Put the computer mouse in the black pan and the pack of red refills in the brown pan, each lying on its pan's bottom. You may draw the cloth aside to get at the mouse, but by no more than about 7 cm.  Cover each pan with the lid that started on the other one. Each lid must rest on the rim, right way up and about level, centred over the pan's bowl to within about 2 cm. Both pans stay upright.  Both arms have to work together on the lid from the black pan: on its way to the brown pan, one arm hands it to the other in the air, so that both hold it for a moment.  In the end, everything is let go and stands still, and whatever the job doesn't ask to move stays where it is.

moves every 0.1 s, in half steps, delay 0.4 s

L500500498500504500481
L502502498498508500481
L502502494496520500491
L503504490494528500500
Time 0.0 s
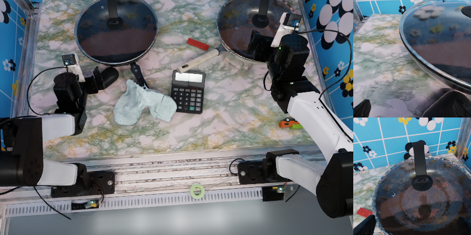C573 R573658367502537593599514492094 L419692353486544589599502515094

L507502486492540499500
L517500485492552499500
L525500484490558501500
L529498484490564501500
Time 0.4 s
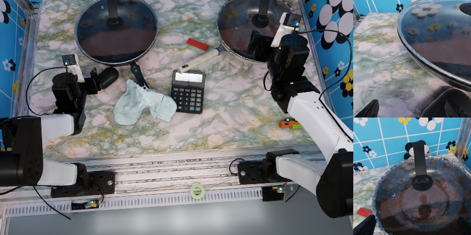C573 R573658367502537593599514492094 L419693353490545589599501511076

L533494486492566501500
L531492484494566502500
L533498480492566501500
L534502476490566501500
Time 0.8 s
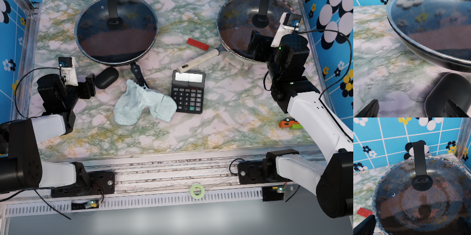C573 R573658367502537593599514492094 L418695350507551586600500492076

L532508474488566501500
L530514468488566501500
L529514466488560501500
L529514464488556499500
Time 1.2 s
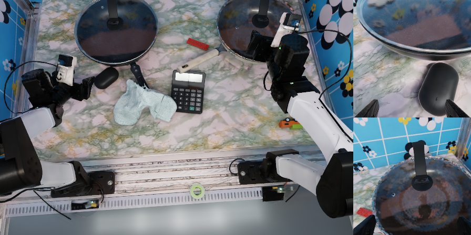C573 R573658367502537593599514492094 L420693349529554579594501465076

L527510466490544497500
L522506472492534495500
L518504475494522494500
L511500483496514494500
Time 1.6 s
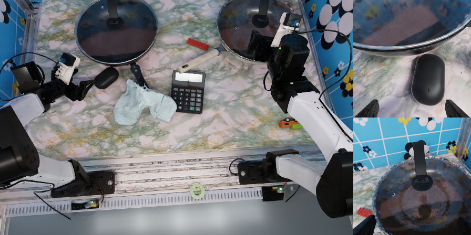C573 R573658367502537593599514492094 L422694348547560565580502441076

L509498489499508492500
L505494492501506492500
L504494496501504492500
L504494498500504494500
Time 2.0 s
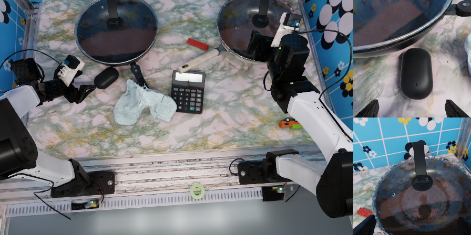C573 R573658367502537593599514492094 L424696345555563555571501429076

L504496500
hold
hold
hold
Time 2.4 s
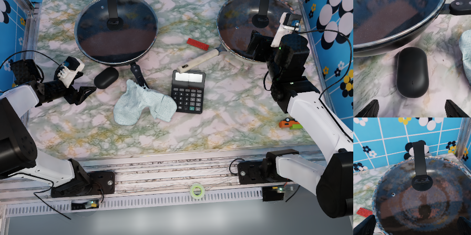C573 R573658367502537593599514492094 L425696344557562554569500427076

hold
hold
L509518511
L519536521500496500500
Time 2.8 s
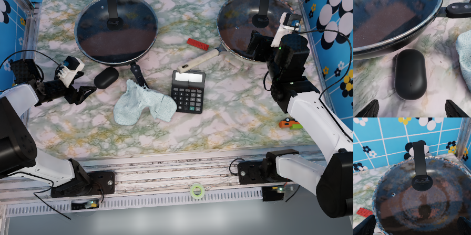C573 R573658367502537593599514492094 L425695344559561553568499427076

L528550528
L532552528
L524546526500494504500
L514536527502492506500
L510530523502492506500
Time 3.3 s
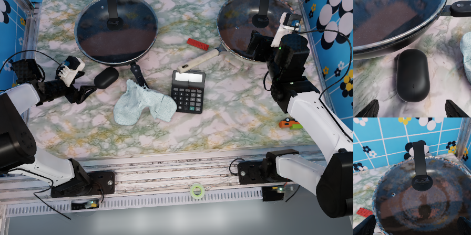C573 R573658367502537593599514492094 L426698345559560553568498427076

L507526515502494506500
L507524511500494506500
L508526507500494506500
L510526507500496506500
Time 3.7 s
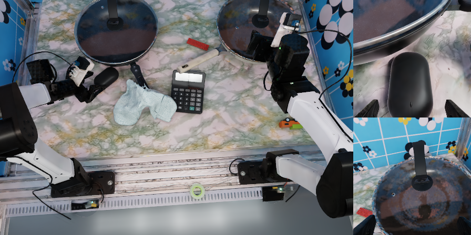C573 R573658367502537593599514492094 L430704349560560553568497427076

L510528505498496504500
L508526505498496504500
L506522504500496506500
L504516502500496506500
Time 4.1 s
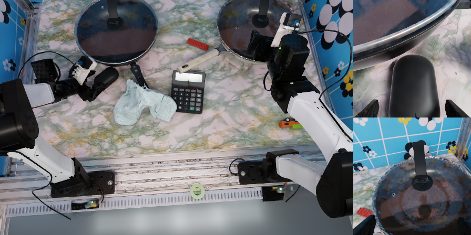C573 R573658367502537593599514492094 L432706351559560554569498427076

L502512500500496506500
L502512498498496506500
L502514496498496506500
L502514496498496504500
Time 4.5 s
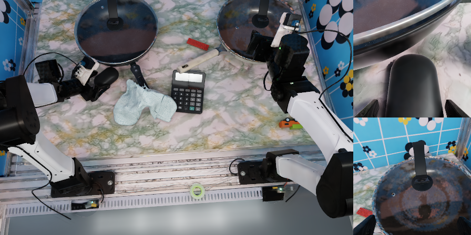C573 R573658367502537593599514492094 L433709352559560554569497427076

L502510496
L500506500
hold
hold
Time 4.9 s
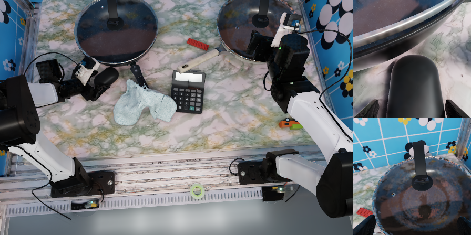C573 R573658367502537593599514492094 L433709352558560555569498428076

hold
hold
hold
L500502498500502500460
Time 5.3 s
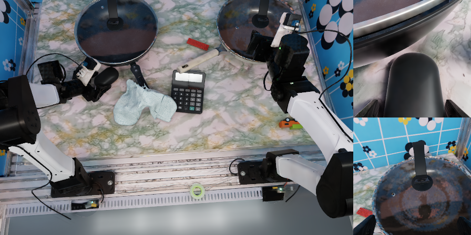C573 R573658367502537593599514492094 L433710352557561555570499429076

L500500498500502500460
L500500498500502500460
L500500498500500500460
L500500498500500500460
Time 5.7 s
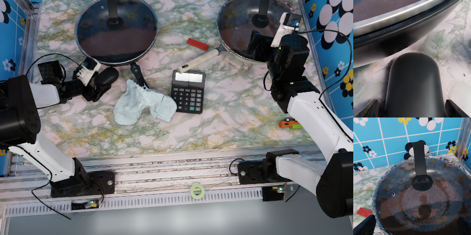C573 R573658367502537593599514492094 L433710352557561555570499429067

L499494490
L497490482
L497478460
L496466440
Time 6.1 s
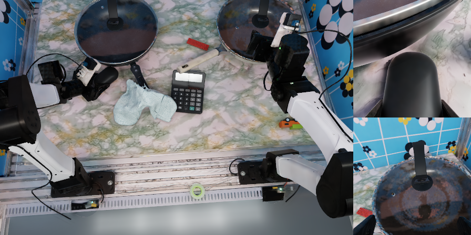C573 R573658367502537593599514492094 L433710352557561555570499429059

L493452425500504500490
L491442425504508498490
L495442433506510496490
L501444426506516494490
L508446418505520492490
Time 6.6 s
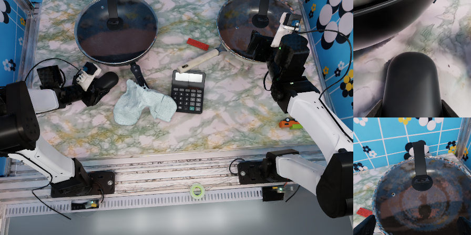C573 R573658367502537593599514492094 L433709345557563554570497429059

L510444411505524490490
L515454431505520490490
L521456425505524488490
L524452419505526488490
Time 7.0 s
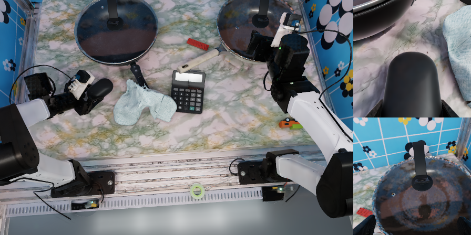C573 R573658367502537593599514492094 L430702335557563553568499427059

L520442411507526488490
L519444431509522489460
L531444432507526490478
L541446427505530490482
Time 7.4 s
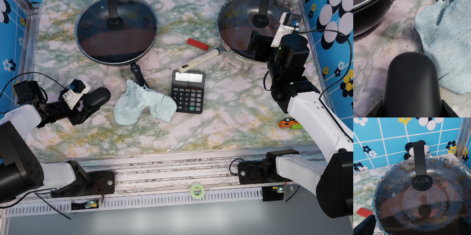C573 R573658367502537593599514492094 L430697324562562548562499421058

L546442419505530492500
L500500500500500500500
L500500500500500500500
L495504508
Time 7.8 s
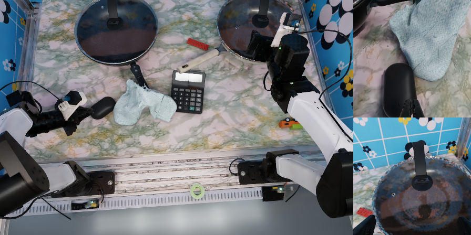C573 R573658367502537593599514492094 L432693313569560541552499415002

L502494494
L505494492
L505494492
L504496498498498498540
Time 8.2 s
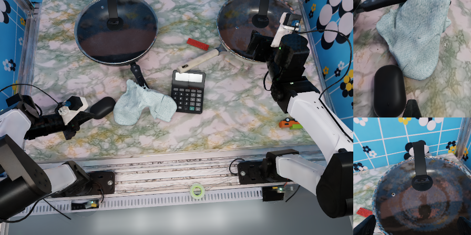C573 R573658367502537593599514492094 L434691310570560539548501412000

L504500502498496498540
L505506508498490498540
L505512516500486498540
L504518526500482498540
L499520540502476498520
L497522548504472496500
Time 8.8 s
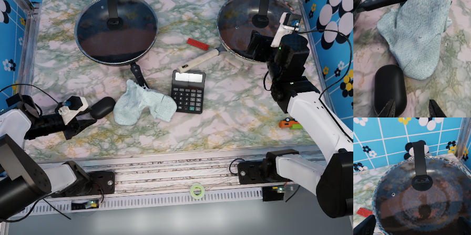C573 R573658367502537593599514492094 L434692311570560539548501412044

L492522554504470498500
L490524555504476502500
L486524555501482508500
L487518543499488508500
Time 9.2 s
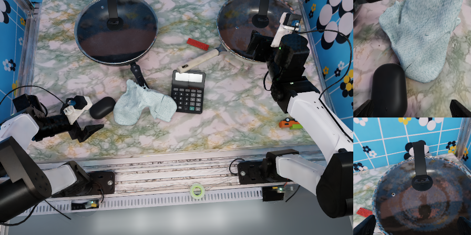C573 R573658367502537593599514492094 L435696313568560543554499416087

L488522531495492512500
L490522523493496514500
L490524521493500514500
L488516521495500512500
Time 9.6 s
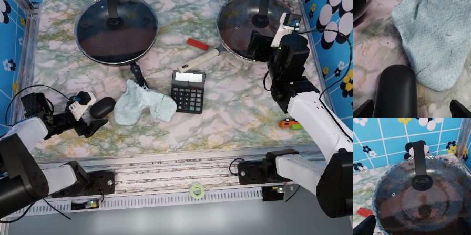C573 R573658367502537593599514492094 L436701318564560548562498421087

L488510523497500514500
L491508519497500514500
L493512518495500514500
L491508515495498510500
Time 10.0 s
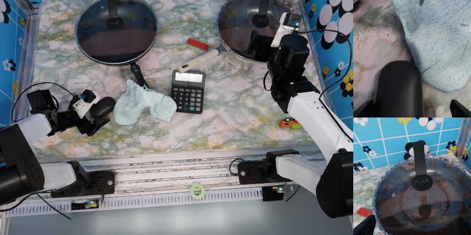C573 R573658367502537593599514492094 L435706319561566545562496421087

L491506515495496510500
L491504515497496510500
L493502516497496508500
L493498516500496504500
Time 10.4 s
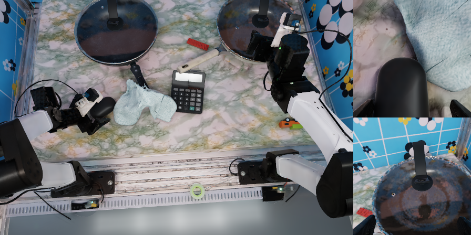C573 R573658367502537593599514492094 L435708320558570541560497420087

L493496516
L493494516
L493494516
L493494516
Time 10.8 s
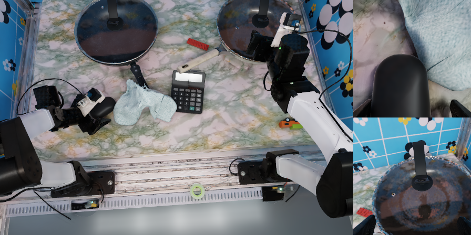C573 R573658367502537593599514492094 L435710320555574539561497421087

L495494514
L497496508
L498498504
hold
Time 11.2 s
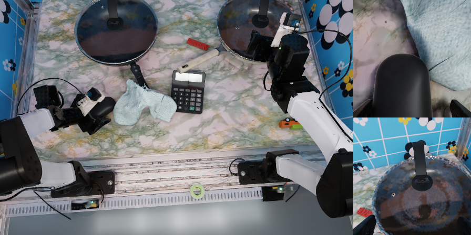C573 R573658367502537593599514492094 L435710321555574539561497421087

hold
hold
hold
hold
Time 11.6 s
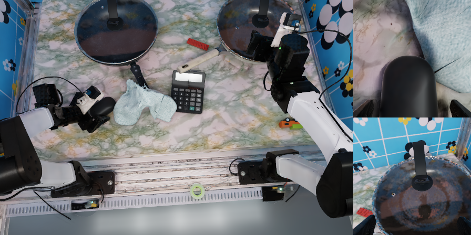C573 R573658367502537593599514492094 L434709322554574541562498422087

L500500498500500500460
L500500498500500500460
L500500498500500500460
L502500498500500500460
L502500498500500500460
L502500498500500500460
L499494492
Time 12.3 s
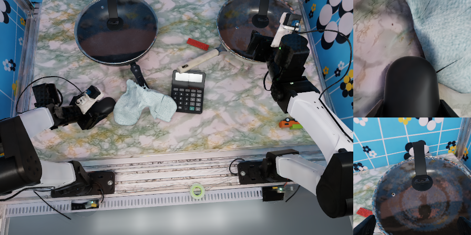C573 R573658367502537593599514492094 L434709322554574541562498422059

L495488486
L488474467
L481464453
L480458436500504500490
L490458421498510496490
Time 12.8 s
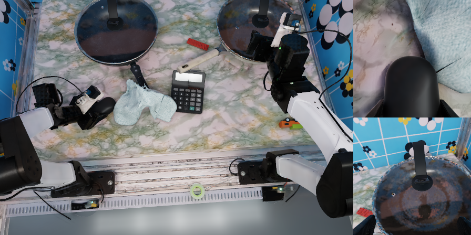C573 R573658367502537593599514492094 L434709322554574541562498422059

L508458410499520492490
L523454405501528488490
L531458426503528486490
L545456429505532484490
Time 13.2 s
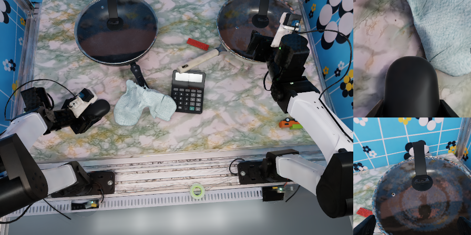C573 R573658367502537593599514492094 L429704317551575543564501423059

L557458426507538480490
L550462439507530482490
L564476446505532480490
L580488454506534478490
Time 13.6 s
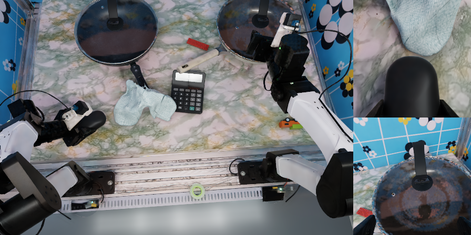C573 R573658367502537593599514492094 L429700305554575538557500418059

L575494461505530480490
L585500464501528480490
L588502472503526480490
L578502480501522482490
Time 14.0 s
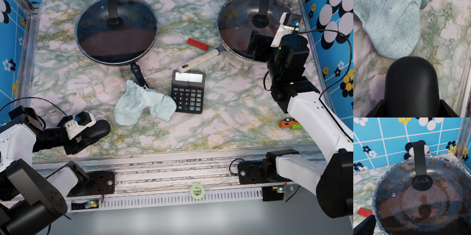C573 R573658367502537593599514492094 L435697297562573530543500410059

L575506491499516484490
L574510503499512488490
L568508505499510488490
L558510508499506490490
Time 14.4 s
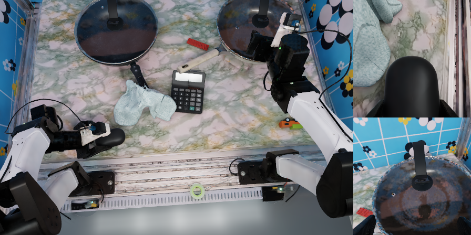C573 R573658367502537593599514492094 L448699291570569517523500403059

L547510513499504492490
L548514507498508494490
L536514505496504496490
L524516504498504502490
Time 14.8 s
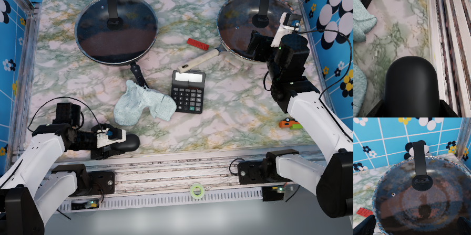C573 R573658367502537593599514492094 L458701289573568507510500401059

L514518503500506506490
L510520499499508508490
L508518499501508508490
L506512500504506506490
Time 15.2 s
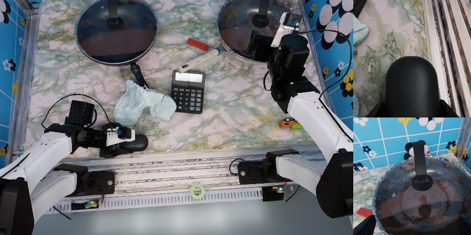C573 R573658367502537593599514492094 L465704289574567502504498400059

L504512500503506508490
L500514500501506508490
L500512500501506508490
L500506502
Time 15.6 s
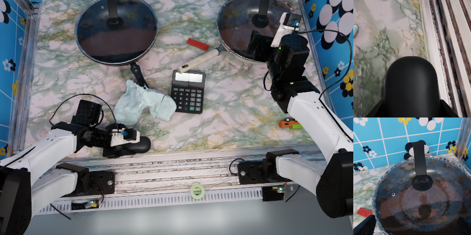C573 R573658367502537593599514492094 L466707288571571498500497400059

L502498506
L503496508
L503496508
L504496506
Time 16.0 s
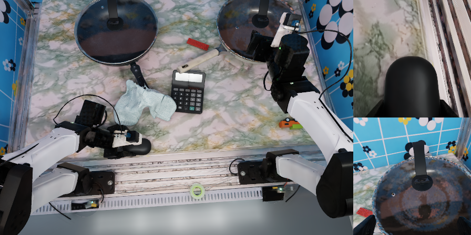C573 R573658367502537593599514492094 L466709287567574495497496400059

L504496506
L502498502
hold
hold
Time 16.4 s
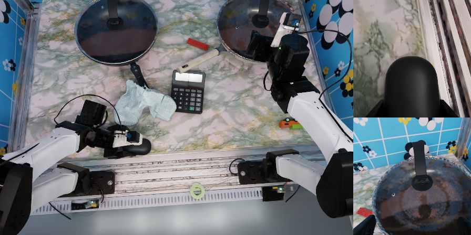C573 R573658367502537593599514492094 L466709287567574496497497400059

hold
L500500500500500498524
L500498500500500498525
L500500500498500498522
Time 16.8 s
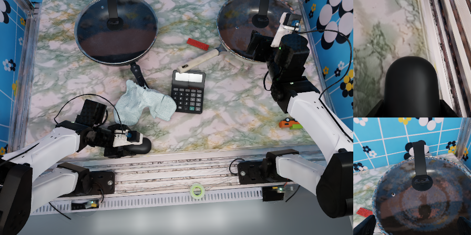C573 R573658367502537593599514492094 L466709288567574496496498400059

L502500498
L502500496
hold
hold
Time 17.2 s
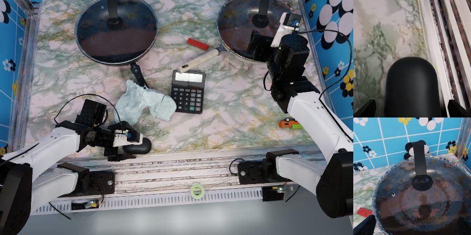C573 R573658367502537593599514492094 L467709288567574496496499400082

R491504491498496500481 L500490496498494498500
R483506483498492500481 L498484494498490498500
R465514461496482498490 L493468487498478496500
R448520442492472497500 L488460477496468496500
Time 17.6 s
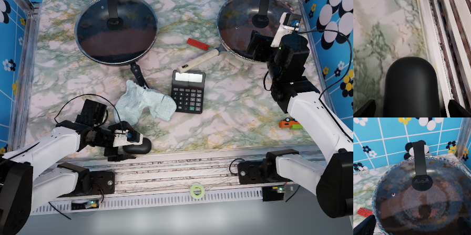C573 R573658367502537593599514492094 L467709288567574496495499400082

R453520451492476495500 L486476473490472497500
R451524450490474495500 L484484471484470499500
R446532446488470493500 L480488469478466500500
R437540433486466493500 L478482468480462499500
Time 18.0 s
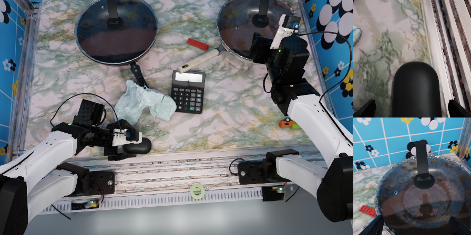C573 R571658364499537593599514496076 L467704289569572503500504400082

R433538429486464493500 L475476488486460499500
R433538429488464493500 L470484502482460503500
R435540429487464491500 L467488516480460505500
R437542429487464489500 L465474544490462505500
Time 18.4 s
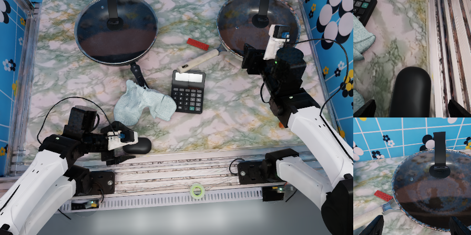C573 R563660357487539591599513509076 L466697287572568513513505401082

R437542429487464489500 L463464564496464506500
R439542429489466489500 L463466576496466506500
R441544428489466489500 L466470580498466504480
R441544430489466489500 L468470584502468500480
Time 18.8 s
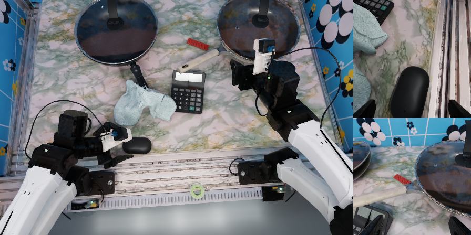C573 R551663346471542586596512526076 L464692288571567522529500404082

R445542432489468489500 L470466588508468501489
R445544434491468487500 L471464594512466497500
R445544434491468487500 L473462596514464495500
R446542436493470487500 L473464596515462493500
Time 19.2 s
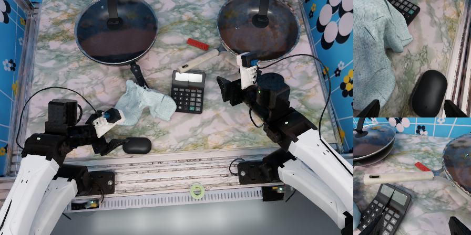C573 R540666336457546578589510544076 L459686298567568530544496410068

R448540438495470488500 L471460598517460493500
R448540440495472486500 L471458600519460491500
R450540442497474486500 L471458600521458491500
R448540446497472486500 L470456604521456491500
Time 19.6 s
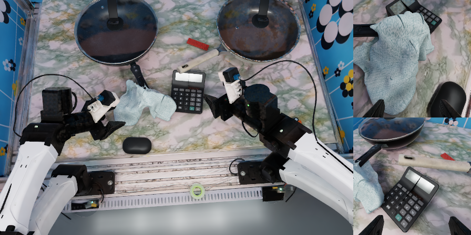C573 R529671325444550565579509561076 L457682309565565539556494417063

R447536450499472490500 L470454608523454492500
R449528456501474492500 L470452604523456492500
R441526456503470492500 L472452606525454494500
R435524455502466494500 L474450608527454494500
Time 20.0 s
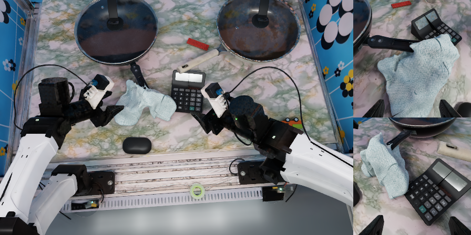C573 R518675314435555552566507575076 L455679321561560551567494426063

R438514464504470496500 L477454601524456496500
R430506465504466498500 L475456602524452496500
R418498464506462502500 L474454604526450496500
R422492470506466504500 L477456595524454498500
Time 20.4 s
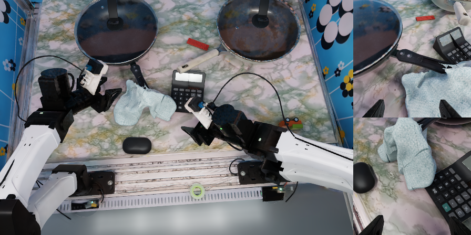C573 R510683305432562540554505584076 L452676333553555564579494439063

R420496466504462502500 L473456596526450498500
R419500462504460502500 L473454600526446498500
R424500464504464502500 L473456590526452498500
R430502463504464502500 L471456592526448496500
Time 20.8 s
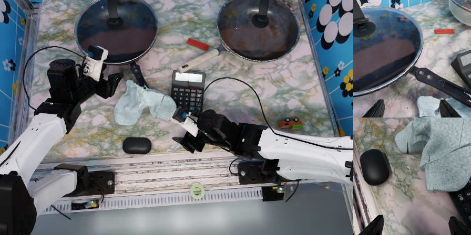C573 R501689299431567528540503592076 L451675345543551574588495453063

R438500465504468502500 L467454590526448496500
R444498470504470502500 L472454586526450498500
R456496475502476502500 L471456574524454498500
R467496482502482502500 L469458562522460498500
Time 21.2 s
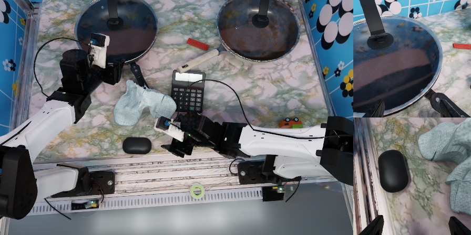C573 R491692294429569516524502597076 L451674357529548583595498468063

R475496486502486502500 L472462552520464497500
R479498486502488502500 L475466544518468497500
R481496489500490502500 L479470537516472499500
R483496489500490502500 L480472529516476499500
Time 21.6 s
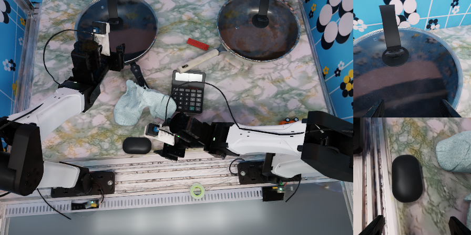C573 R484693291429569508513501599076 L450673368515543589599499484063

R483494491500492502500 L480474527516476499500
R487494491500494502500 L482474527514478499500
R488496493 L484474529514478499500
R488496493 L484472527514480497500
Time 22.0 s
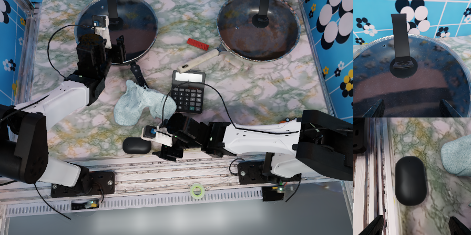C573 R482694290429570506509501600076 L449671373506540592600500494063

R490496493 L485476519514482497500
R490496493 L485478513512484499500
R494498496 L485478511510486499500
L487478509510488499500
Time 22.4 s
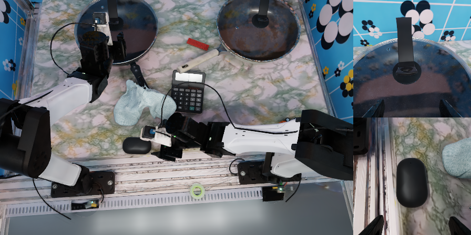C573 R482694289428570505508501600075 L448671376501538593600500499063

L487478509510488499500
L489482507508490499500
L492488505506492498500
L496494504504496500500
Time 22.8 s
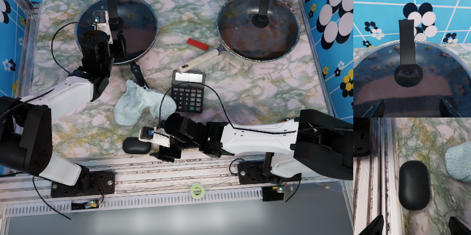C573 R481693289428569504506501600075 L448670377499537593600500501063

hold
hold
hold
hold
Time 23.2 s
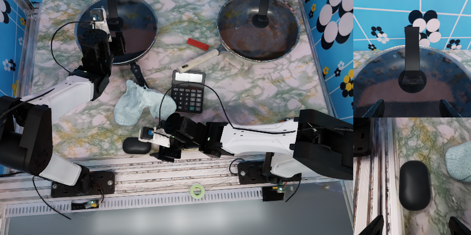C573 R480693288428569504506501600075 L446668378495533594600499505063

R490510501500498500500 L501512512
R482520501 L502522526
R466538502500494500500 L501536548
R458544501500492500500 L500540558
R458536501502492502500 L500534556
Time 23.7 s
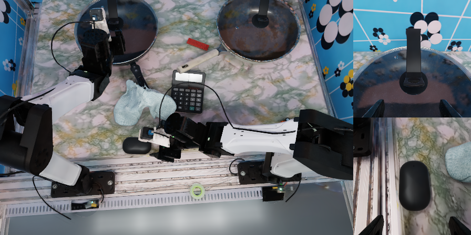C573 R480693288428569504506501600075 L446668379494532594600499506063

R462526499502494506500 L494522550
R468516500502496506500 L493512542
R474516500502496506500 L493508538
R480514501 L494510530
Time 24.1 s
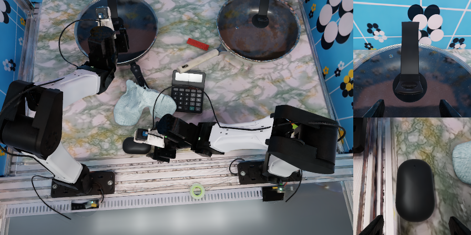C573 R476701289430571501504502600075 L447675385494534594600500507063

R484514499 L492512526
R488510497 L495510520
R488510497 L493508518
R490510497 L493508518
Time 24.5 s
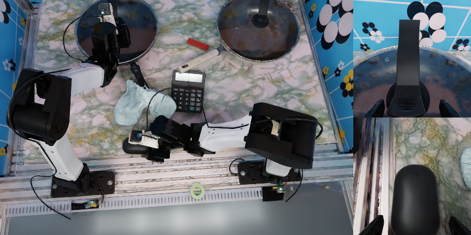C573 R471705289429570500502501600075 L447678392494533594600499507063

R492514499 L491510517
R494514500 L491510517
R496510500 L491508513
R498506500 L491506507
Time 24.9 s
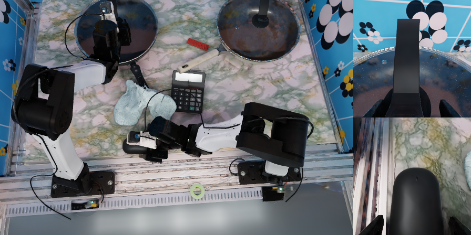C573 R469707289428569500501501600075 L448679395494533594600499507063

L494504504
R502504498 L494506504
R502504498 L492506503
R502504498 L492504503
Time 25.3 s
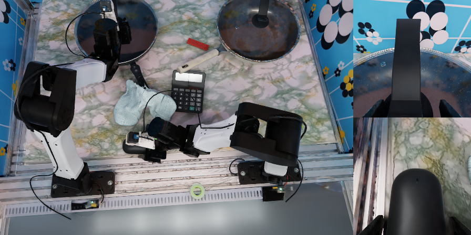C573 R468708289428569500501501600075 L447680397494532594600499507063

R502506498 L494504502
R502504498 L498502502
R502504498
hold
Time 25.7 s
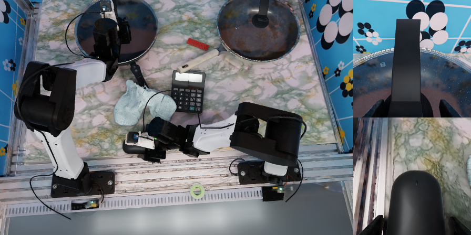C573 R468708289427569500501501600075 L447680397494532594600499506063

hold
hold
hold
R502500500500500500460 L498502500498500500460
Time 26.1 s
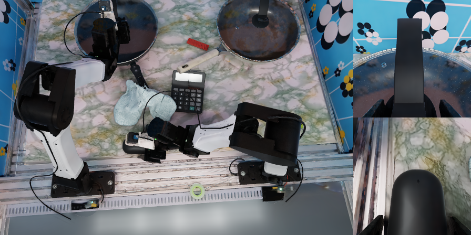C573 R468709289428569500500501600075 L446680398495533594600500506063

R502502500500500500460 L498502500498500500460
R502502500500500500460 L498502498498500500460
R502500500500500500460 L502502498498500500469
R502502500500500500460 L502502498498500500469
L502502498498500500469
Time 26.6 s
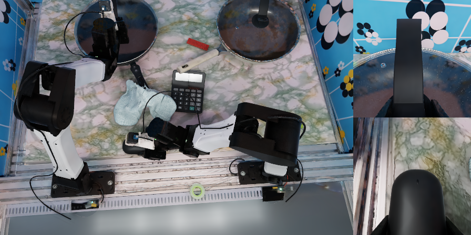C573 R468709289427569500500501600058 L446680398495533594600500506038

R502492500 L502494498
R502484500 L502488498
R502458504 L502462498
R499432508500504500490 L502436498
R497394518500508500490 L502396496
R486360529502514506490 L502356496
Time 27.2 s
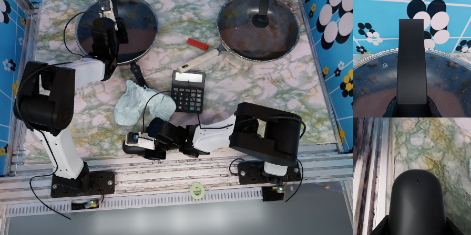C573 R468709289427569500500501600058 L446680398495533594600500506032

R488388529502512506490 L502358498512500501490
R494390534500518502490 L494328494522502498490
R506438527498514496490 L494332502530500496490
R510460523498512494490 L497330510538500495490
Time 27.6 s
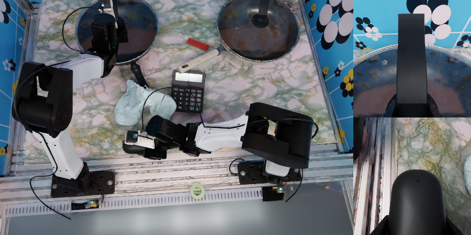C573 R468701289429570500501501600058 L446680397494541591600501506033

R511470519500510500490 L500330522547500493490
R507474515500508500490 L500330528549498491490
R501468514502508504490 L500330530551498492490
R499466514502506506490 L500330530551498492490
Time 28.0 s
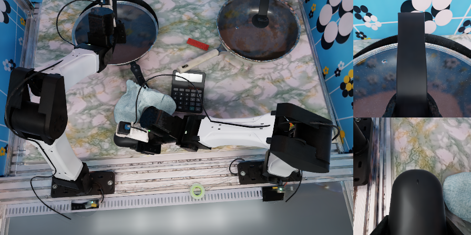C573 R465688291427568503505501600058 L446680393495552585600504504033

R497466514504506506490 L500334528551498492490
R495472512502504506490 L500352526547498491490
R490440521502510506490 L491346513539500493490
R489418537500514504490 L469364484530504494490
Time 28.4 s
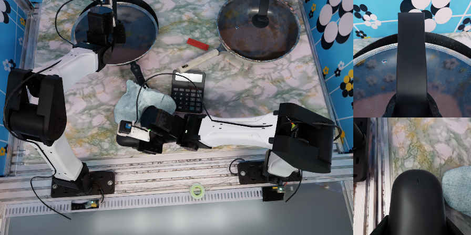C573 R467689292429571503507502600058 L446678392495553585600504503033

R490396553502520504490 L449384452520508495490
R493418566502520502490 L441426432510512497490
R503460566498518496490 L447478426502514500490
R509498565497516490490 L459524429494518502490
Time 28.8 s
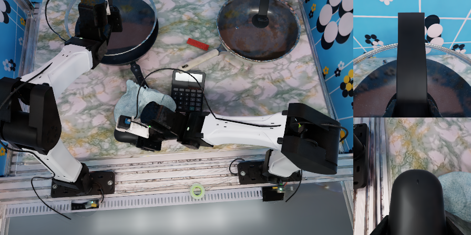C573 R466682294427568506510501600058 L445660394497540591600502503033

R507524569495516488490 L469558434488522501490
R501536574495514490490 L473564434486524499490
R496546582495514490490 L471550434492524497490
R496544556497508492490 L487530455498520498490
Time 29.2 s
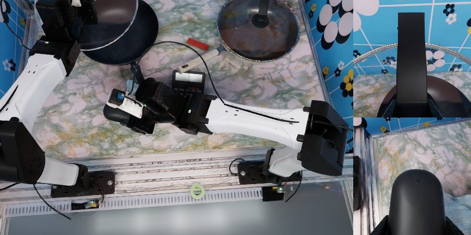C573 R463664306424562516521500598058 L433639384497528596600500503033

R492538556496508494490 L487516455502520498490
R490532561498508496490 L487516453502522498490
R484532577498510498490 L474524440500524498490
R490534561498506496490 L481530455498520498490
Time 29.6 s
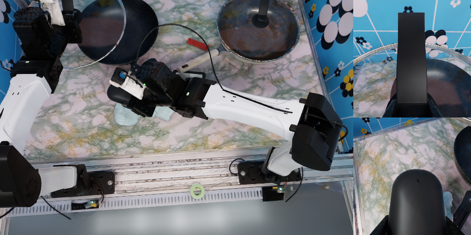C573 R465664320427564524531500595058 L423645372502535594600500498033

R492536562498506496490 L487534459498522498490
R487534563498506498490 L493538457496524496490
R484534577498508498490 L490540447496526494490
R488536559498504498490 L495538460496522496490
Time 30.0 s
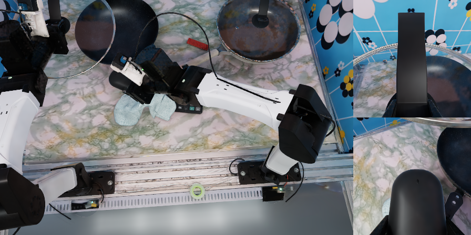C573 R464666331430565529538500592058 L416642363505533594600501495033

R490538559496504496490 L504534474496522496490
R488538561496506496490 L515536483496524496490
R483538575496508498490 L513538483494522494490
R490542555496506498490 L511538487494518494490
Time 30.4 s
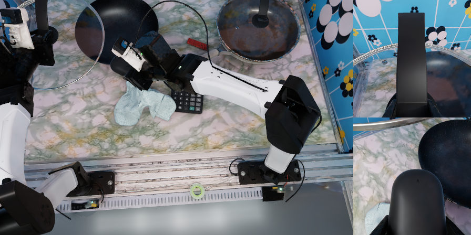C573 R464666343432564534545500589058 L410642355508532594600501492033

R496550558494510496490 L515538493494516494490
R494552562494512496490 L520538499495516492490
R489548573496516498490 L522540502495514492490
R494548562496514496490 L520538501495512492490
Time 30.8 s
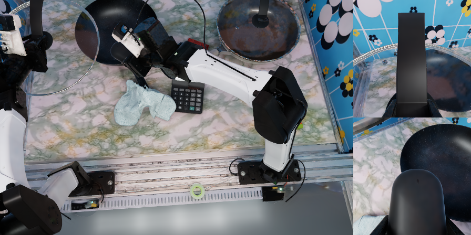C573 R463667355433563539550500586058 L407642351511532594599502488033

R500550552496514496490 L518538503495512492490
R499550544496514496490 L516532503496510494490
R497548540496514496490 L510518507498508496490
R497550538496512496490 L503510508
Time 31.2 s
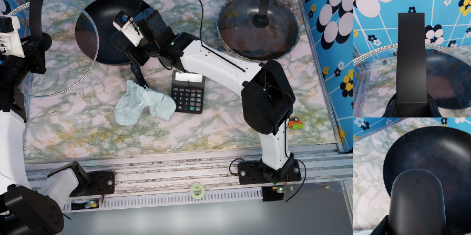C573 R462668365435563543556501583058 L408642350513532594599502486033

R498548534496510496490 L501502508
R498548526494508494490 L500498504
R498548522494508494490
R499548520494508494490
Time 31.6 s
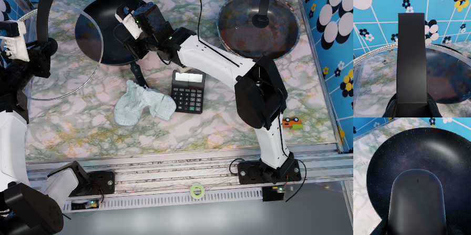C573 R463670372438562548562501579058 L410646350518534592598498482033

R499550520496506496490
R500550522496506494490
R499550518496506494490
R497546514496504496490
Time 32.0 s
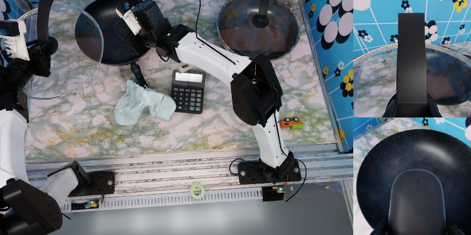C573 R463670376440562551565501576058 L410646351518533593598498481033

R497544508496502496490
R496542504496500496490
R496544504496500496490
R496544504496500496490
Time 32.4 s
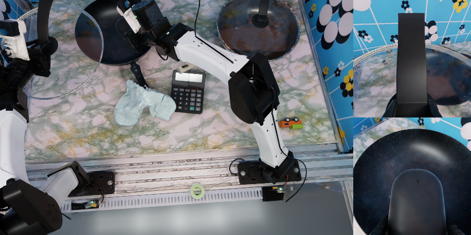C573 R463671379442562553568500574058 L410646351518533593598499481033

R496538504
R498524504
R498504504
R498492502
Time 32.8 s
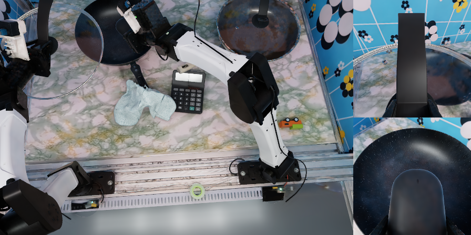C573 R463673379443563552568501573058 L410646351518533593598499481033

R498492502
R500494502
R500496500
hold
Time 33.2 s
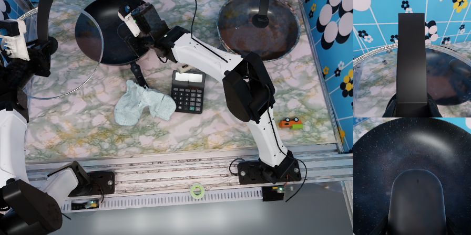C573 R463678379444565551568501573058 L410646351518533593598499481033

hold
R491512511498500498490
R480524525
R467544542496500496490
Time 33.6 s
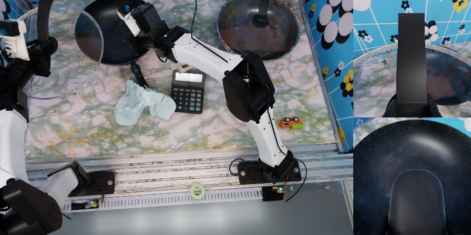C573 R463677379443564552568501573058 L410646351518533593598498481033

R465570546493500491490
R467584544489500489490
R471594536487500487490
R476592530487500487490
R482582521487500487490
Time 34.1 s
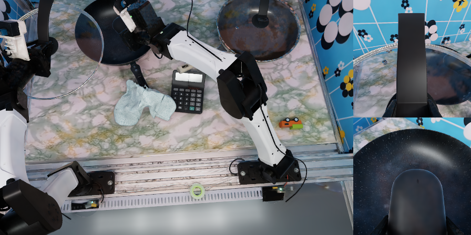C573 R458677385442561554568501573058 L410647351518533592598498481033

R496580506489498487490
R509578493487498487490
R515578485487498487490
R509562491491498491490
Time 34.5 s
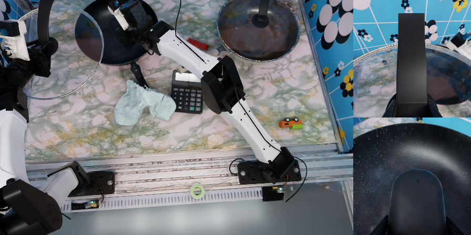C573 R451688394443563553569501573058 L410647351518533592598498481033

R505556492494498494490
R500540494
R500542494
R500538494
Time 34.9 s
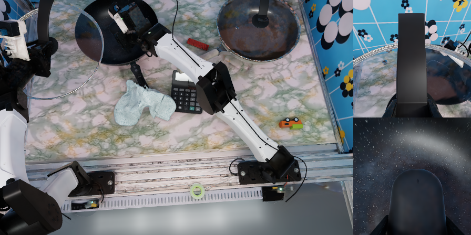C573 R450696395445566551569501573058 L410647351518533592598498481033

R498530496
R498528496
R500530494
R503530492
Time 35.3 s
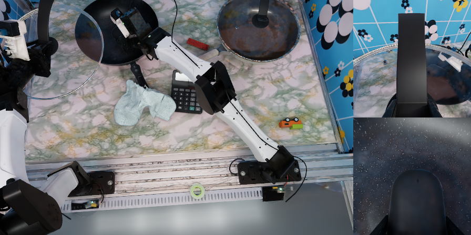C573 R451702394446568550569501572058 L410647351518533592598498481033

R501524492
R500520494
R500520494
R500520494
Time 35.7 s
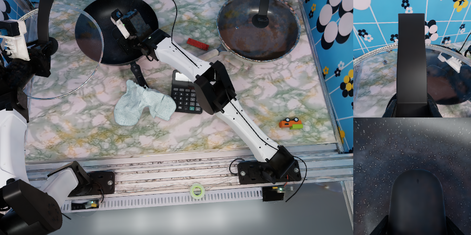C573 R451703395446567551569501572058 L410647351518534592598498481033

R500520494
R500518494
R502516494
R500512496
R500506496
hold
R498492500
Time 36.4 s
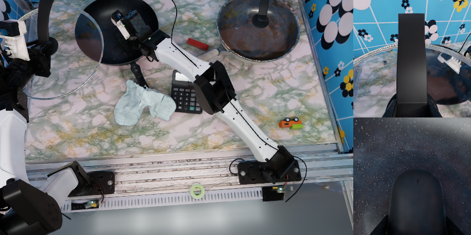C573 R451704395446567551569501572058 L410647351518534592598498481033

R500494500
R500494500
R500494500
R500492500
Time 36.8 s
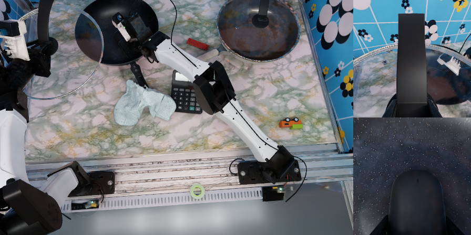C573 R451707394447569550569500573058 L410647351518534592598498481033

R500492502
R500492502
R498490502
R498490502
R498490502500500502517
R498490502500500502517
R498490500500500502515
R498494500
R500502498
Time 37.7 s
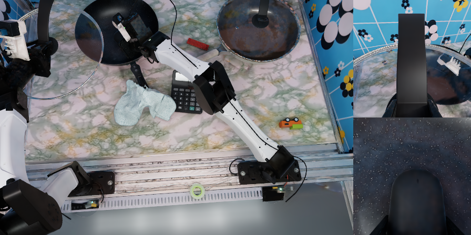C573 R451707394447569550569500573059 L410647351518534592598498481033

hold
R504494494
R505482492500500500500
R511450489
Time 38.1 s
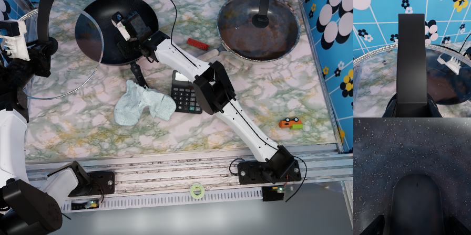C573 R451705395446568550569500573074 L410647351518534592598498481033

R517412489502502502500
R536372499504508504500
R556356504502512502500
R575378511498518498500
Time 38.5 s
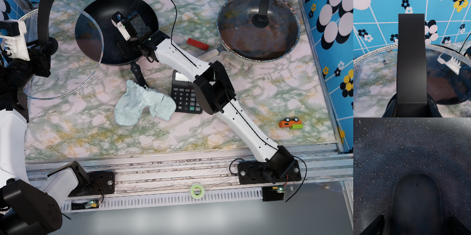C573 R451706394447569550569500573074 L410647351518534592598498481033

R589412516494522496500
R599450515489526489500
R578486506487520487500
R578490500491520491488
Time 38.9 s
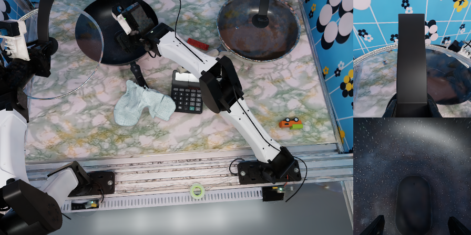C573 R455691393447568551570501572074 L410647351518534592598498481033

R583480492496520496488
R595460493500524500493
R566440509510520507500
R565432517519520513500
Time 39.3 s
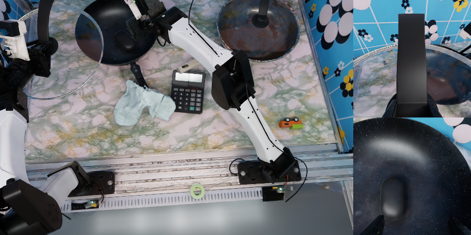C573 R467682397453571554576501565071 L410647351518534592598498481033

R571446511521522514500
R588462498521524512500
R566458509519520511500
R567448513525520514500
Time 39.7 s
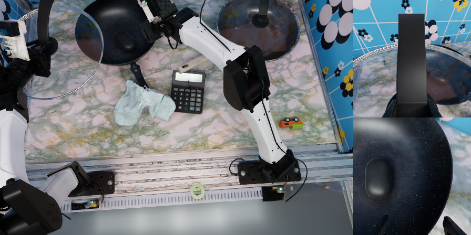C573 R479682394460574554581501559062 L410647351518534592598498481033

R569444513527520516500
R588452502527524514500
R568454509523520512500
R569450511525520512500
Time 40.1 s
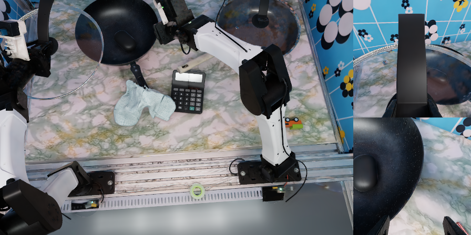C573 R491681392463571560585500552062 L410647351518534592598498481033

R574452507525520512500
R590458496525524512500
R572458503523520510500
R572454505525520510500
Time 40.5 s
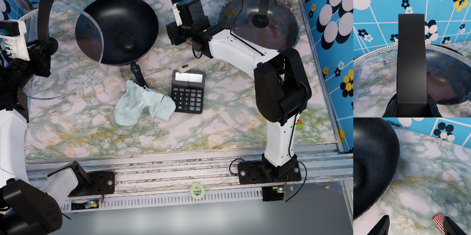C573 R502678391465564568589500545062 L410647351518534592598498481033

R574454503525520510500
R593460495525524510500
R574462499522520508500
R574462499524520508500
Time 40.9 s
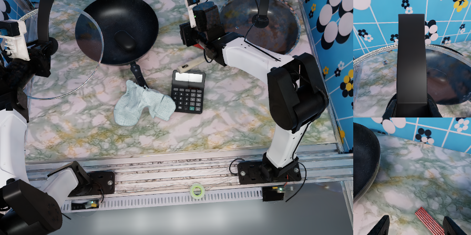C573 R514675391469558576593499538062 L410647351518534592598498481033

R577462495524520508500
R593468489522522506500
R577470493520520505500
R575468495520520503500
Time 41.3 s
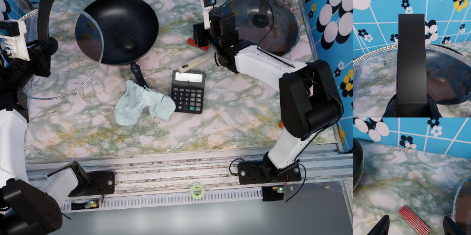C573 R525673390475551582595499530062 L410647351518534592598498481033

R577472491518518503500
R593478485518520503500
R577478487516518503500
R573478487516518501500
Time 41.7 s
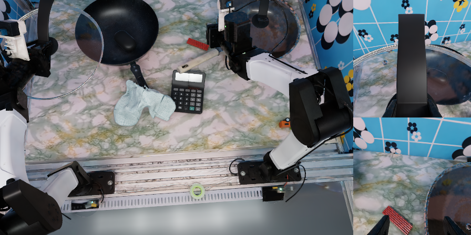C573 R537671388481545587598499522062 L410647351518533592598498481033

R575478485516518501500
R590480480516520499500
R577482485514516499500
R565480487514514499500
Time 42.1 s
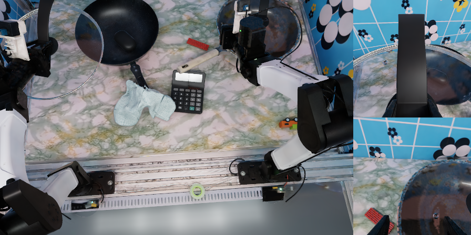C573 R549670387488541591599500513062 L410647351518533592598498481033

R553482488514512499500
R553484484512512499500
R553484486512510499500
R543484487510508499500
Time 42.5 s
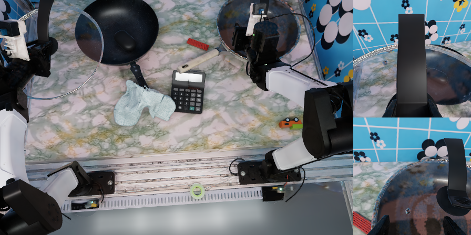C573 R561669385496537593600500504062 L410647351518533592598498481033

R531486488510506499500
R523488488508504499500
R521490487508504499500
R523490488508504499500
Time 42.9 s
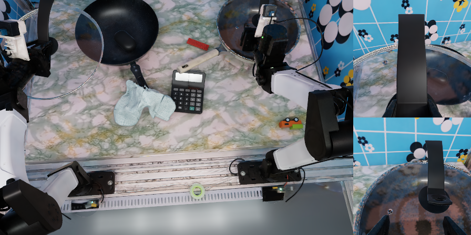C573 R569668384502534594600499498062 L410647351518533592598498481033

R525490488508504499500
R523490488508504499500
R519490489506502500500
R511488489506502500500
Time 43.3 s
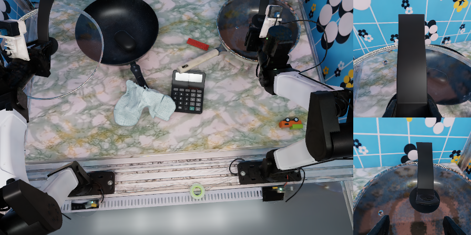C573 R573668384505532595600499495062 L410647351518533592598498481033

R507488490
R505490490
R503492490
R503494490
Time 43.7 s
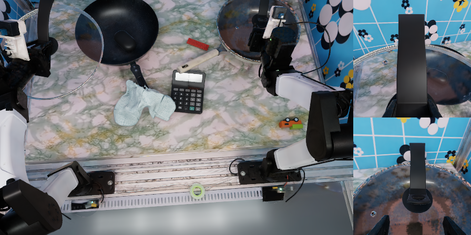C573 R576668383507531595600499493062 L410647351518533592598498481033

R503494492
R502496496
R502498498
hold
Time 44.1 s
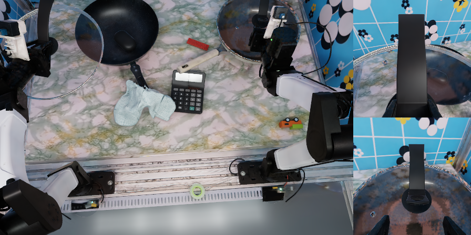C573 R576667383507530595600499493062 L410647351518533592598498481033

hold
hold
hold
R503508512
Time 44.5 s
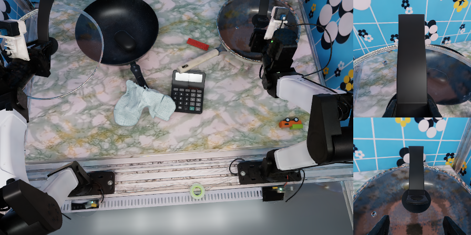C573 R576666382507529595600500493062 L410647351518533592598498481033

R504516524
R505532548
R503544564498498500500
R501536566
R500520558
R498508552506496500500
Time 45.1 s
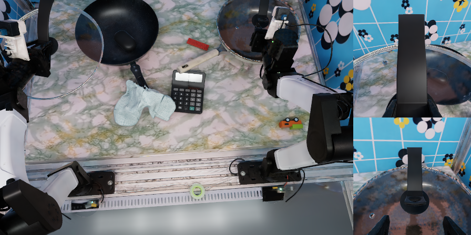C573 R577667383508528596600500492062 L410647351518533592598498481033

R497508548504496500500
R497514542
R496516534
R496516530
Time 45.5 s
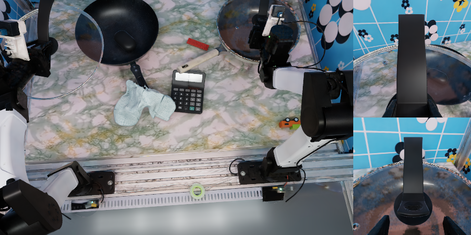C573 R578674391508530595600499492062 L410647351518533592598498481033

R496516528
R498516530
R498516530
R498516528
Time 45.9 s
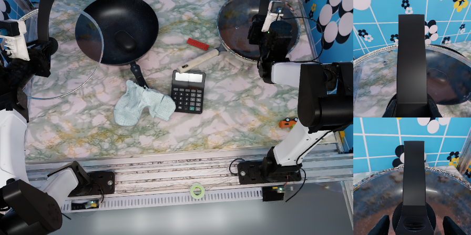C573 R578675395507529595600500493062 L410647351518533592598498481033

R496514522
R497512516
R497510514
R497512514
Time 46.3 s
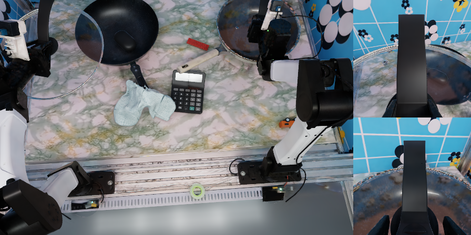C573 R578676398507529596600500493062 L410647351518533592598498481033

R497510512
R498508506
R498502502
hold
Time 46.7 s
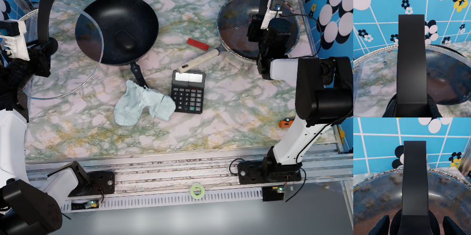C573 R578676399507529596600500493062 L410647351518533592598498481033

hold
R500500500500500500460
R500502500500500500460
R500502500500500500460
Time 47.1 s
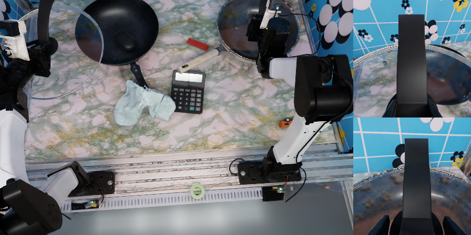C573 R578677400506529595600500494062 L410647351518533592598498481033

R500502500500500500468
R500502500500500500468
R500502500500500500468
R500494500
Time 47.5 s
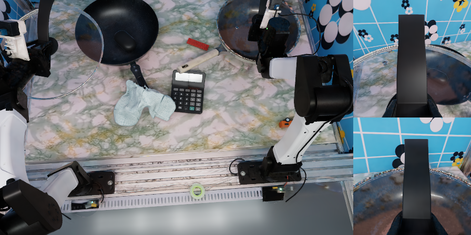C573 R578677400506529595600500493033 L410647351518533592598498481033

R500486500
R500460500
R498434500
R498394500
R500354498
R500358500512500499490
R488334501520496499490
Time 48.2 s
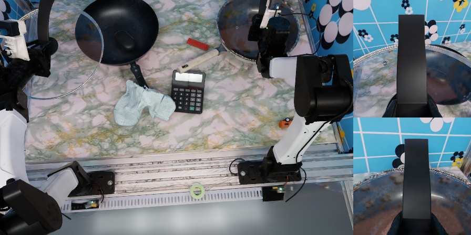C573 R578677400506530595600499494033 L410647351518533592598498481033

R487340509528498500490
R489336515536498501490
R493330520546500501490
R494330522548500501490
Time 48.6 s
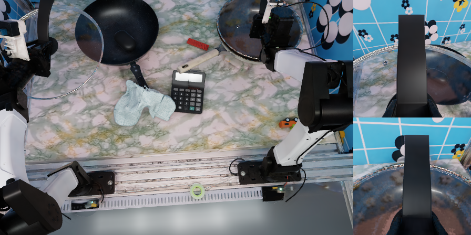C573 R578675398506543590600498494033 L410647351518533592598498481033

R496330524550500502490
R494330524550500502490
R494336524550500504490
R482322521544498503490
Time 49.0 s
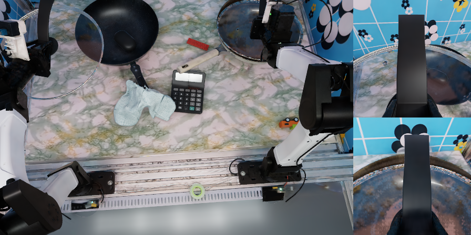C573 R578676397506550586600497495033 L410647351518533592598498481033

R455348515536492503490
R431382509526488502490
R424430503514486501490
R420478498502486500490
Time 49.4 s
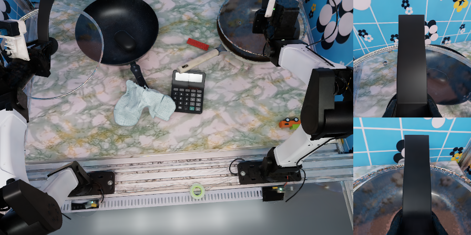C573 R577665398506543590600498495033 L410647351518533592598498481033

R424502499498486500490
R424506499498486500490
R448498504502492500490
R443496508504492502490
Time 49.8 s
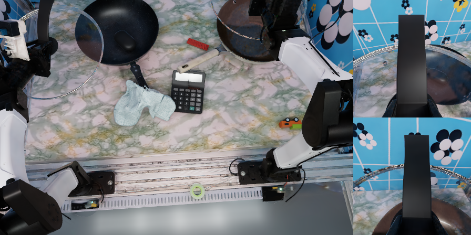C573 R566645400497529596600499503033 L410647351518533592598498481033

R437500512506490502490
R425508513506488502490
R439516514504490500490
R435522515502490500490
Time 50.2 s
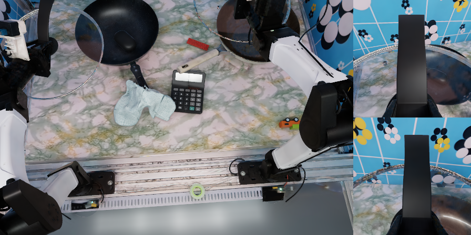C573 R553646399488532594599499512033 L410647351518533592598498481033

R433520517504488502490
R418516518506486502490
R437512518506490502490
R429512515506488502490
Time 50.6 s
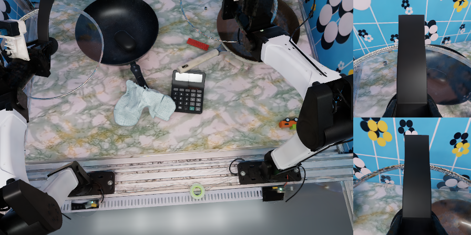C573 R542646398481532593598499520033 L410647351518533592598498481033

R425510517506486502490
R414510518508484503490
R433510517506488502490
R427514513506486502490
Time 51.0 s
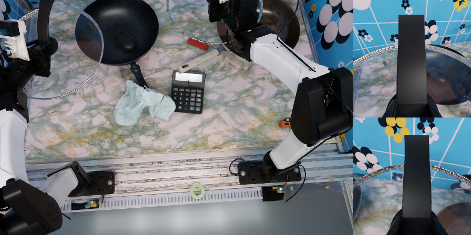C573 R531648398474533591596499528033 L410647351518533592598498481033

R423516515506486504490
R413516516506484504490
R429516513506486502490
R425516511506484502490
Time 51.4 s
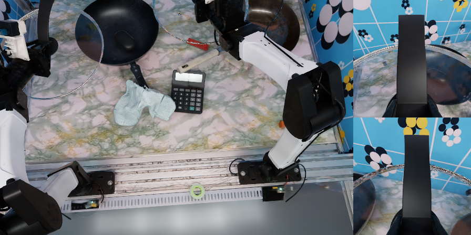C573 R519648398467533589594499535033 L410647351518533592598498481033

R421516510506484502490
R411516514506482504490
R429516511504486504490
R423522507502484502490
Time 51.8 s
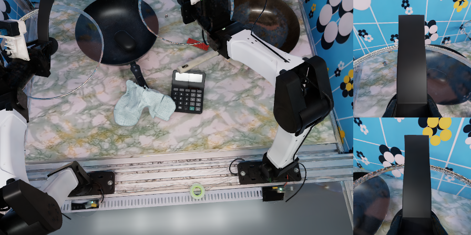C573 R508650398460533586591499542033 L410647351518533592598498481033

R419524506502484502490
R409526510502482502490
R427526507502484502490
R424530503500482500490
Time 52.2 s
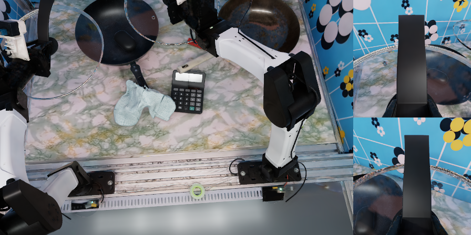C573 R496650398453531583587499550033 L410647351518533592598498481033

R419532504500482500490
R407530507500480500490
R425530505500484502490
R424534499500482500490
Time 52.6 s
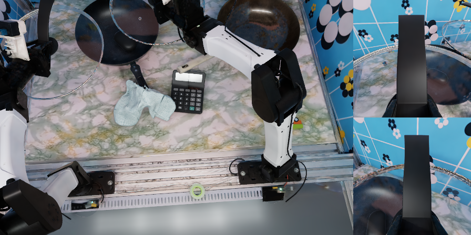C573 R484650398446530579583499556033 L410647351518533592598498481033

R418538500500482500490
R407538505500482500490
R430536503500486500490
R428544497498486500490
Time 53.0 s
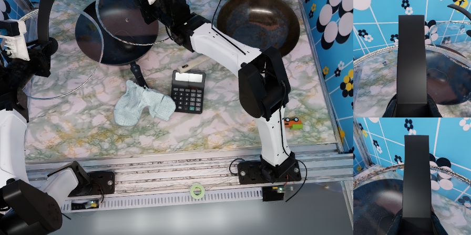C573 R473651399440530574578499563033 L410647351518533592598498481033

R426550499498488500490
R425548505500490502490
R430564503500494500490
R438580500
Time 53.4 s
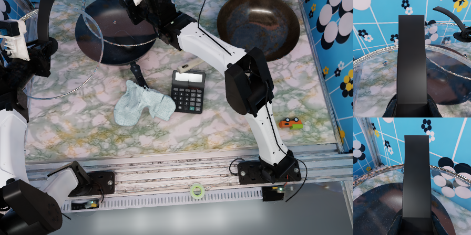C573 R461653399435530570573499569033 L410647351518533592598498481033

R456592501
R474596504
R489578509
R499566514
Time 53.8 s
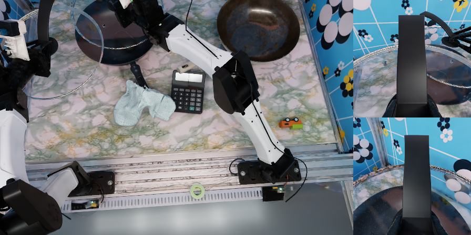C573 R450657398431530566569499572033 L410647351518533592598498481033

R503560516504504506490
R501562514506504506490
R501556514504504506490
R501558514504504504490
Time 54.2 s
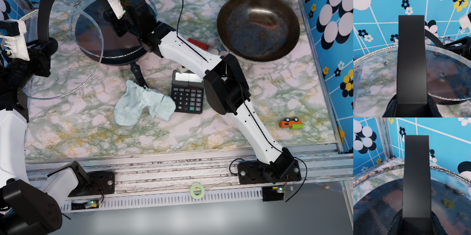C573 R445667397431534564568499574033 L410647351518533592598498481033

R503558514
R503558512
R503562512
R503558512
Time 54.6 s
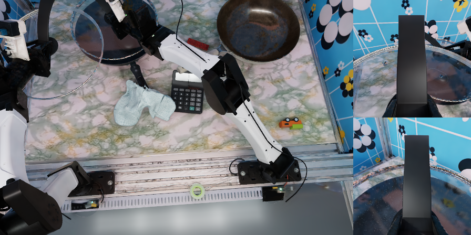C573 R445670397431532564568499574033 L410647351518533592598498481033

R503560512
R505558510
R505554510
R505550510
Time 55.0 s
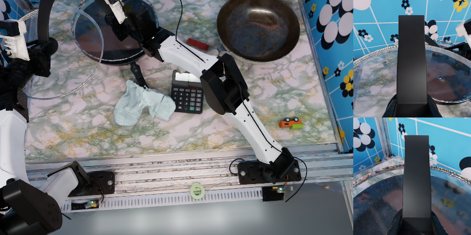C573 R445672397430532565568499573033 L410647351518533592598498481033

R505546510
R503544510
R505544510
R503542508
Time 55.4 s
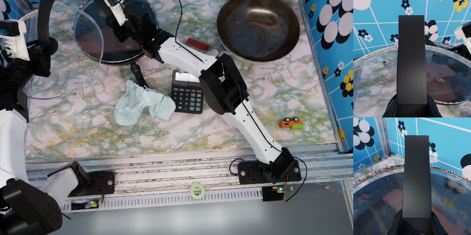C573 R445674397431532564568499573033 L410647351518533592598498481033

R504530506
R500508504
R502510502
R502510500
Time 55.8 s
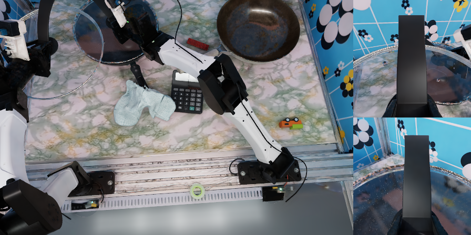C573 R445677397431531565568499573033 L410647351518533592598498481033

R502510500
R502510500
R502510500
R502510498
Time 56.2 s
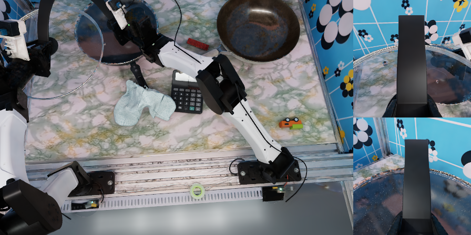C573 R445678398430529566569499573033 L410647351518533592598498481033

R500508498
R500510498
R502508500
R502508500496500498526
R502508500496500498526
R500510498496500498523
R502530494491498491500
R505540492487498487500
R505542492487498487500
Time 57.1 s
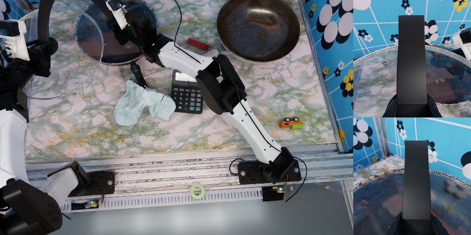C573 R445676398430526567569499573046 L410647351518533592598498481033

R509532487487498487500
R515520481489498489500
R528494470491498491500
R541468457492498493500
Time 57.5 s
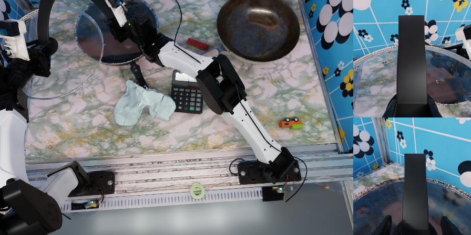C573 R444674399430523567569499572057 L410647351518533592598498481033

R547436453492496493494
R551416454492494493494
R551432462485490485500
R554468468476486472500
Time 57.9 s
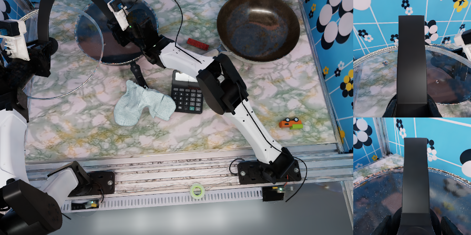C573 R447679396431530566569499572057 L410647351518533592598498481033

R562516472465482459500
R568546475459478451500
R580558472457476451500
R591558466459476453500
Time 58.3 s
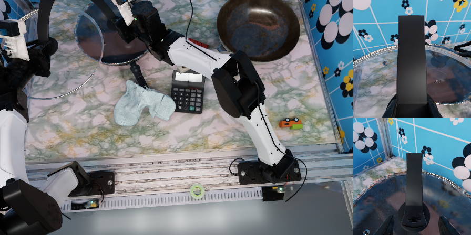C573 R453664391431532564568500573052 L410647351518533592598498481033

R583560464465478459500
R583560462467478462500
R583552462470478466500
R587546464472478468500
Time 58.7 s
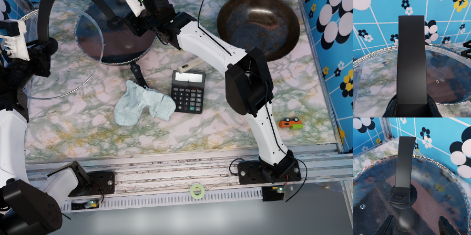C573 R463665392434552554564499577052 L410647351518533592598498481033

R570538469478480474500
R572538469478480474500
R572538469478480472500
R580548470476478470500
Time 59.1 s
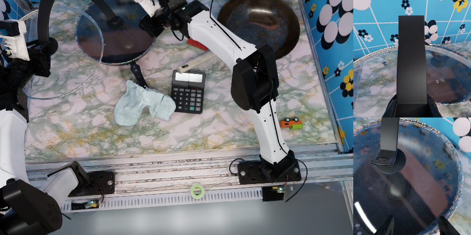C573 R476673391442569543559500581052 L410647351518533592598498481033

R568550471476482474500
R570568471472482472500
R572586469468480470500
R579596466466480466500
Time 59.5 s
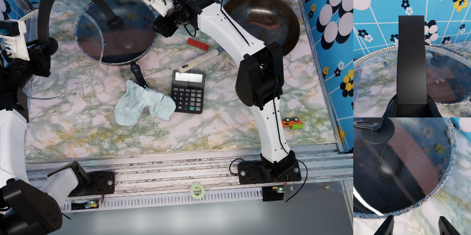C573 R487676391448578536555498584052 L410647351518533592598498481033

R571590465468482470500
R567580463470484472500
R559570466474484474500
R552564468476486476500
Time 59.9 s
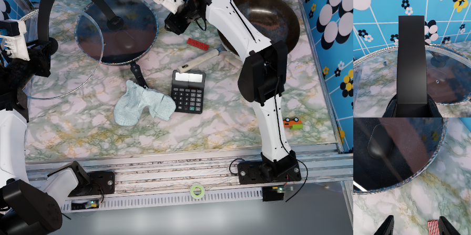C573 R496678392455584530550496586052 L410647351518533592598498481033

R550562470475488478500
R546562469475490480500
R540558469477492482500
R536554469477492482500
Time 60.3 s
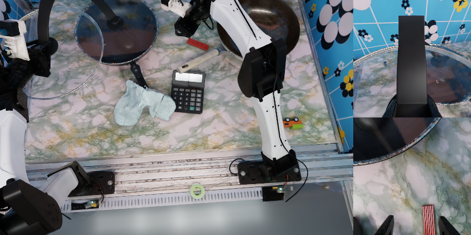C573 R505684392463590522546497589052 L410647351518533592598498481033

R532550468477492484500
R532550470479492484500
R534552468477492484500
R532552466477494486500
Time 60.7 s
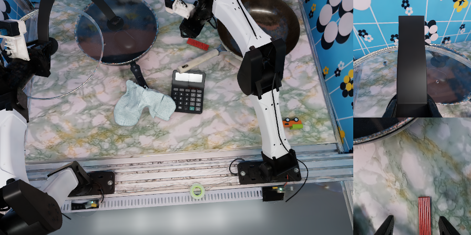C573 R509687392467593519543497590052 L410647351518533592598498481033

R526548468479494488500
R523546466479496490500
R519544465481496491500
R519544465481496491500
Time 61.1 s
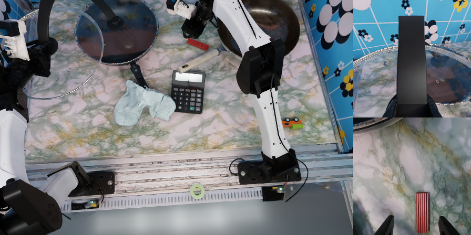C573 R511689392470594517542496591052 L410647351518533592598498481033

R519544465479496490500
R516540467480496493500
R514536471482496493500
R512528479486498495500
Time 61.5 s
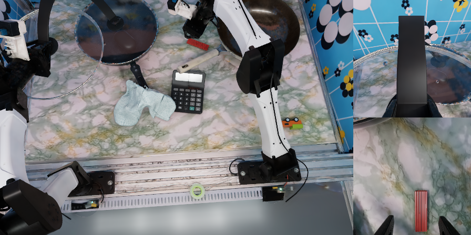C573 R512689392471594517541496591052 L410647351518533592598498481033

R507520484490498497500
R503512490
R498504496
hold
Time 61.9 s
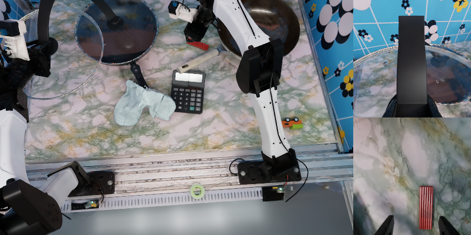C573 R514692390474596512540500592052 L410647351518533592598498481033

R496498502
R496496502
R496496502
R496496502
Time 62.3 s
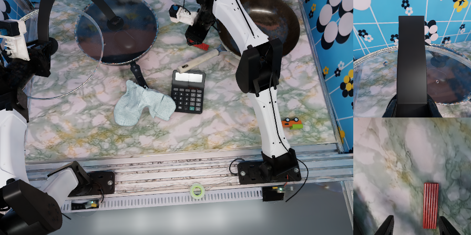C573 R515695388475597508540502592052 L410647351518533592598498481033

R496496502
R498496502
R498496500
hold
hold
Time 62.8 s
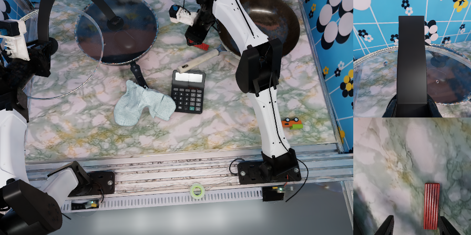C573 R515695388475596508540503592052 L410647351518533592598498481033

R501510508
R503522514
R506542525
R510552533504500502500
R509550537506500504500
R504528528506498504500
R500526522
R497528516
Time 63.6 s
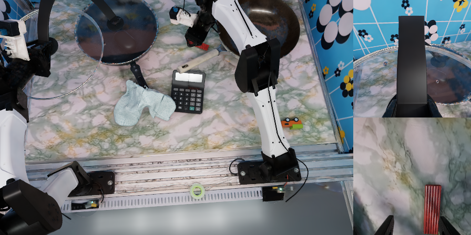C573 R515699389475597506540504592052 L410647351518533592598498481033

R497524518
R499518520
R499514520506500502500
R499506518506500502500
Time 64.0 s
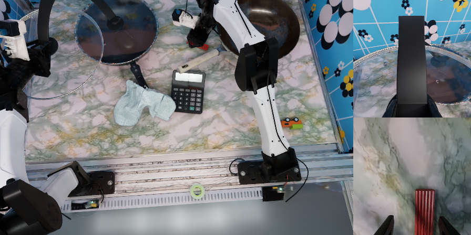C573 R517705392474596507540504592052 L410647351518533592598498481033

R499508516506500502500
R499512514
R501518514
R503518508
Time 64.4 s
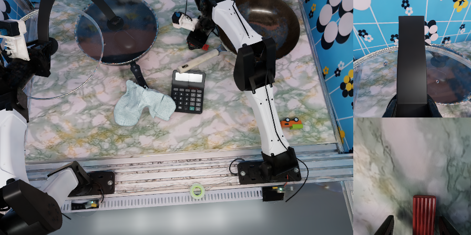C573 R517709393474596506539505592052 L410647351518533592598498481033

R504518504
R502516502
R502512502
R502512502
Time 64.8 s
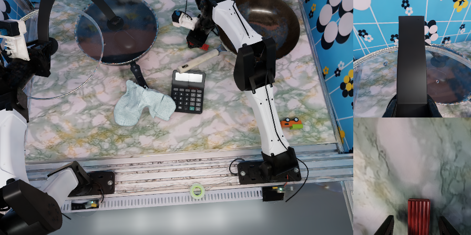C573 R516709395473596509539503592052 L410647351518533592598498481033

R502512500
R502512500
R502508500
R502506500
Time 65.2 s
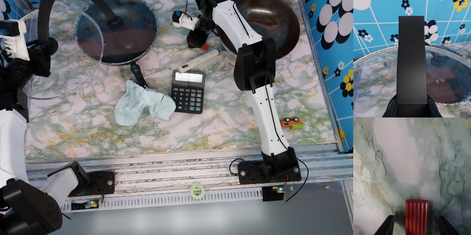C573 R517709395473596509539503592052 L410647351518533592598498481033

R502506498
R502506498
R502506498
R502506498
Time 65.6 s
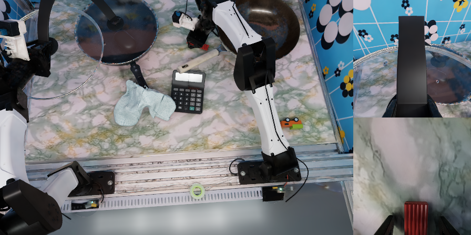C573 R517710395472596509539502592052 L410647351518533592598498481033

R502506498
R502506498
R502506498
R502506498
R502506498
R502508498498500498490
R502510498498500498490
R500508496498500498460
R499508492498500498460
R499508492496500498475
R501508492496500498476
R501508490496500496476
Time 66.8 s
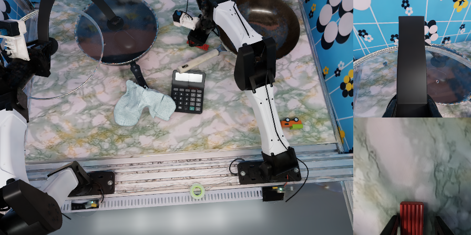C573 R517710396472595510539502592034 L410647351518533592598498481033

R493498487
R487490483496504496490
R480464476496510494490
R468438468494514494490
R471402460496520494490
R475368464502526500490
R505338480510536505490
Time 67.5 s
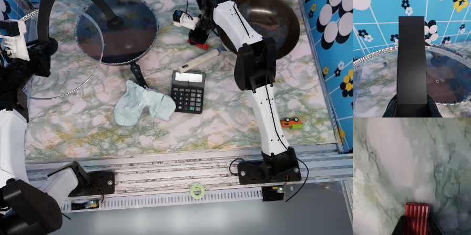C573 R517710396472595511540502592025 L410647351518533592598498481033

R516340499516530507490
R513354513521522510490
R525350514521526512490
R557358516519536509490
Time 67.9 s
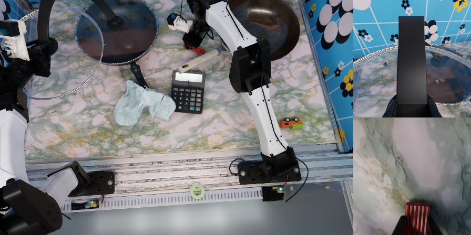C573 R513708389477597504546507588025 L410647351518533592598498481033

R585348522521544510490
R571360523523534510490
R570376529524530508490
R566400529522526506490
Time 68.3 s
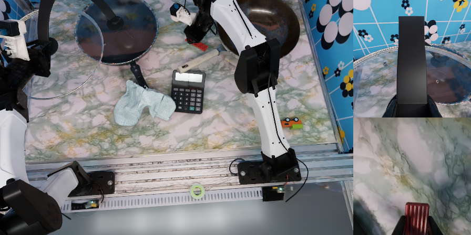C573 R515696388476597508556507583025 L410647351518533592598498481033

R574416527518528503490
R553418522518520503490
R562420529522518504490
R568426529524516504490
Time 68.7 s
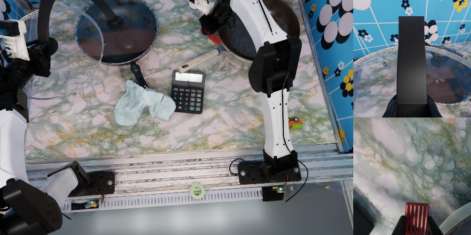C573 R529686390477596514570506572025 L410647351518533592598498481032

R570432529524516504490
R576450532524512504490
R572466535524506504490
R564474535524502504490
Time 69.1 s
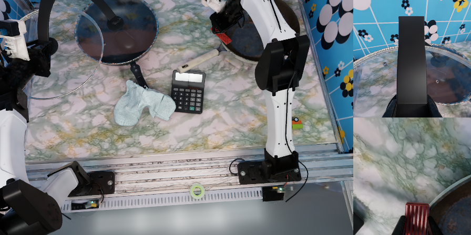C573 R539687392479597514576507565025 L410647351518533592598498481032

R557470542528498504490
R553468546530496506490
R551472546528494506490
R551482546526494504490
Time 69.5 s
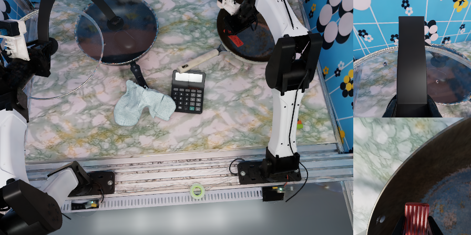C573 R552693393481597514581508558025 L410647351518533592598498481032

R547488545524492504490
R539498539518492501490
R524496532514492503490
R516494527512494501490
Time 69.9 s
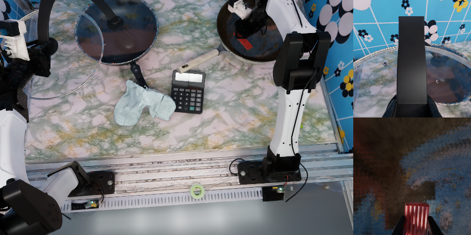C573 R563699396480597517582507558025 L410647351518533592598498481032

R510484529512494501490
R510478531514496501490
R512474533514496499490
R512468535516498499490
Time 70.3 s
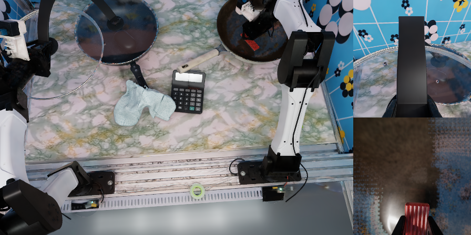C573 R570705398480596518581506559025 L410647351518533592598498481032

R512466535516498499490
R512472531514498499490
R514476529512498499490
R514482527510498497490
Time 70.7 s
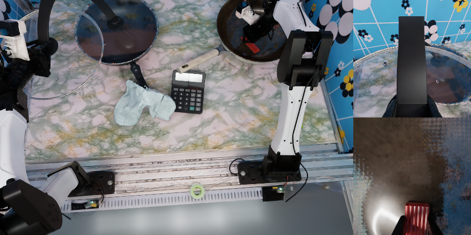C573 R571709398480597516580507560025 L410647351518533592598498481032

R512482525510500497490
R511482521508500497490
R511482519508500497490
R511480519508500497490
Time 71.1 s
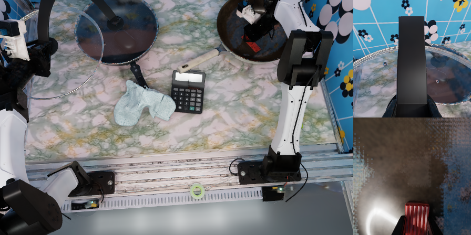C573 R572709399480596517579506561025 L410647351518533592598498481032

R511480517506500498490
R509480517506502498490
R509482515506502498490
R505482508506500498490
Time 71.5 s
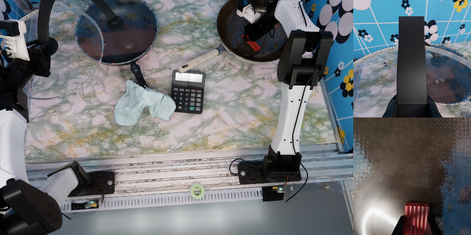C573 R573709400480596518579505561025 L410647351518533592598498481032

R502482506
R502482506
R502482504
R502482504
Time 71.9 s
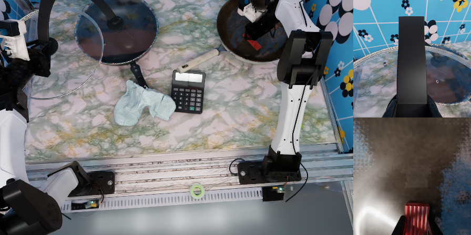C573 R573709401480596519579504561025 L410647351518533592598498481032

R502484504
R502484504
R502484504
R500484504
R500486504
R498486504
R496486504
R496490504
R496496502
hold
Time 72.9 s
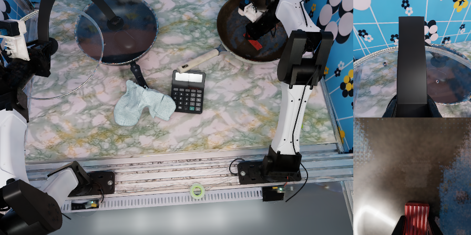C573 R574709402481596519579503561025 L410647351518533592598498481032

hold
hold
hold
hold
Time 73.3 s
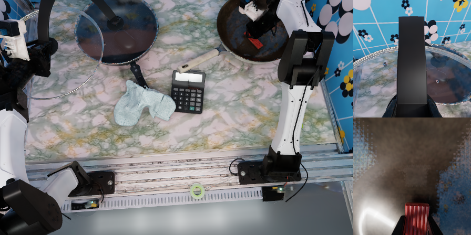C573 R574707402481596521579502561025 L410646351518533592598498481032

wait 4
R498502500498500500523
R498502498498500500523
R498502500498500500519
R500502498
hold
hold
R500490498 L508500501500504500490
R500480496 L516500499500508500490
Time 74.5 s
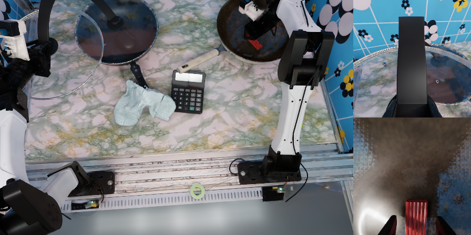C573 R574707402481596521579502561046 L410647351518533592598498481032

R497456488502502502500 L534498496500518500490
R493436479502504506500 L553498494500526500490
R484414469505508512500 L573496491500536500490
R477406460505510518500 L583496490500542498490
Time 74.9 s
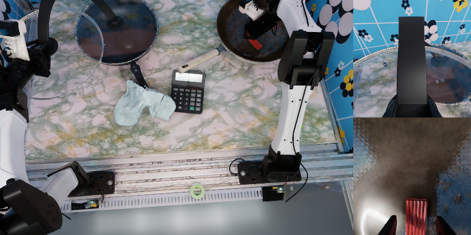C573 R574706402481596521579503561046 L410646351518533592598498481032

R473418456505512520500 L579492488500540498490
R467430456502514526500 L579490488500542498490
R461442451500514530500 L579488488498542500490
R459442455500516534500 L581488490498542500490
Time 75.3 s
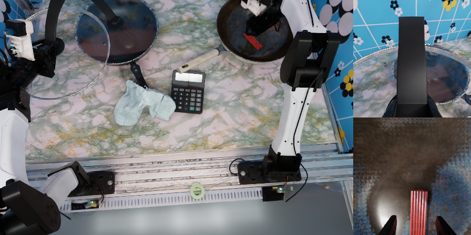C573 R573696400479595523580503560046 L416647350527533590596499472032

R455438455501516538500 L585492488498544498490
R453432457503516540500 L587498486496546498490
R457438461501514538500 L579502484494544496490
R457438463501512542500 L585502484494546498490
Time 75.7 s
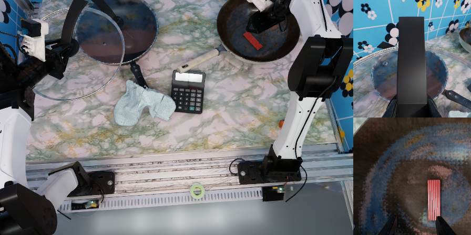C573 R569684393470592526582511556046 L427645349543532584589500454032

R455440461501512546500 L591502482494550498490
R464458465497510540500 L577502483494542498490
R464456465497508542500 L582504482492546495490
R462454467499508544500 L586506480492548495490
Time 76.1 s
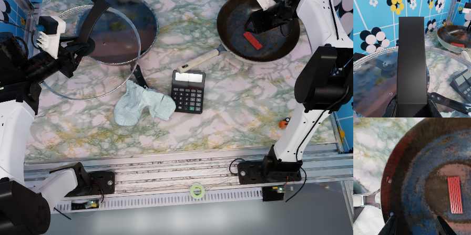C573 R563673386457585530583525550046 L439644349559532574578501438032

R470468470497506538500 L571506483492542495490
R466460468497506540500 L580508478492546495490
R464452469497504544500 L586510476490550495490
R470462472497504538500 L572508479490542495490
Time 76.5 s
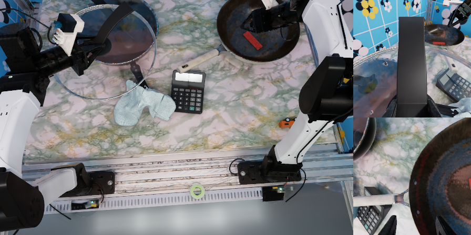C573 R557665380443576531579540546046 L451644349572532562565502424033

R468456468495502542500 L580510476488548495490
R464452465493500546500 L582512470486550495490
R472462470493500540500 L570510473486544495490
R468456466489498543500 L577512467486548493490
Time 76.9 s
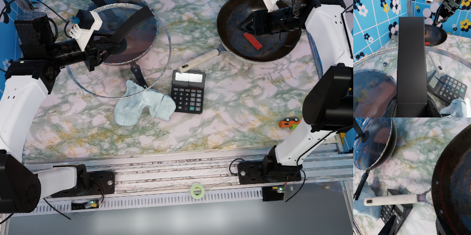C573 R552660374431565531572555542046 L463644349582533547549504413033

R465450461487496547500 L581514462484552493490
R472460468489498539500 L563510466482542493490
R467456462485496541500 L559510462482542493490
R461450457481492545500 L553510456480540493490
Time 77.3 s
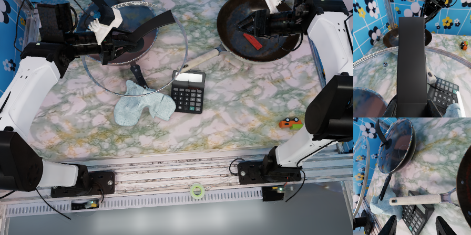C573 R547653369420553529561569539046 L475645350589534532532505405033

R450446448473490544500 L547506459478538492490
R442444442467486542500 L539508459478532492490
R453460455474488530500 L525508454474526492490
R455466457472488524500 L511506453474520492490
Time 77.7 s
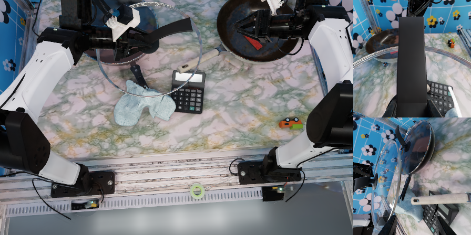C573 R543647364412539526546582534046 L485646350592535516515507401033

R459474459469490518500 L507502458475516490490
R455478457467488516500 L505500460475514490490
R466484466475490512500 L505500460475514490490
R474484470479492509500 L505500460475514490490
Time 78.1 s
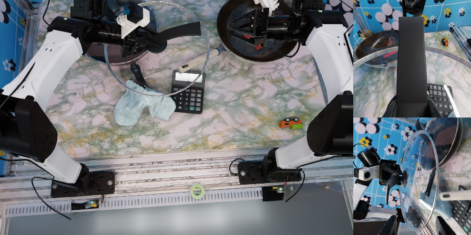C573 R536639357405526518530592524046 L490647351593536508506509401033

R478484474481494507500 L505500462477514490490
R476482474483492507500 L504500468479510490490
R478480476485492507500 L504498472482508493490
R481478481490494505500 L501496480486506495490
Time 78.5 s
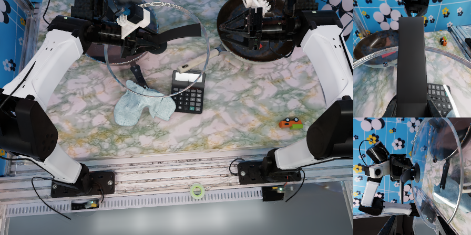C573 R530636352403523510524596512046 L490647350593536507504508400033

R485482485492496505500 L501500484490504497490
R485484485492496505500 L501500492494502500490
R485482485494494506500
R483484485494494506500
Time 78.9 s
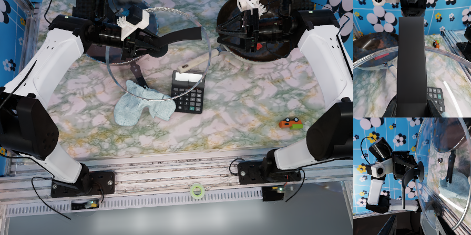C573 R527635349403522506522597504046 L491647347594533501500502400033

R487486487496494504500
R491488489
R494488494
R496492496
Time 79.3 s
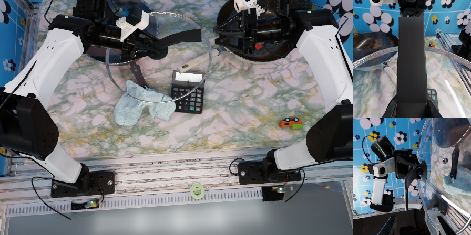C573 R525634347402521504521598499046 L491646345595533498499497400033

R496494496
R496494496
R496494498
R496494498
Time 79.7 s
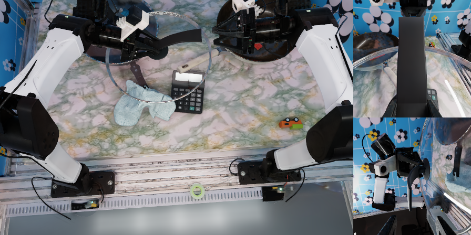C573 R524633346402521502521598498046 L491646345595533498499498400033

R498496500
hold
hold
hold
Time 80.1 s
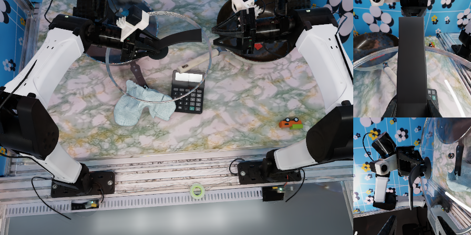C573 R524633346402520501520598497046 L491646345595533498499498400033

R486502499502504500500
R472504496500508500500
R446512494498510500500
R434518503496514498500
R440520520496516496500
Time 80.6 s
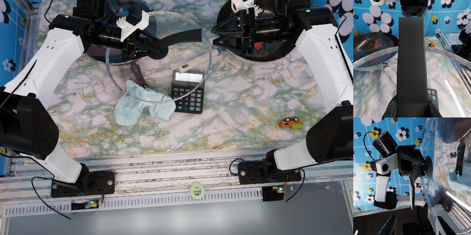C573 R524632345402520501520598498046 L491646345595533498499498400033

R450520530498518496500
R459520535498518496500
R462524531498516496500
R466528528496514496500
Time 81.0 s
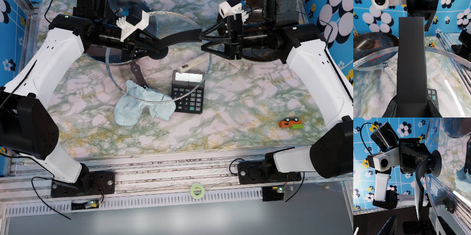C573 R514633341402518499518598498046 L491646345595533498499498400033

R474534528496514496500
R482538531494514496500
R484540529492512495500
R484540527492512495500
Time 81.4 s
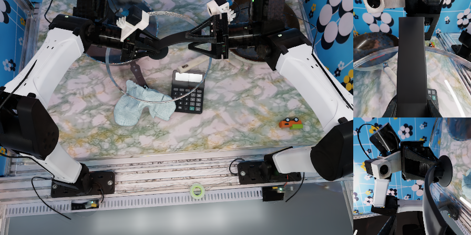C573 R507632341402518501518598500046 L491646345595533498499498400033

R482540525494510494500
R480540525494510494500
R484538525494510494500
R492534526494512496500
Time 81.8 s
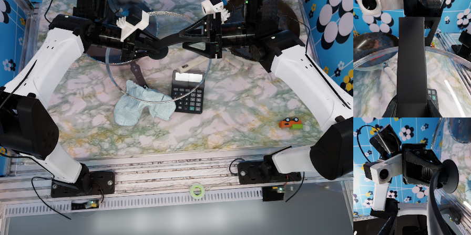C573 R503632342402517502517599500046 L491646345595533498499498400033

R498528524496512496500
R498528522496512496500
R500530522494510494500
R501532520494510494500
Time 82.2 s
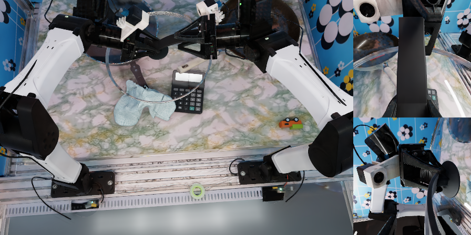C573 R501633342402518502518598499046 L491646345595533498499498400033

R501530516494508496500
R501524512496506496500
R499512508
R500500504
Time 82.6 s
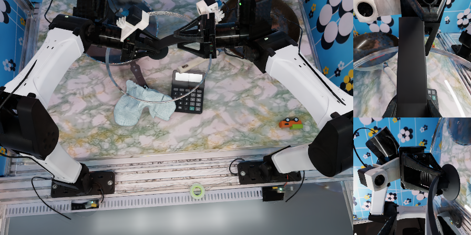C573 R500634344402518504518598499046 L491646345595533498499498400033

R500496500
R500494500
R500494498
R500494498
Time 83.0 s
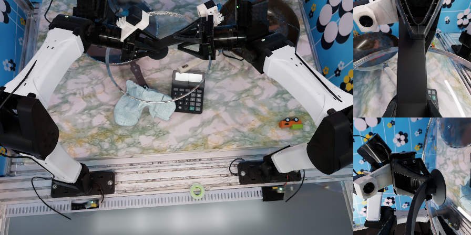C573 R501638345402521506520598495046 L491646345595533498499498400033

R500494498
R500494498
R500494498
R500494498
R500494498
R498490500502498502487
R498484500502498502487
R498484500502498502460
R498486500500498502466
R498494498498498500488
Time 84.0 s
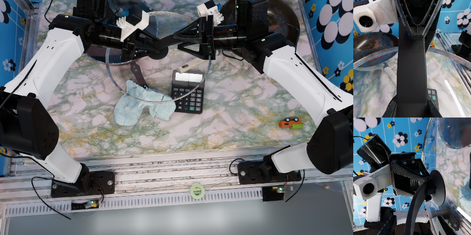C573 R501638346402521507520598495043 L491646345595533498499498400033

R498494498496500500495
R498494498496500500495
R498494498496500502495
R498496498
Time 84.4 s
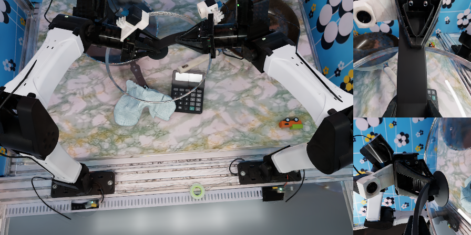C573 R501636346402520507520598498006 L491646345595532498499498400033

R498496498
R498496498
R498496498
R498496498
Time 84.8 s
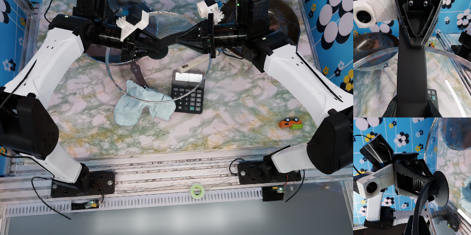C573 R501636346402520507520598498006 L491646345595532498499497400033

R498496498
R498496498
R498496498
R498496498
R498496498
hold
R498496500
hold
L500502502502500500527
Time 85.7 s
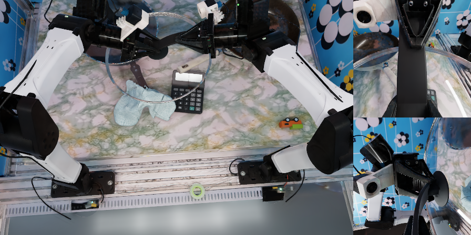C573 R501636346402520507520598497006 L491646345595532498499497400033

L500502502502500500527
R498496500 L500504500500500500523
R502488500516496503495 L495518492488496505500
R506478502522496504495 L493524489481496507500
R506476502524496504495 L493524487479496507500
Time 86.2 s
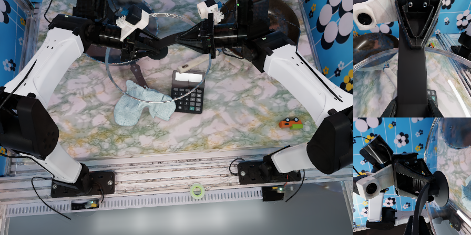C573 R500637346402521507521598492006 L491645346595531498498500400046

R504478500522496504495 L483516489481496507500
R502478498518496505495 L473504492486496505500
R514478505514500505495 L454482497490494503500
R523480510512506505495 L436458503496492502500
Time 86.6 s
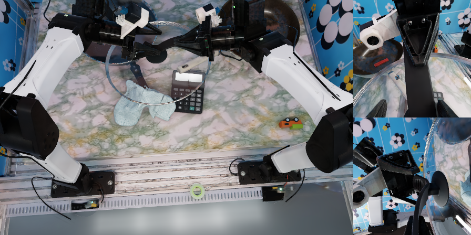C573 R500639345403523506522597487006 L492643347595530499497505400058

R551484520508516503495 L427442507500482500500
R570486527506524502495 L430442499498476500500
R561486520504522502495 L450460492496480500500
R562488525504524502495 L466470494496484500500
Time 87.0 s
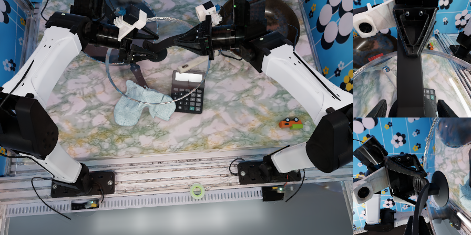C573 R500638346403522507522597492006 L488644345595532498499498400058

R566492527504526502495 L474488500494486500500
R576496532502530502495 L475498506492484501500
R583500538500534502495 L479500509494488502500
R585498542502534502495 L485498509498490502500
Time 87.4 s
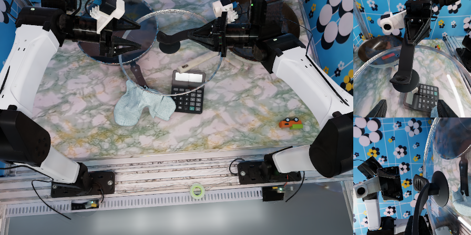C573 R510638351404521518520598492006 L479634345595532508508501400058

R583498542504534500495 L487500509500492502500
R562496531504526500495 L489502509500494502500
R562494531504528500495 L489504509500494502500
R568494531504530502495 L489504509500494502500
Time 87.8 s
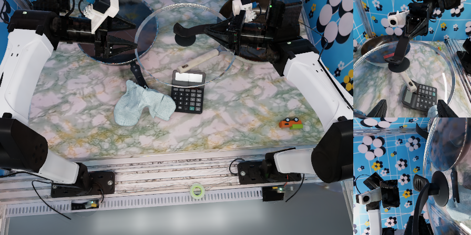C573 R522639356407521531519598490006 L477633345594531511513498401058

R578496536504532502495 L489504509
R568494533504528502495 L494502506
R568494535504530500495
R570496537504530500495
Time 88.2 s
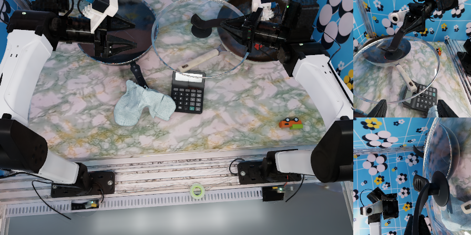C573 R533641362413521544518598489006 L476633345594531512514498401058

R579500540504534500495
R570502535502530500495
R571504541502532500495
R573508543502532500495
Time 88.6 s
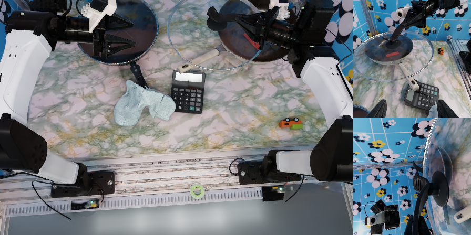C573 R545641367419520555516598487006 L475633346594532514516498401058

R583512548502536502495
R573516545500532502495
R577520548500534500495
R581518550500532500495
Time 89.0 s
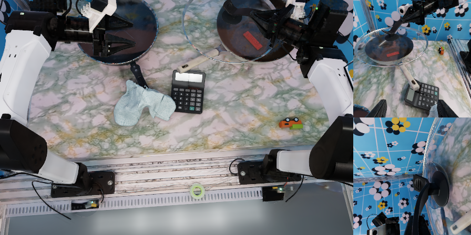C573 R555641371427520566515598487006 L475633346594532514516498401058

R588516552502534500495
R575510545502530500495
R575512545504528500495
R573512545506522498495
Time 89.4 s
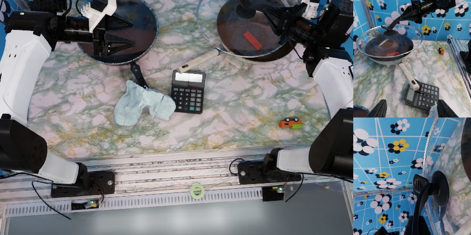C573 R566643376436519575513598485006 L475633346594532514516498401058

R567510543508518499495
R559526538508514499495
R546532533510510499495
R528540526512506497495
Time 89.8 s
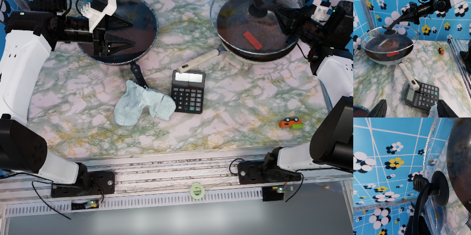C573 R576648381445521581511598481006 L475633346594532514516498401058

R517548517512504497495
R509540509508504499495
R506536506506504498495
R505526508508504499495
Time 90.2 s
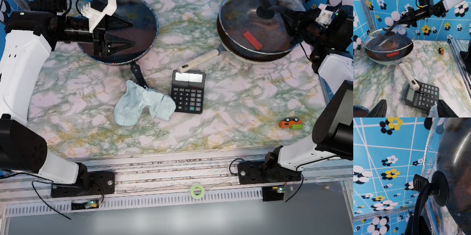C573 R585655385450522584510598480006 L475633346594532514516498401058

R507522509510504499495
R507516509508504499495
R506516506506504500495
R506514506506504500495
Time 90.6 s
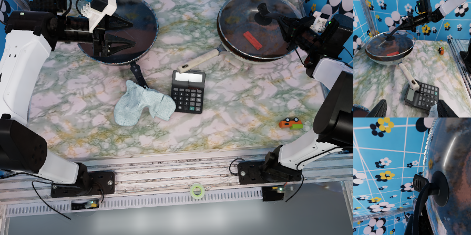C573 R585664385450522584510598480006 L475633346594532514516498401058

R506516506506504500495
R506520506
R506518506
R506516504
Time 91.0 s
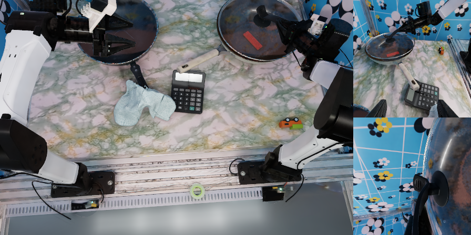C573 R585667385451521584510598482006 L475633346594532514516498401058

R506520504
R504518502
R506518502
R506516502
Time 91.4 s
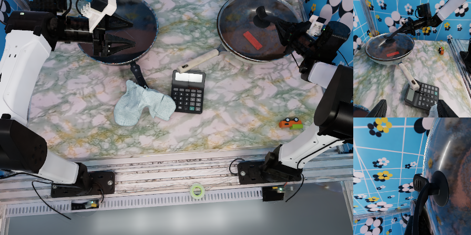C573 R585668386451519585511598484006 L475633346594532514516498401058

R506516502
R506516502498504504495
R506516502496504504495
R506516502496504504495
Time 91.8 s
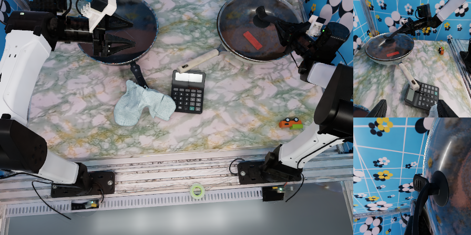C573 R585669386450518585512598486006 L475633346594532514516498401058

R504516500496504504495
R504516500496504502495
R504516500494504502495
R504516500492504501495
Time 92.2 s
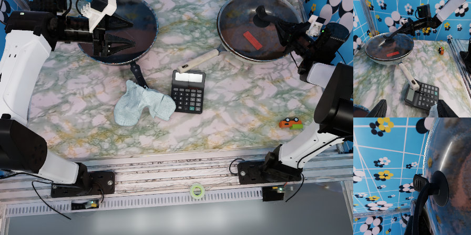C573 R585669386450517585511598487005 L475633346594532514516498401058

R504514500492504501495
R504514500492504501495
R504514500492504501495
R504514500494502502495
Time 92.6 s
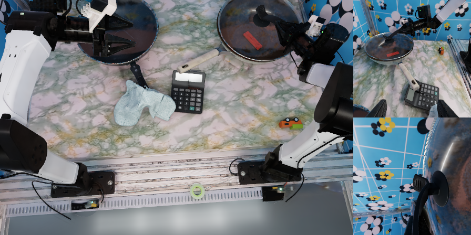C573 R585669386450516585512599488005 L475633346594532514516498401058

R502514498494502502495
R502512498494502502495
R502512498494502502495
R502512498494502504495
R502512498494502504495
R502512498494502504495
R502510498494502504495
R502510498494502504495
R502510498494502504495
R502510498494502504495
R500508498
R500506498
R500506498
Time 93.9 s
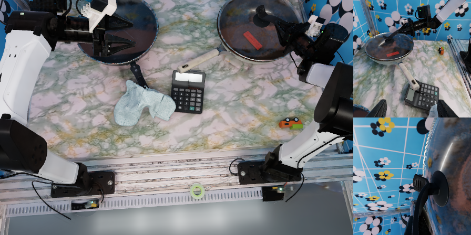C573 R585669386451517585512599488005 L475633346594532514516498401058

R500506498
R500506498
R500506498
R500506498
R500506498
R500506498
R500506498
R500506498
R500506498498500502540
R500506498498500502540
R500502500502498496532
R494488502513494489508
R494484504515494487500
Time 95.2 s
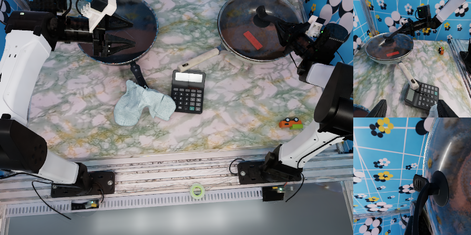C573 R586670386451518586510598486012 L475633346594532514516498401058

R494484504515494487500
R494484504515494489500
R494488504511496491500
R501490488506496494500
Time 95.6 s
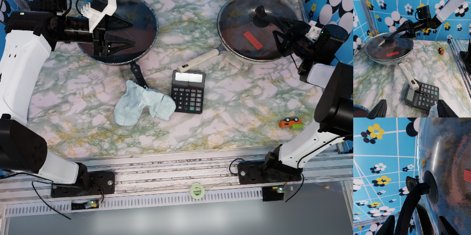C573 R587672386453521586505598479050 L475633346594532514516498401058

R508492474
R520488449
R535476430
R531466434
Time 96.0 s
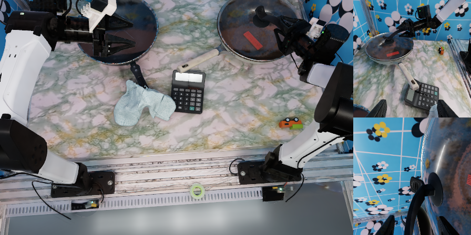C573 R587670386453519586510598484051 L475633346594532514516498401058

R525460438
R514468443500494502500
R514478445496494504500
R512482451496496506500
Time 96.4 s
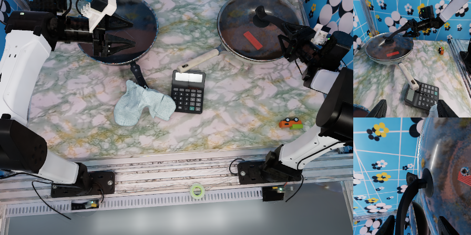C573 R591670379453519586511598484051 L475633346594532514516498401058

R505486456496496506500
R498492466494496506500
R498490472496496506500
R500488476496496506500
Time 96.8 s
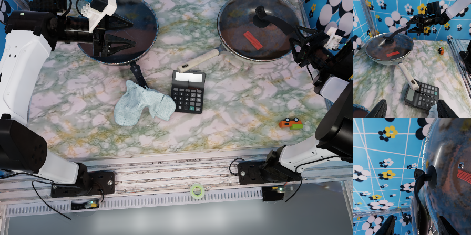C573 R596665372454517587512598487051 L475633346594532514516498401058

R502486476496498504500
R502484474
R500482476
R502482476
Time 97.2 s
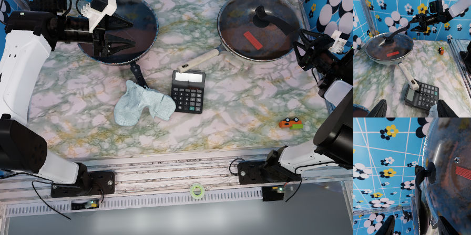C573 R598664368453517586512598487051 L475633346594532514516498401058

R499488482
R497490486498498506500
R495490490
R495490492
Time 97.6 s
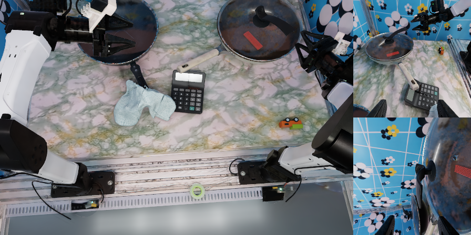C573 R599663366453518586512598486051 L475633346594532514516498401058

R497490492
R497490492
R499492492
R498494494
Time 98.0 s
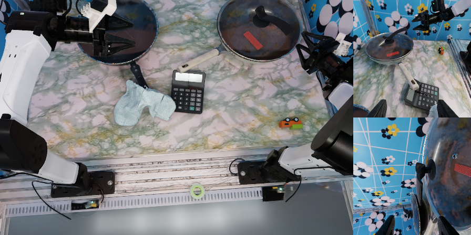C573 R599662365452518586512598486051 L475633346594532514516498401058

hold
hold
hold
hold
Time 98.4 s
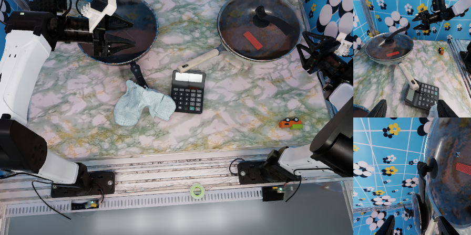C573 R599661364452517586511598486051 L475633346594532514516498401058

hold
hold
hold
hold
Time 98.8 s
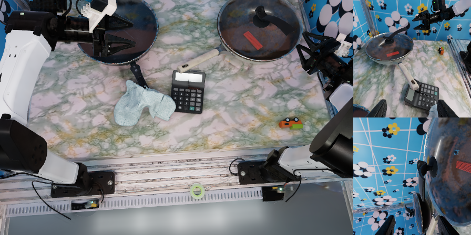C573 R598661364451517586509598485051 L475633346594532514516498401058

hold
hold
hold
hold
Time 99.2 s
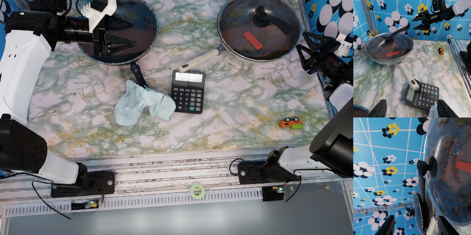C573 R598661364451518586509598485051 L475633346594532514516498401058

hold
hold
hold
hold
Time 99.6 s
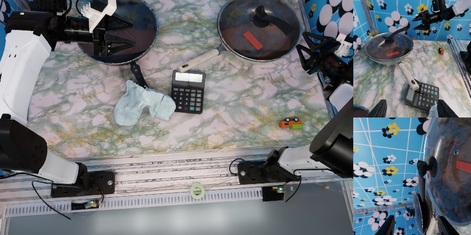C573 R598661364451518586509598485051 L475633346594532514516498401058

done
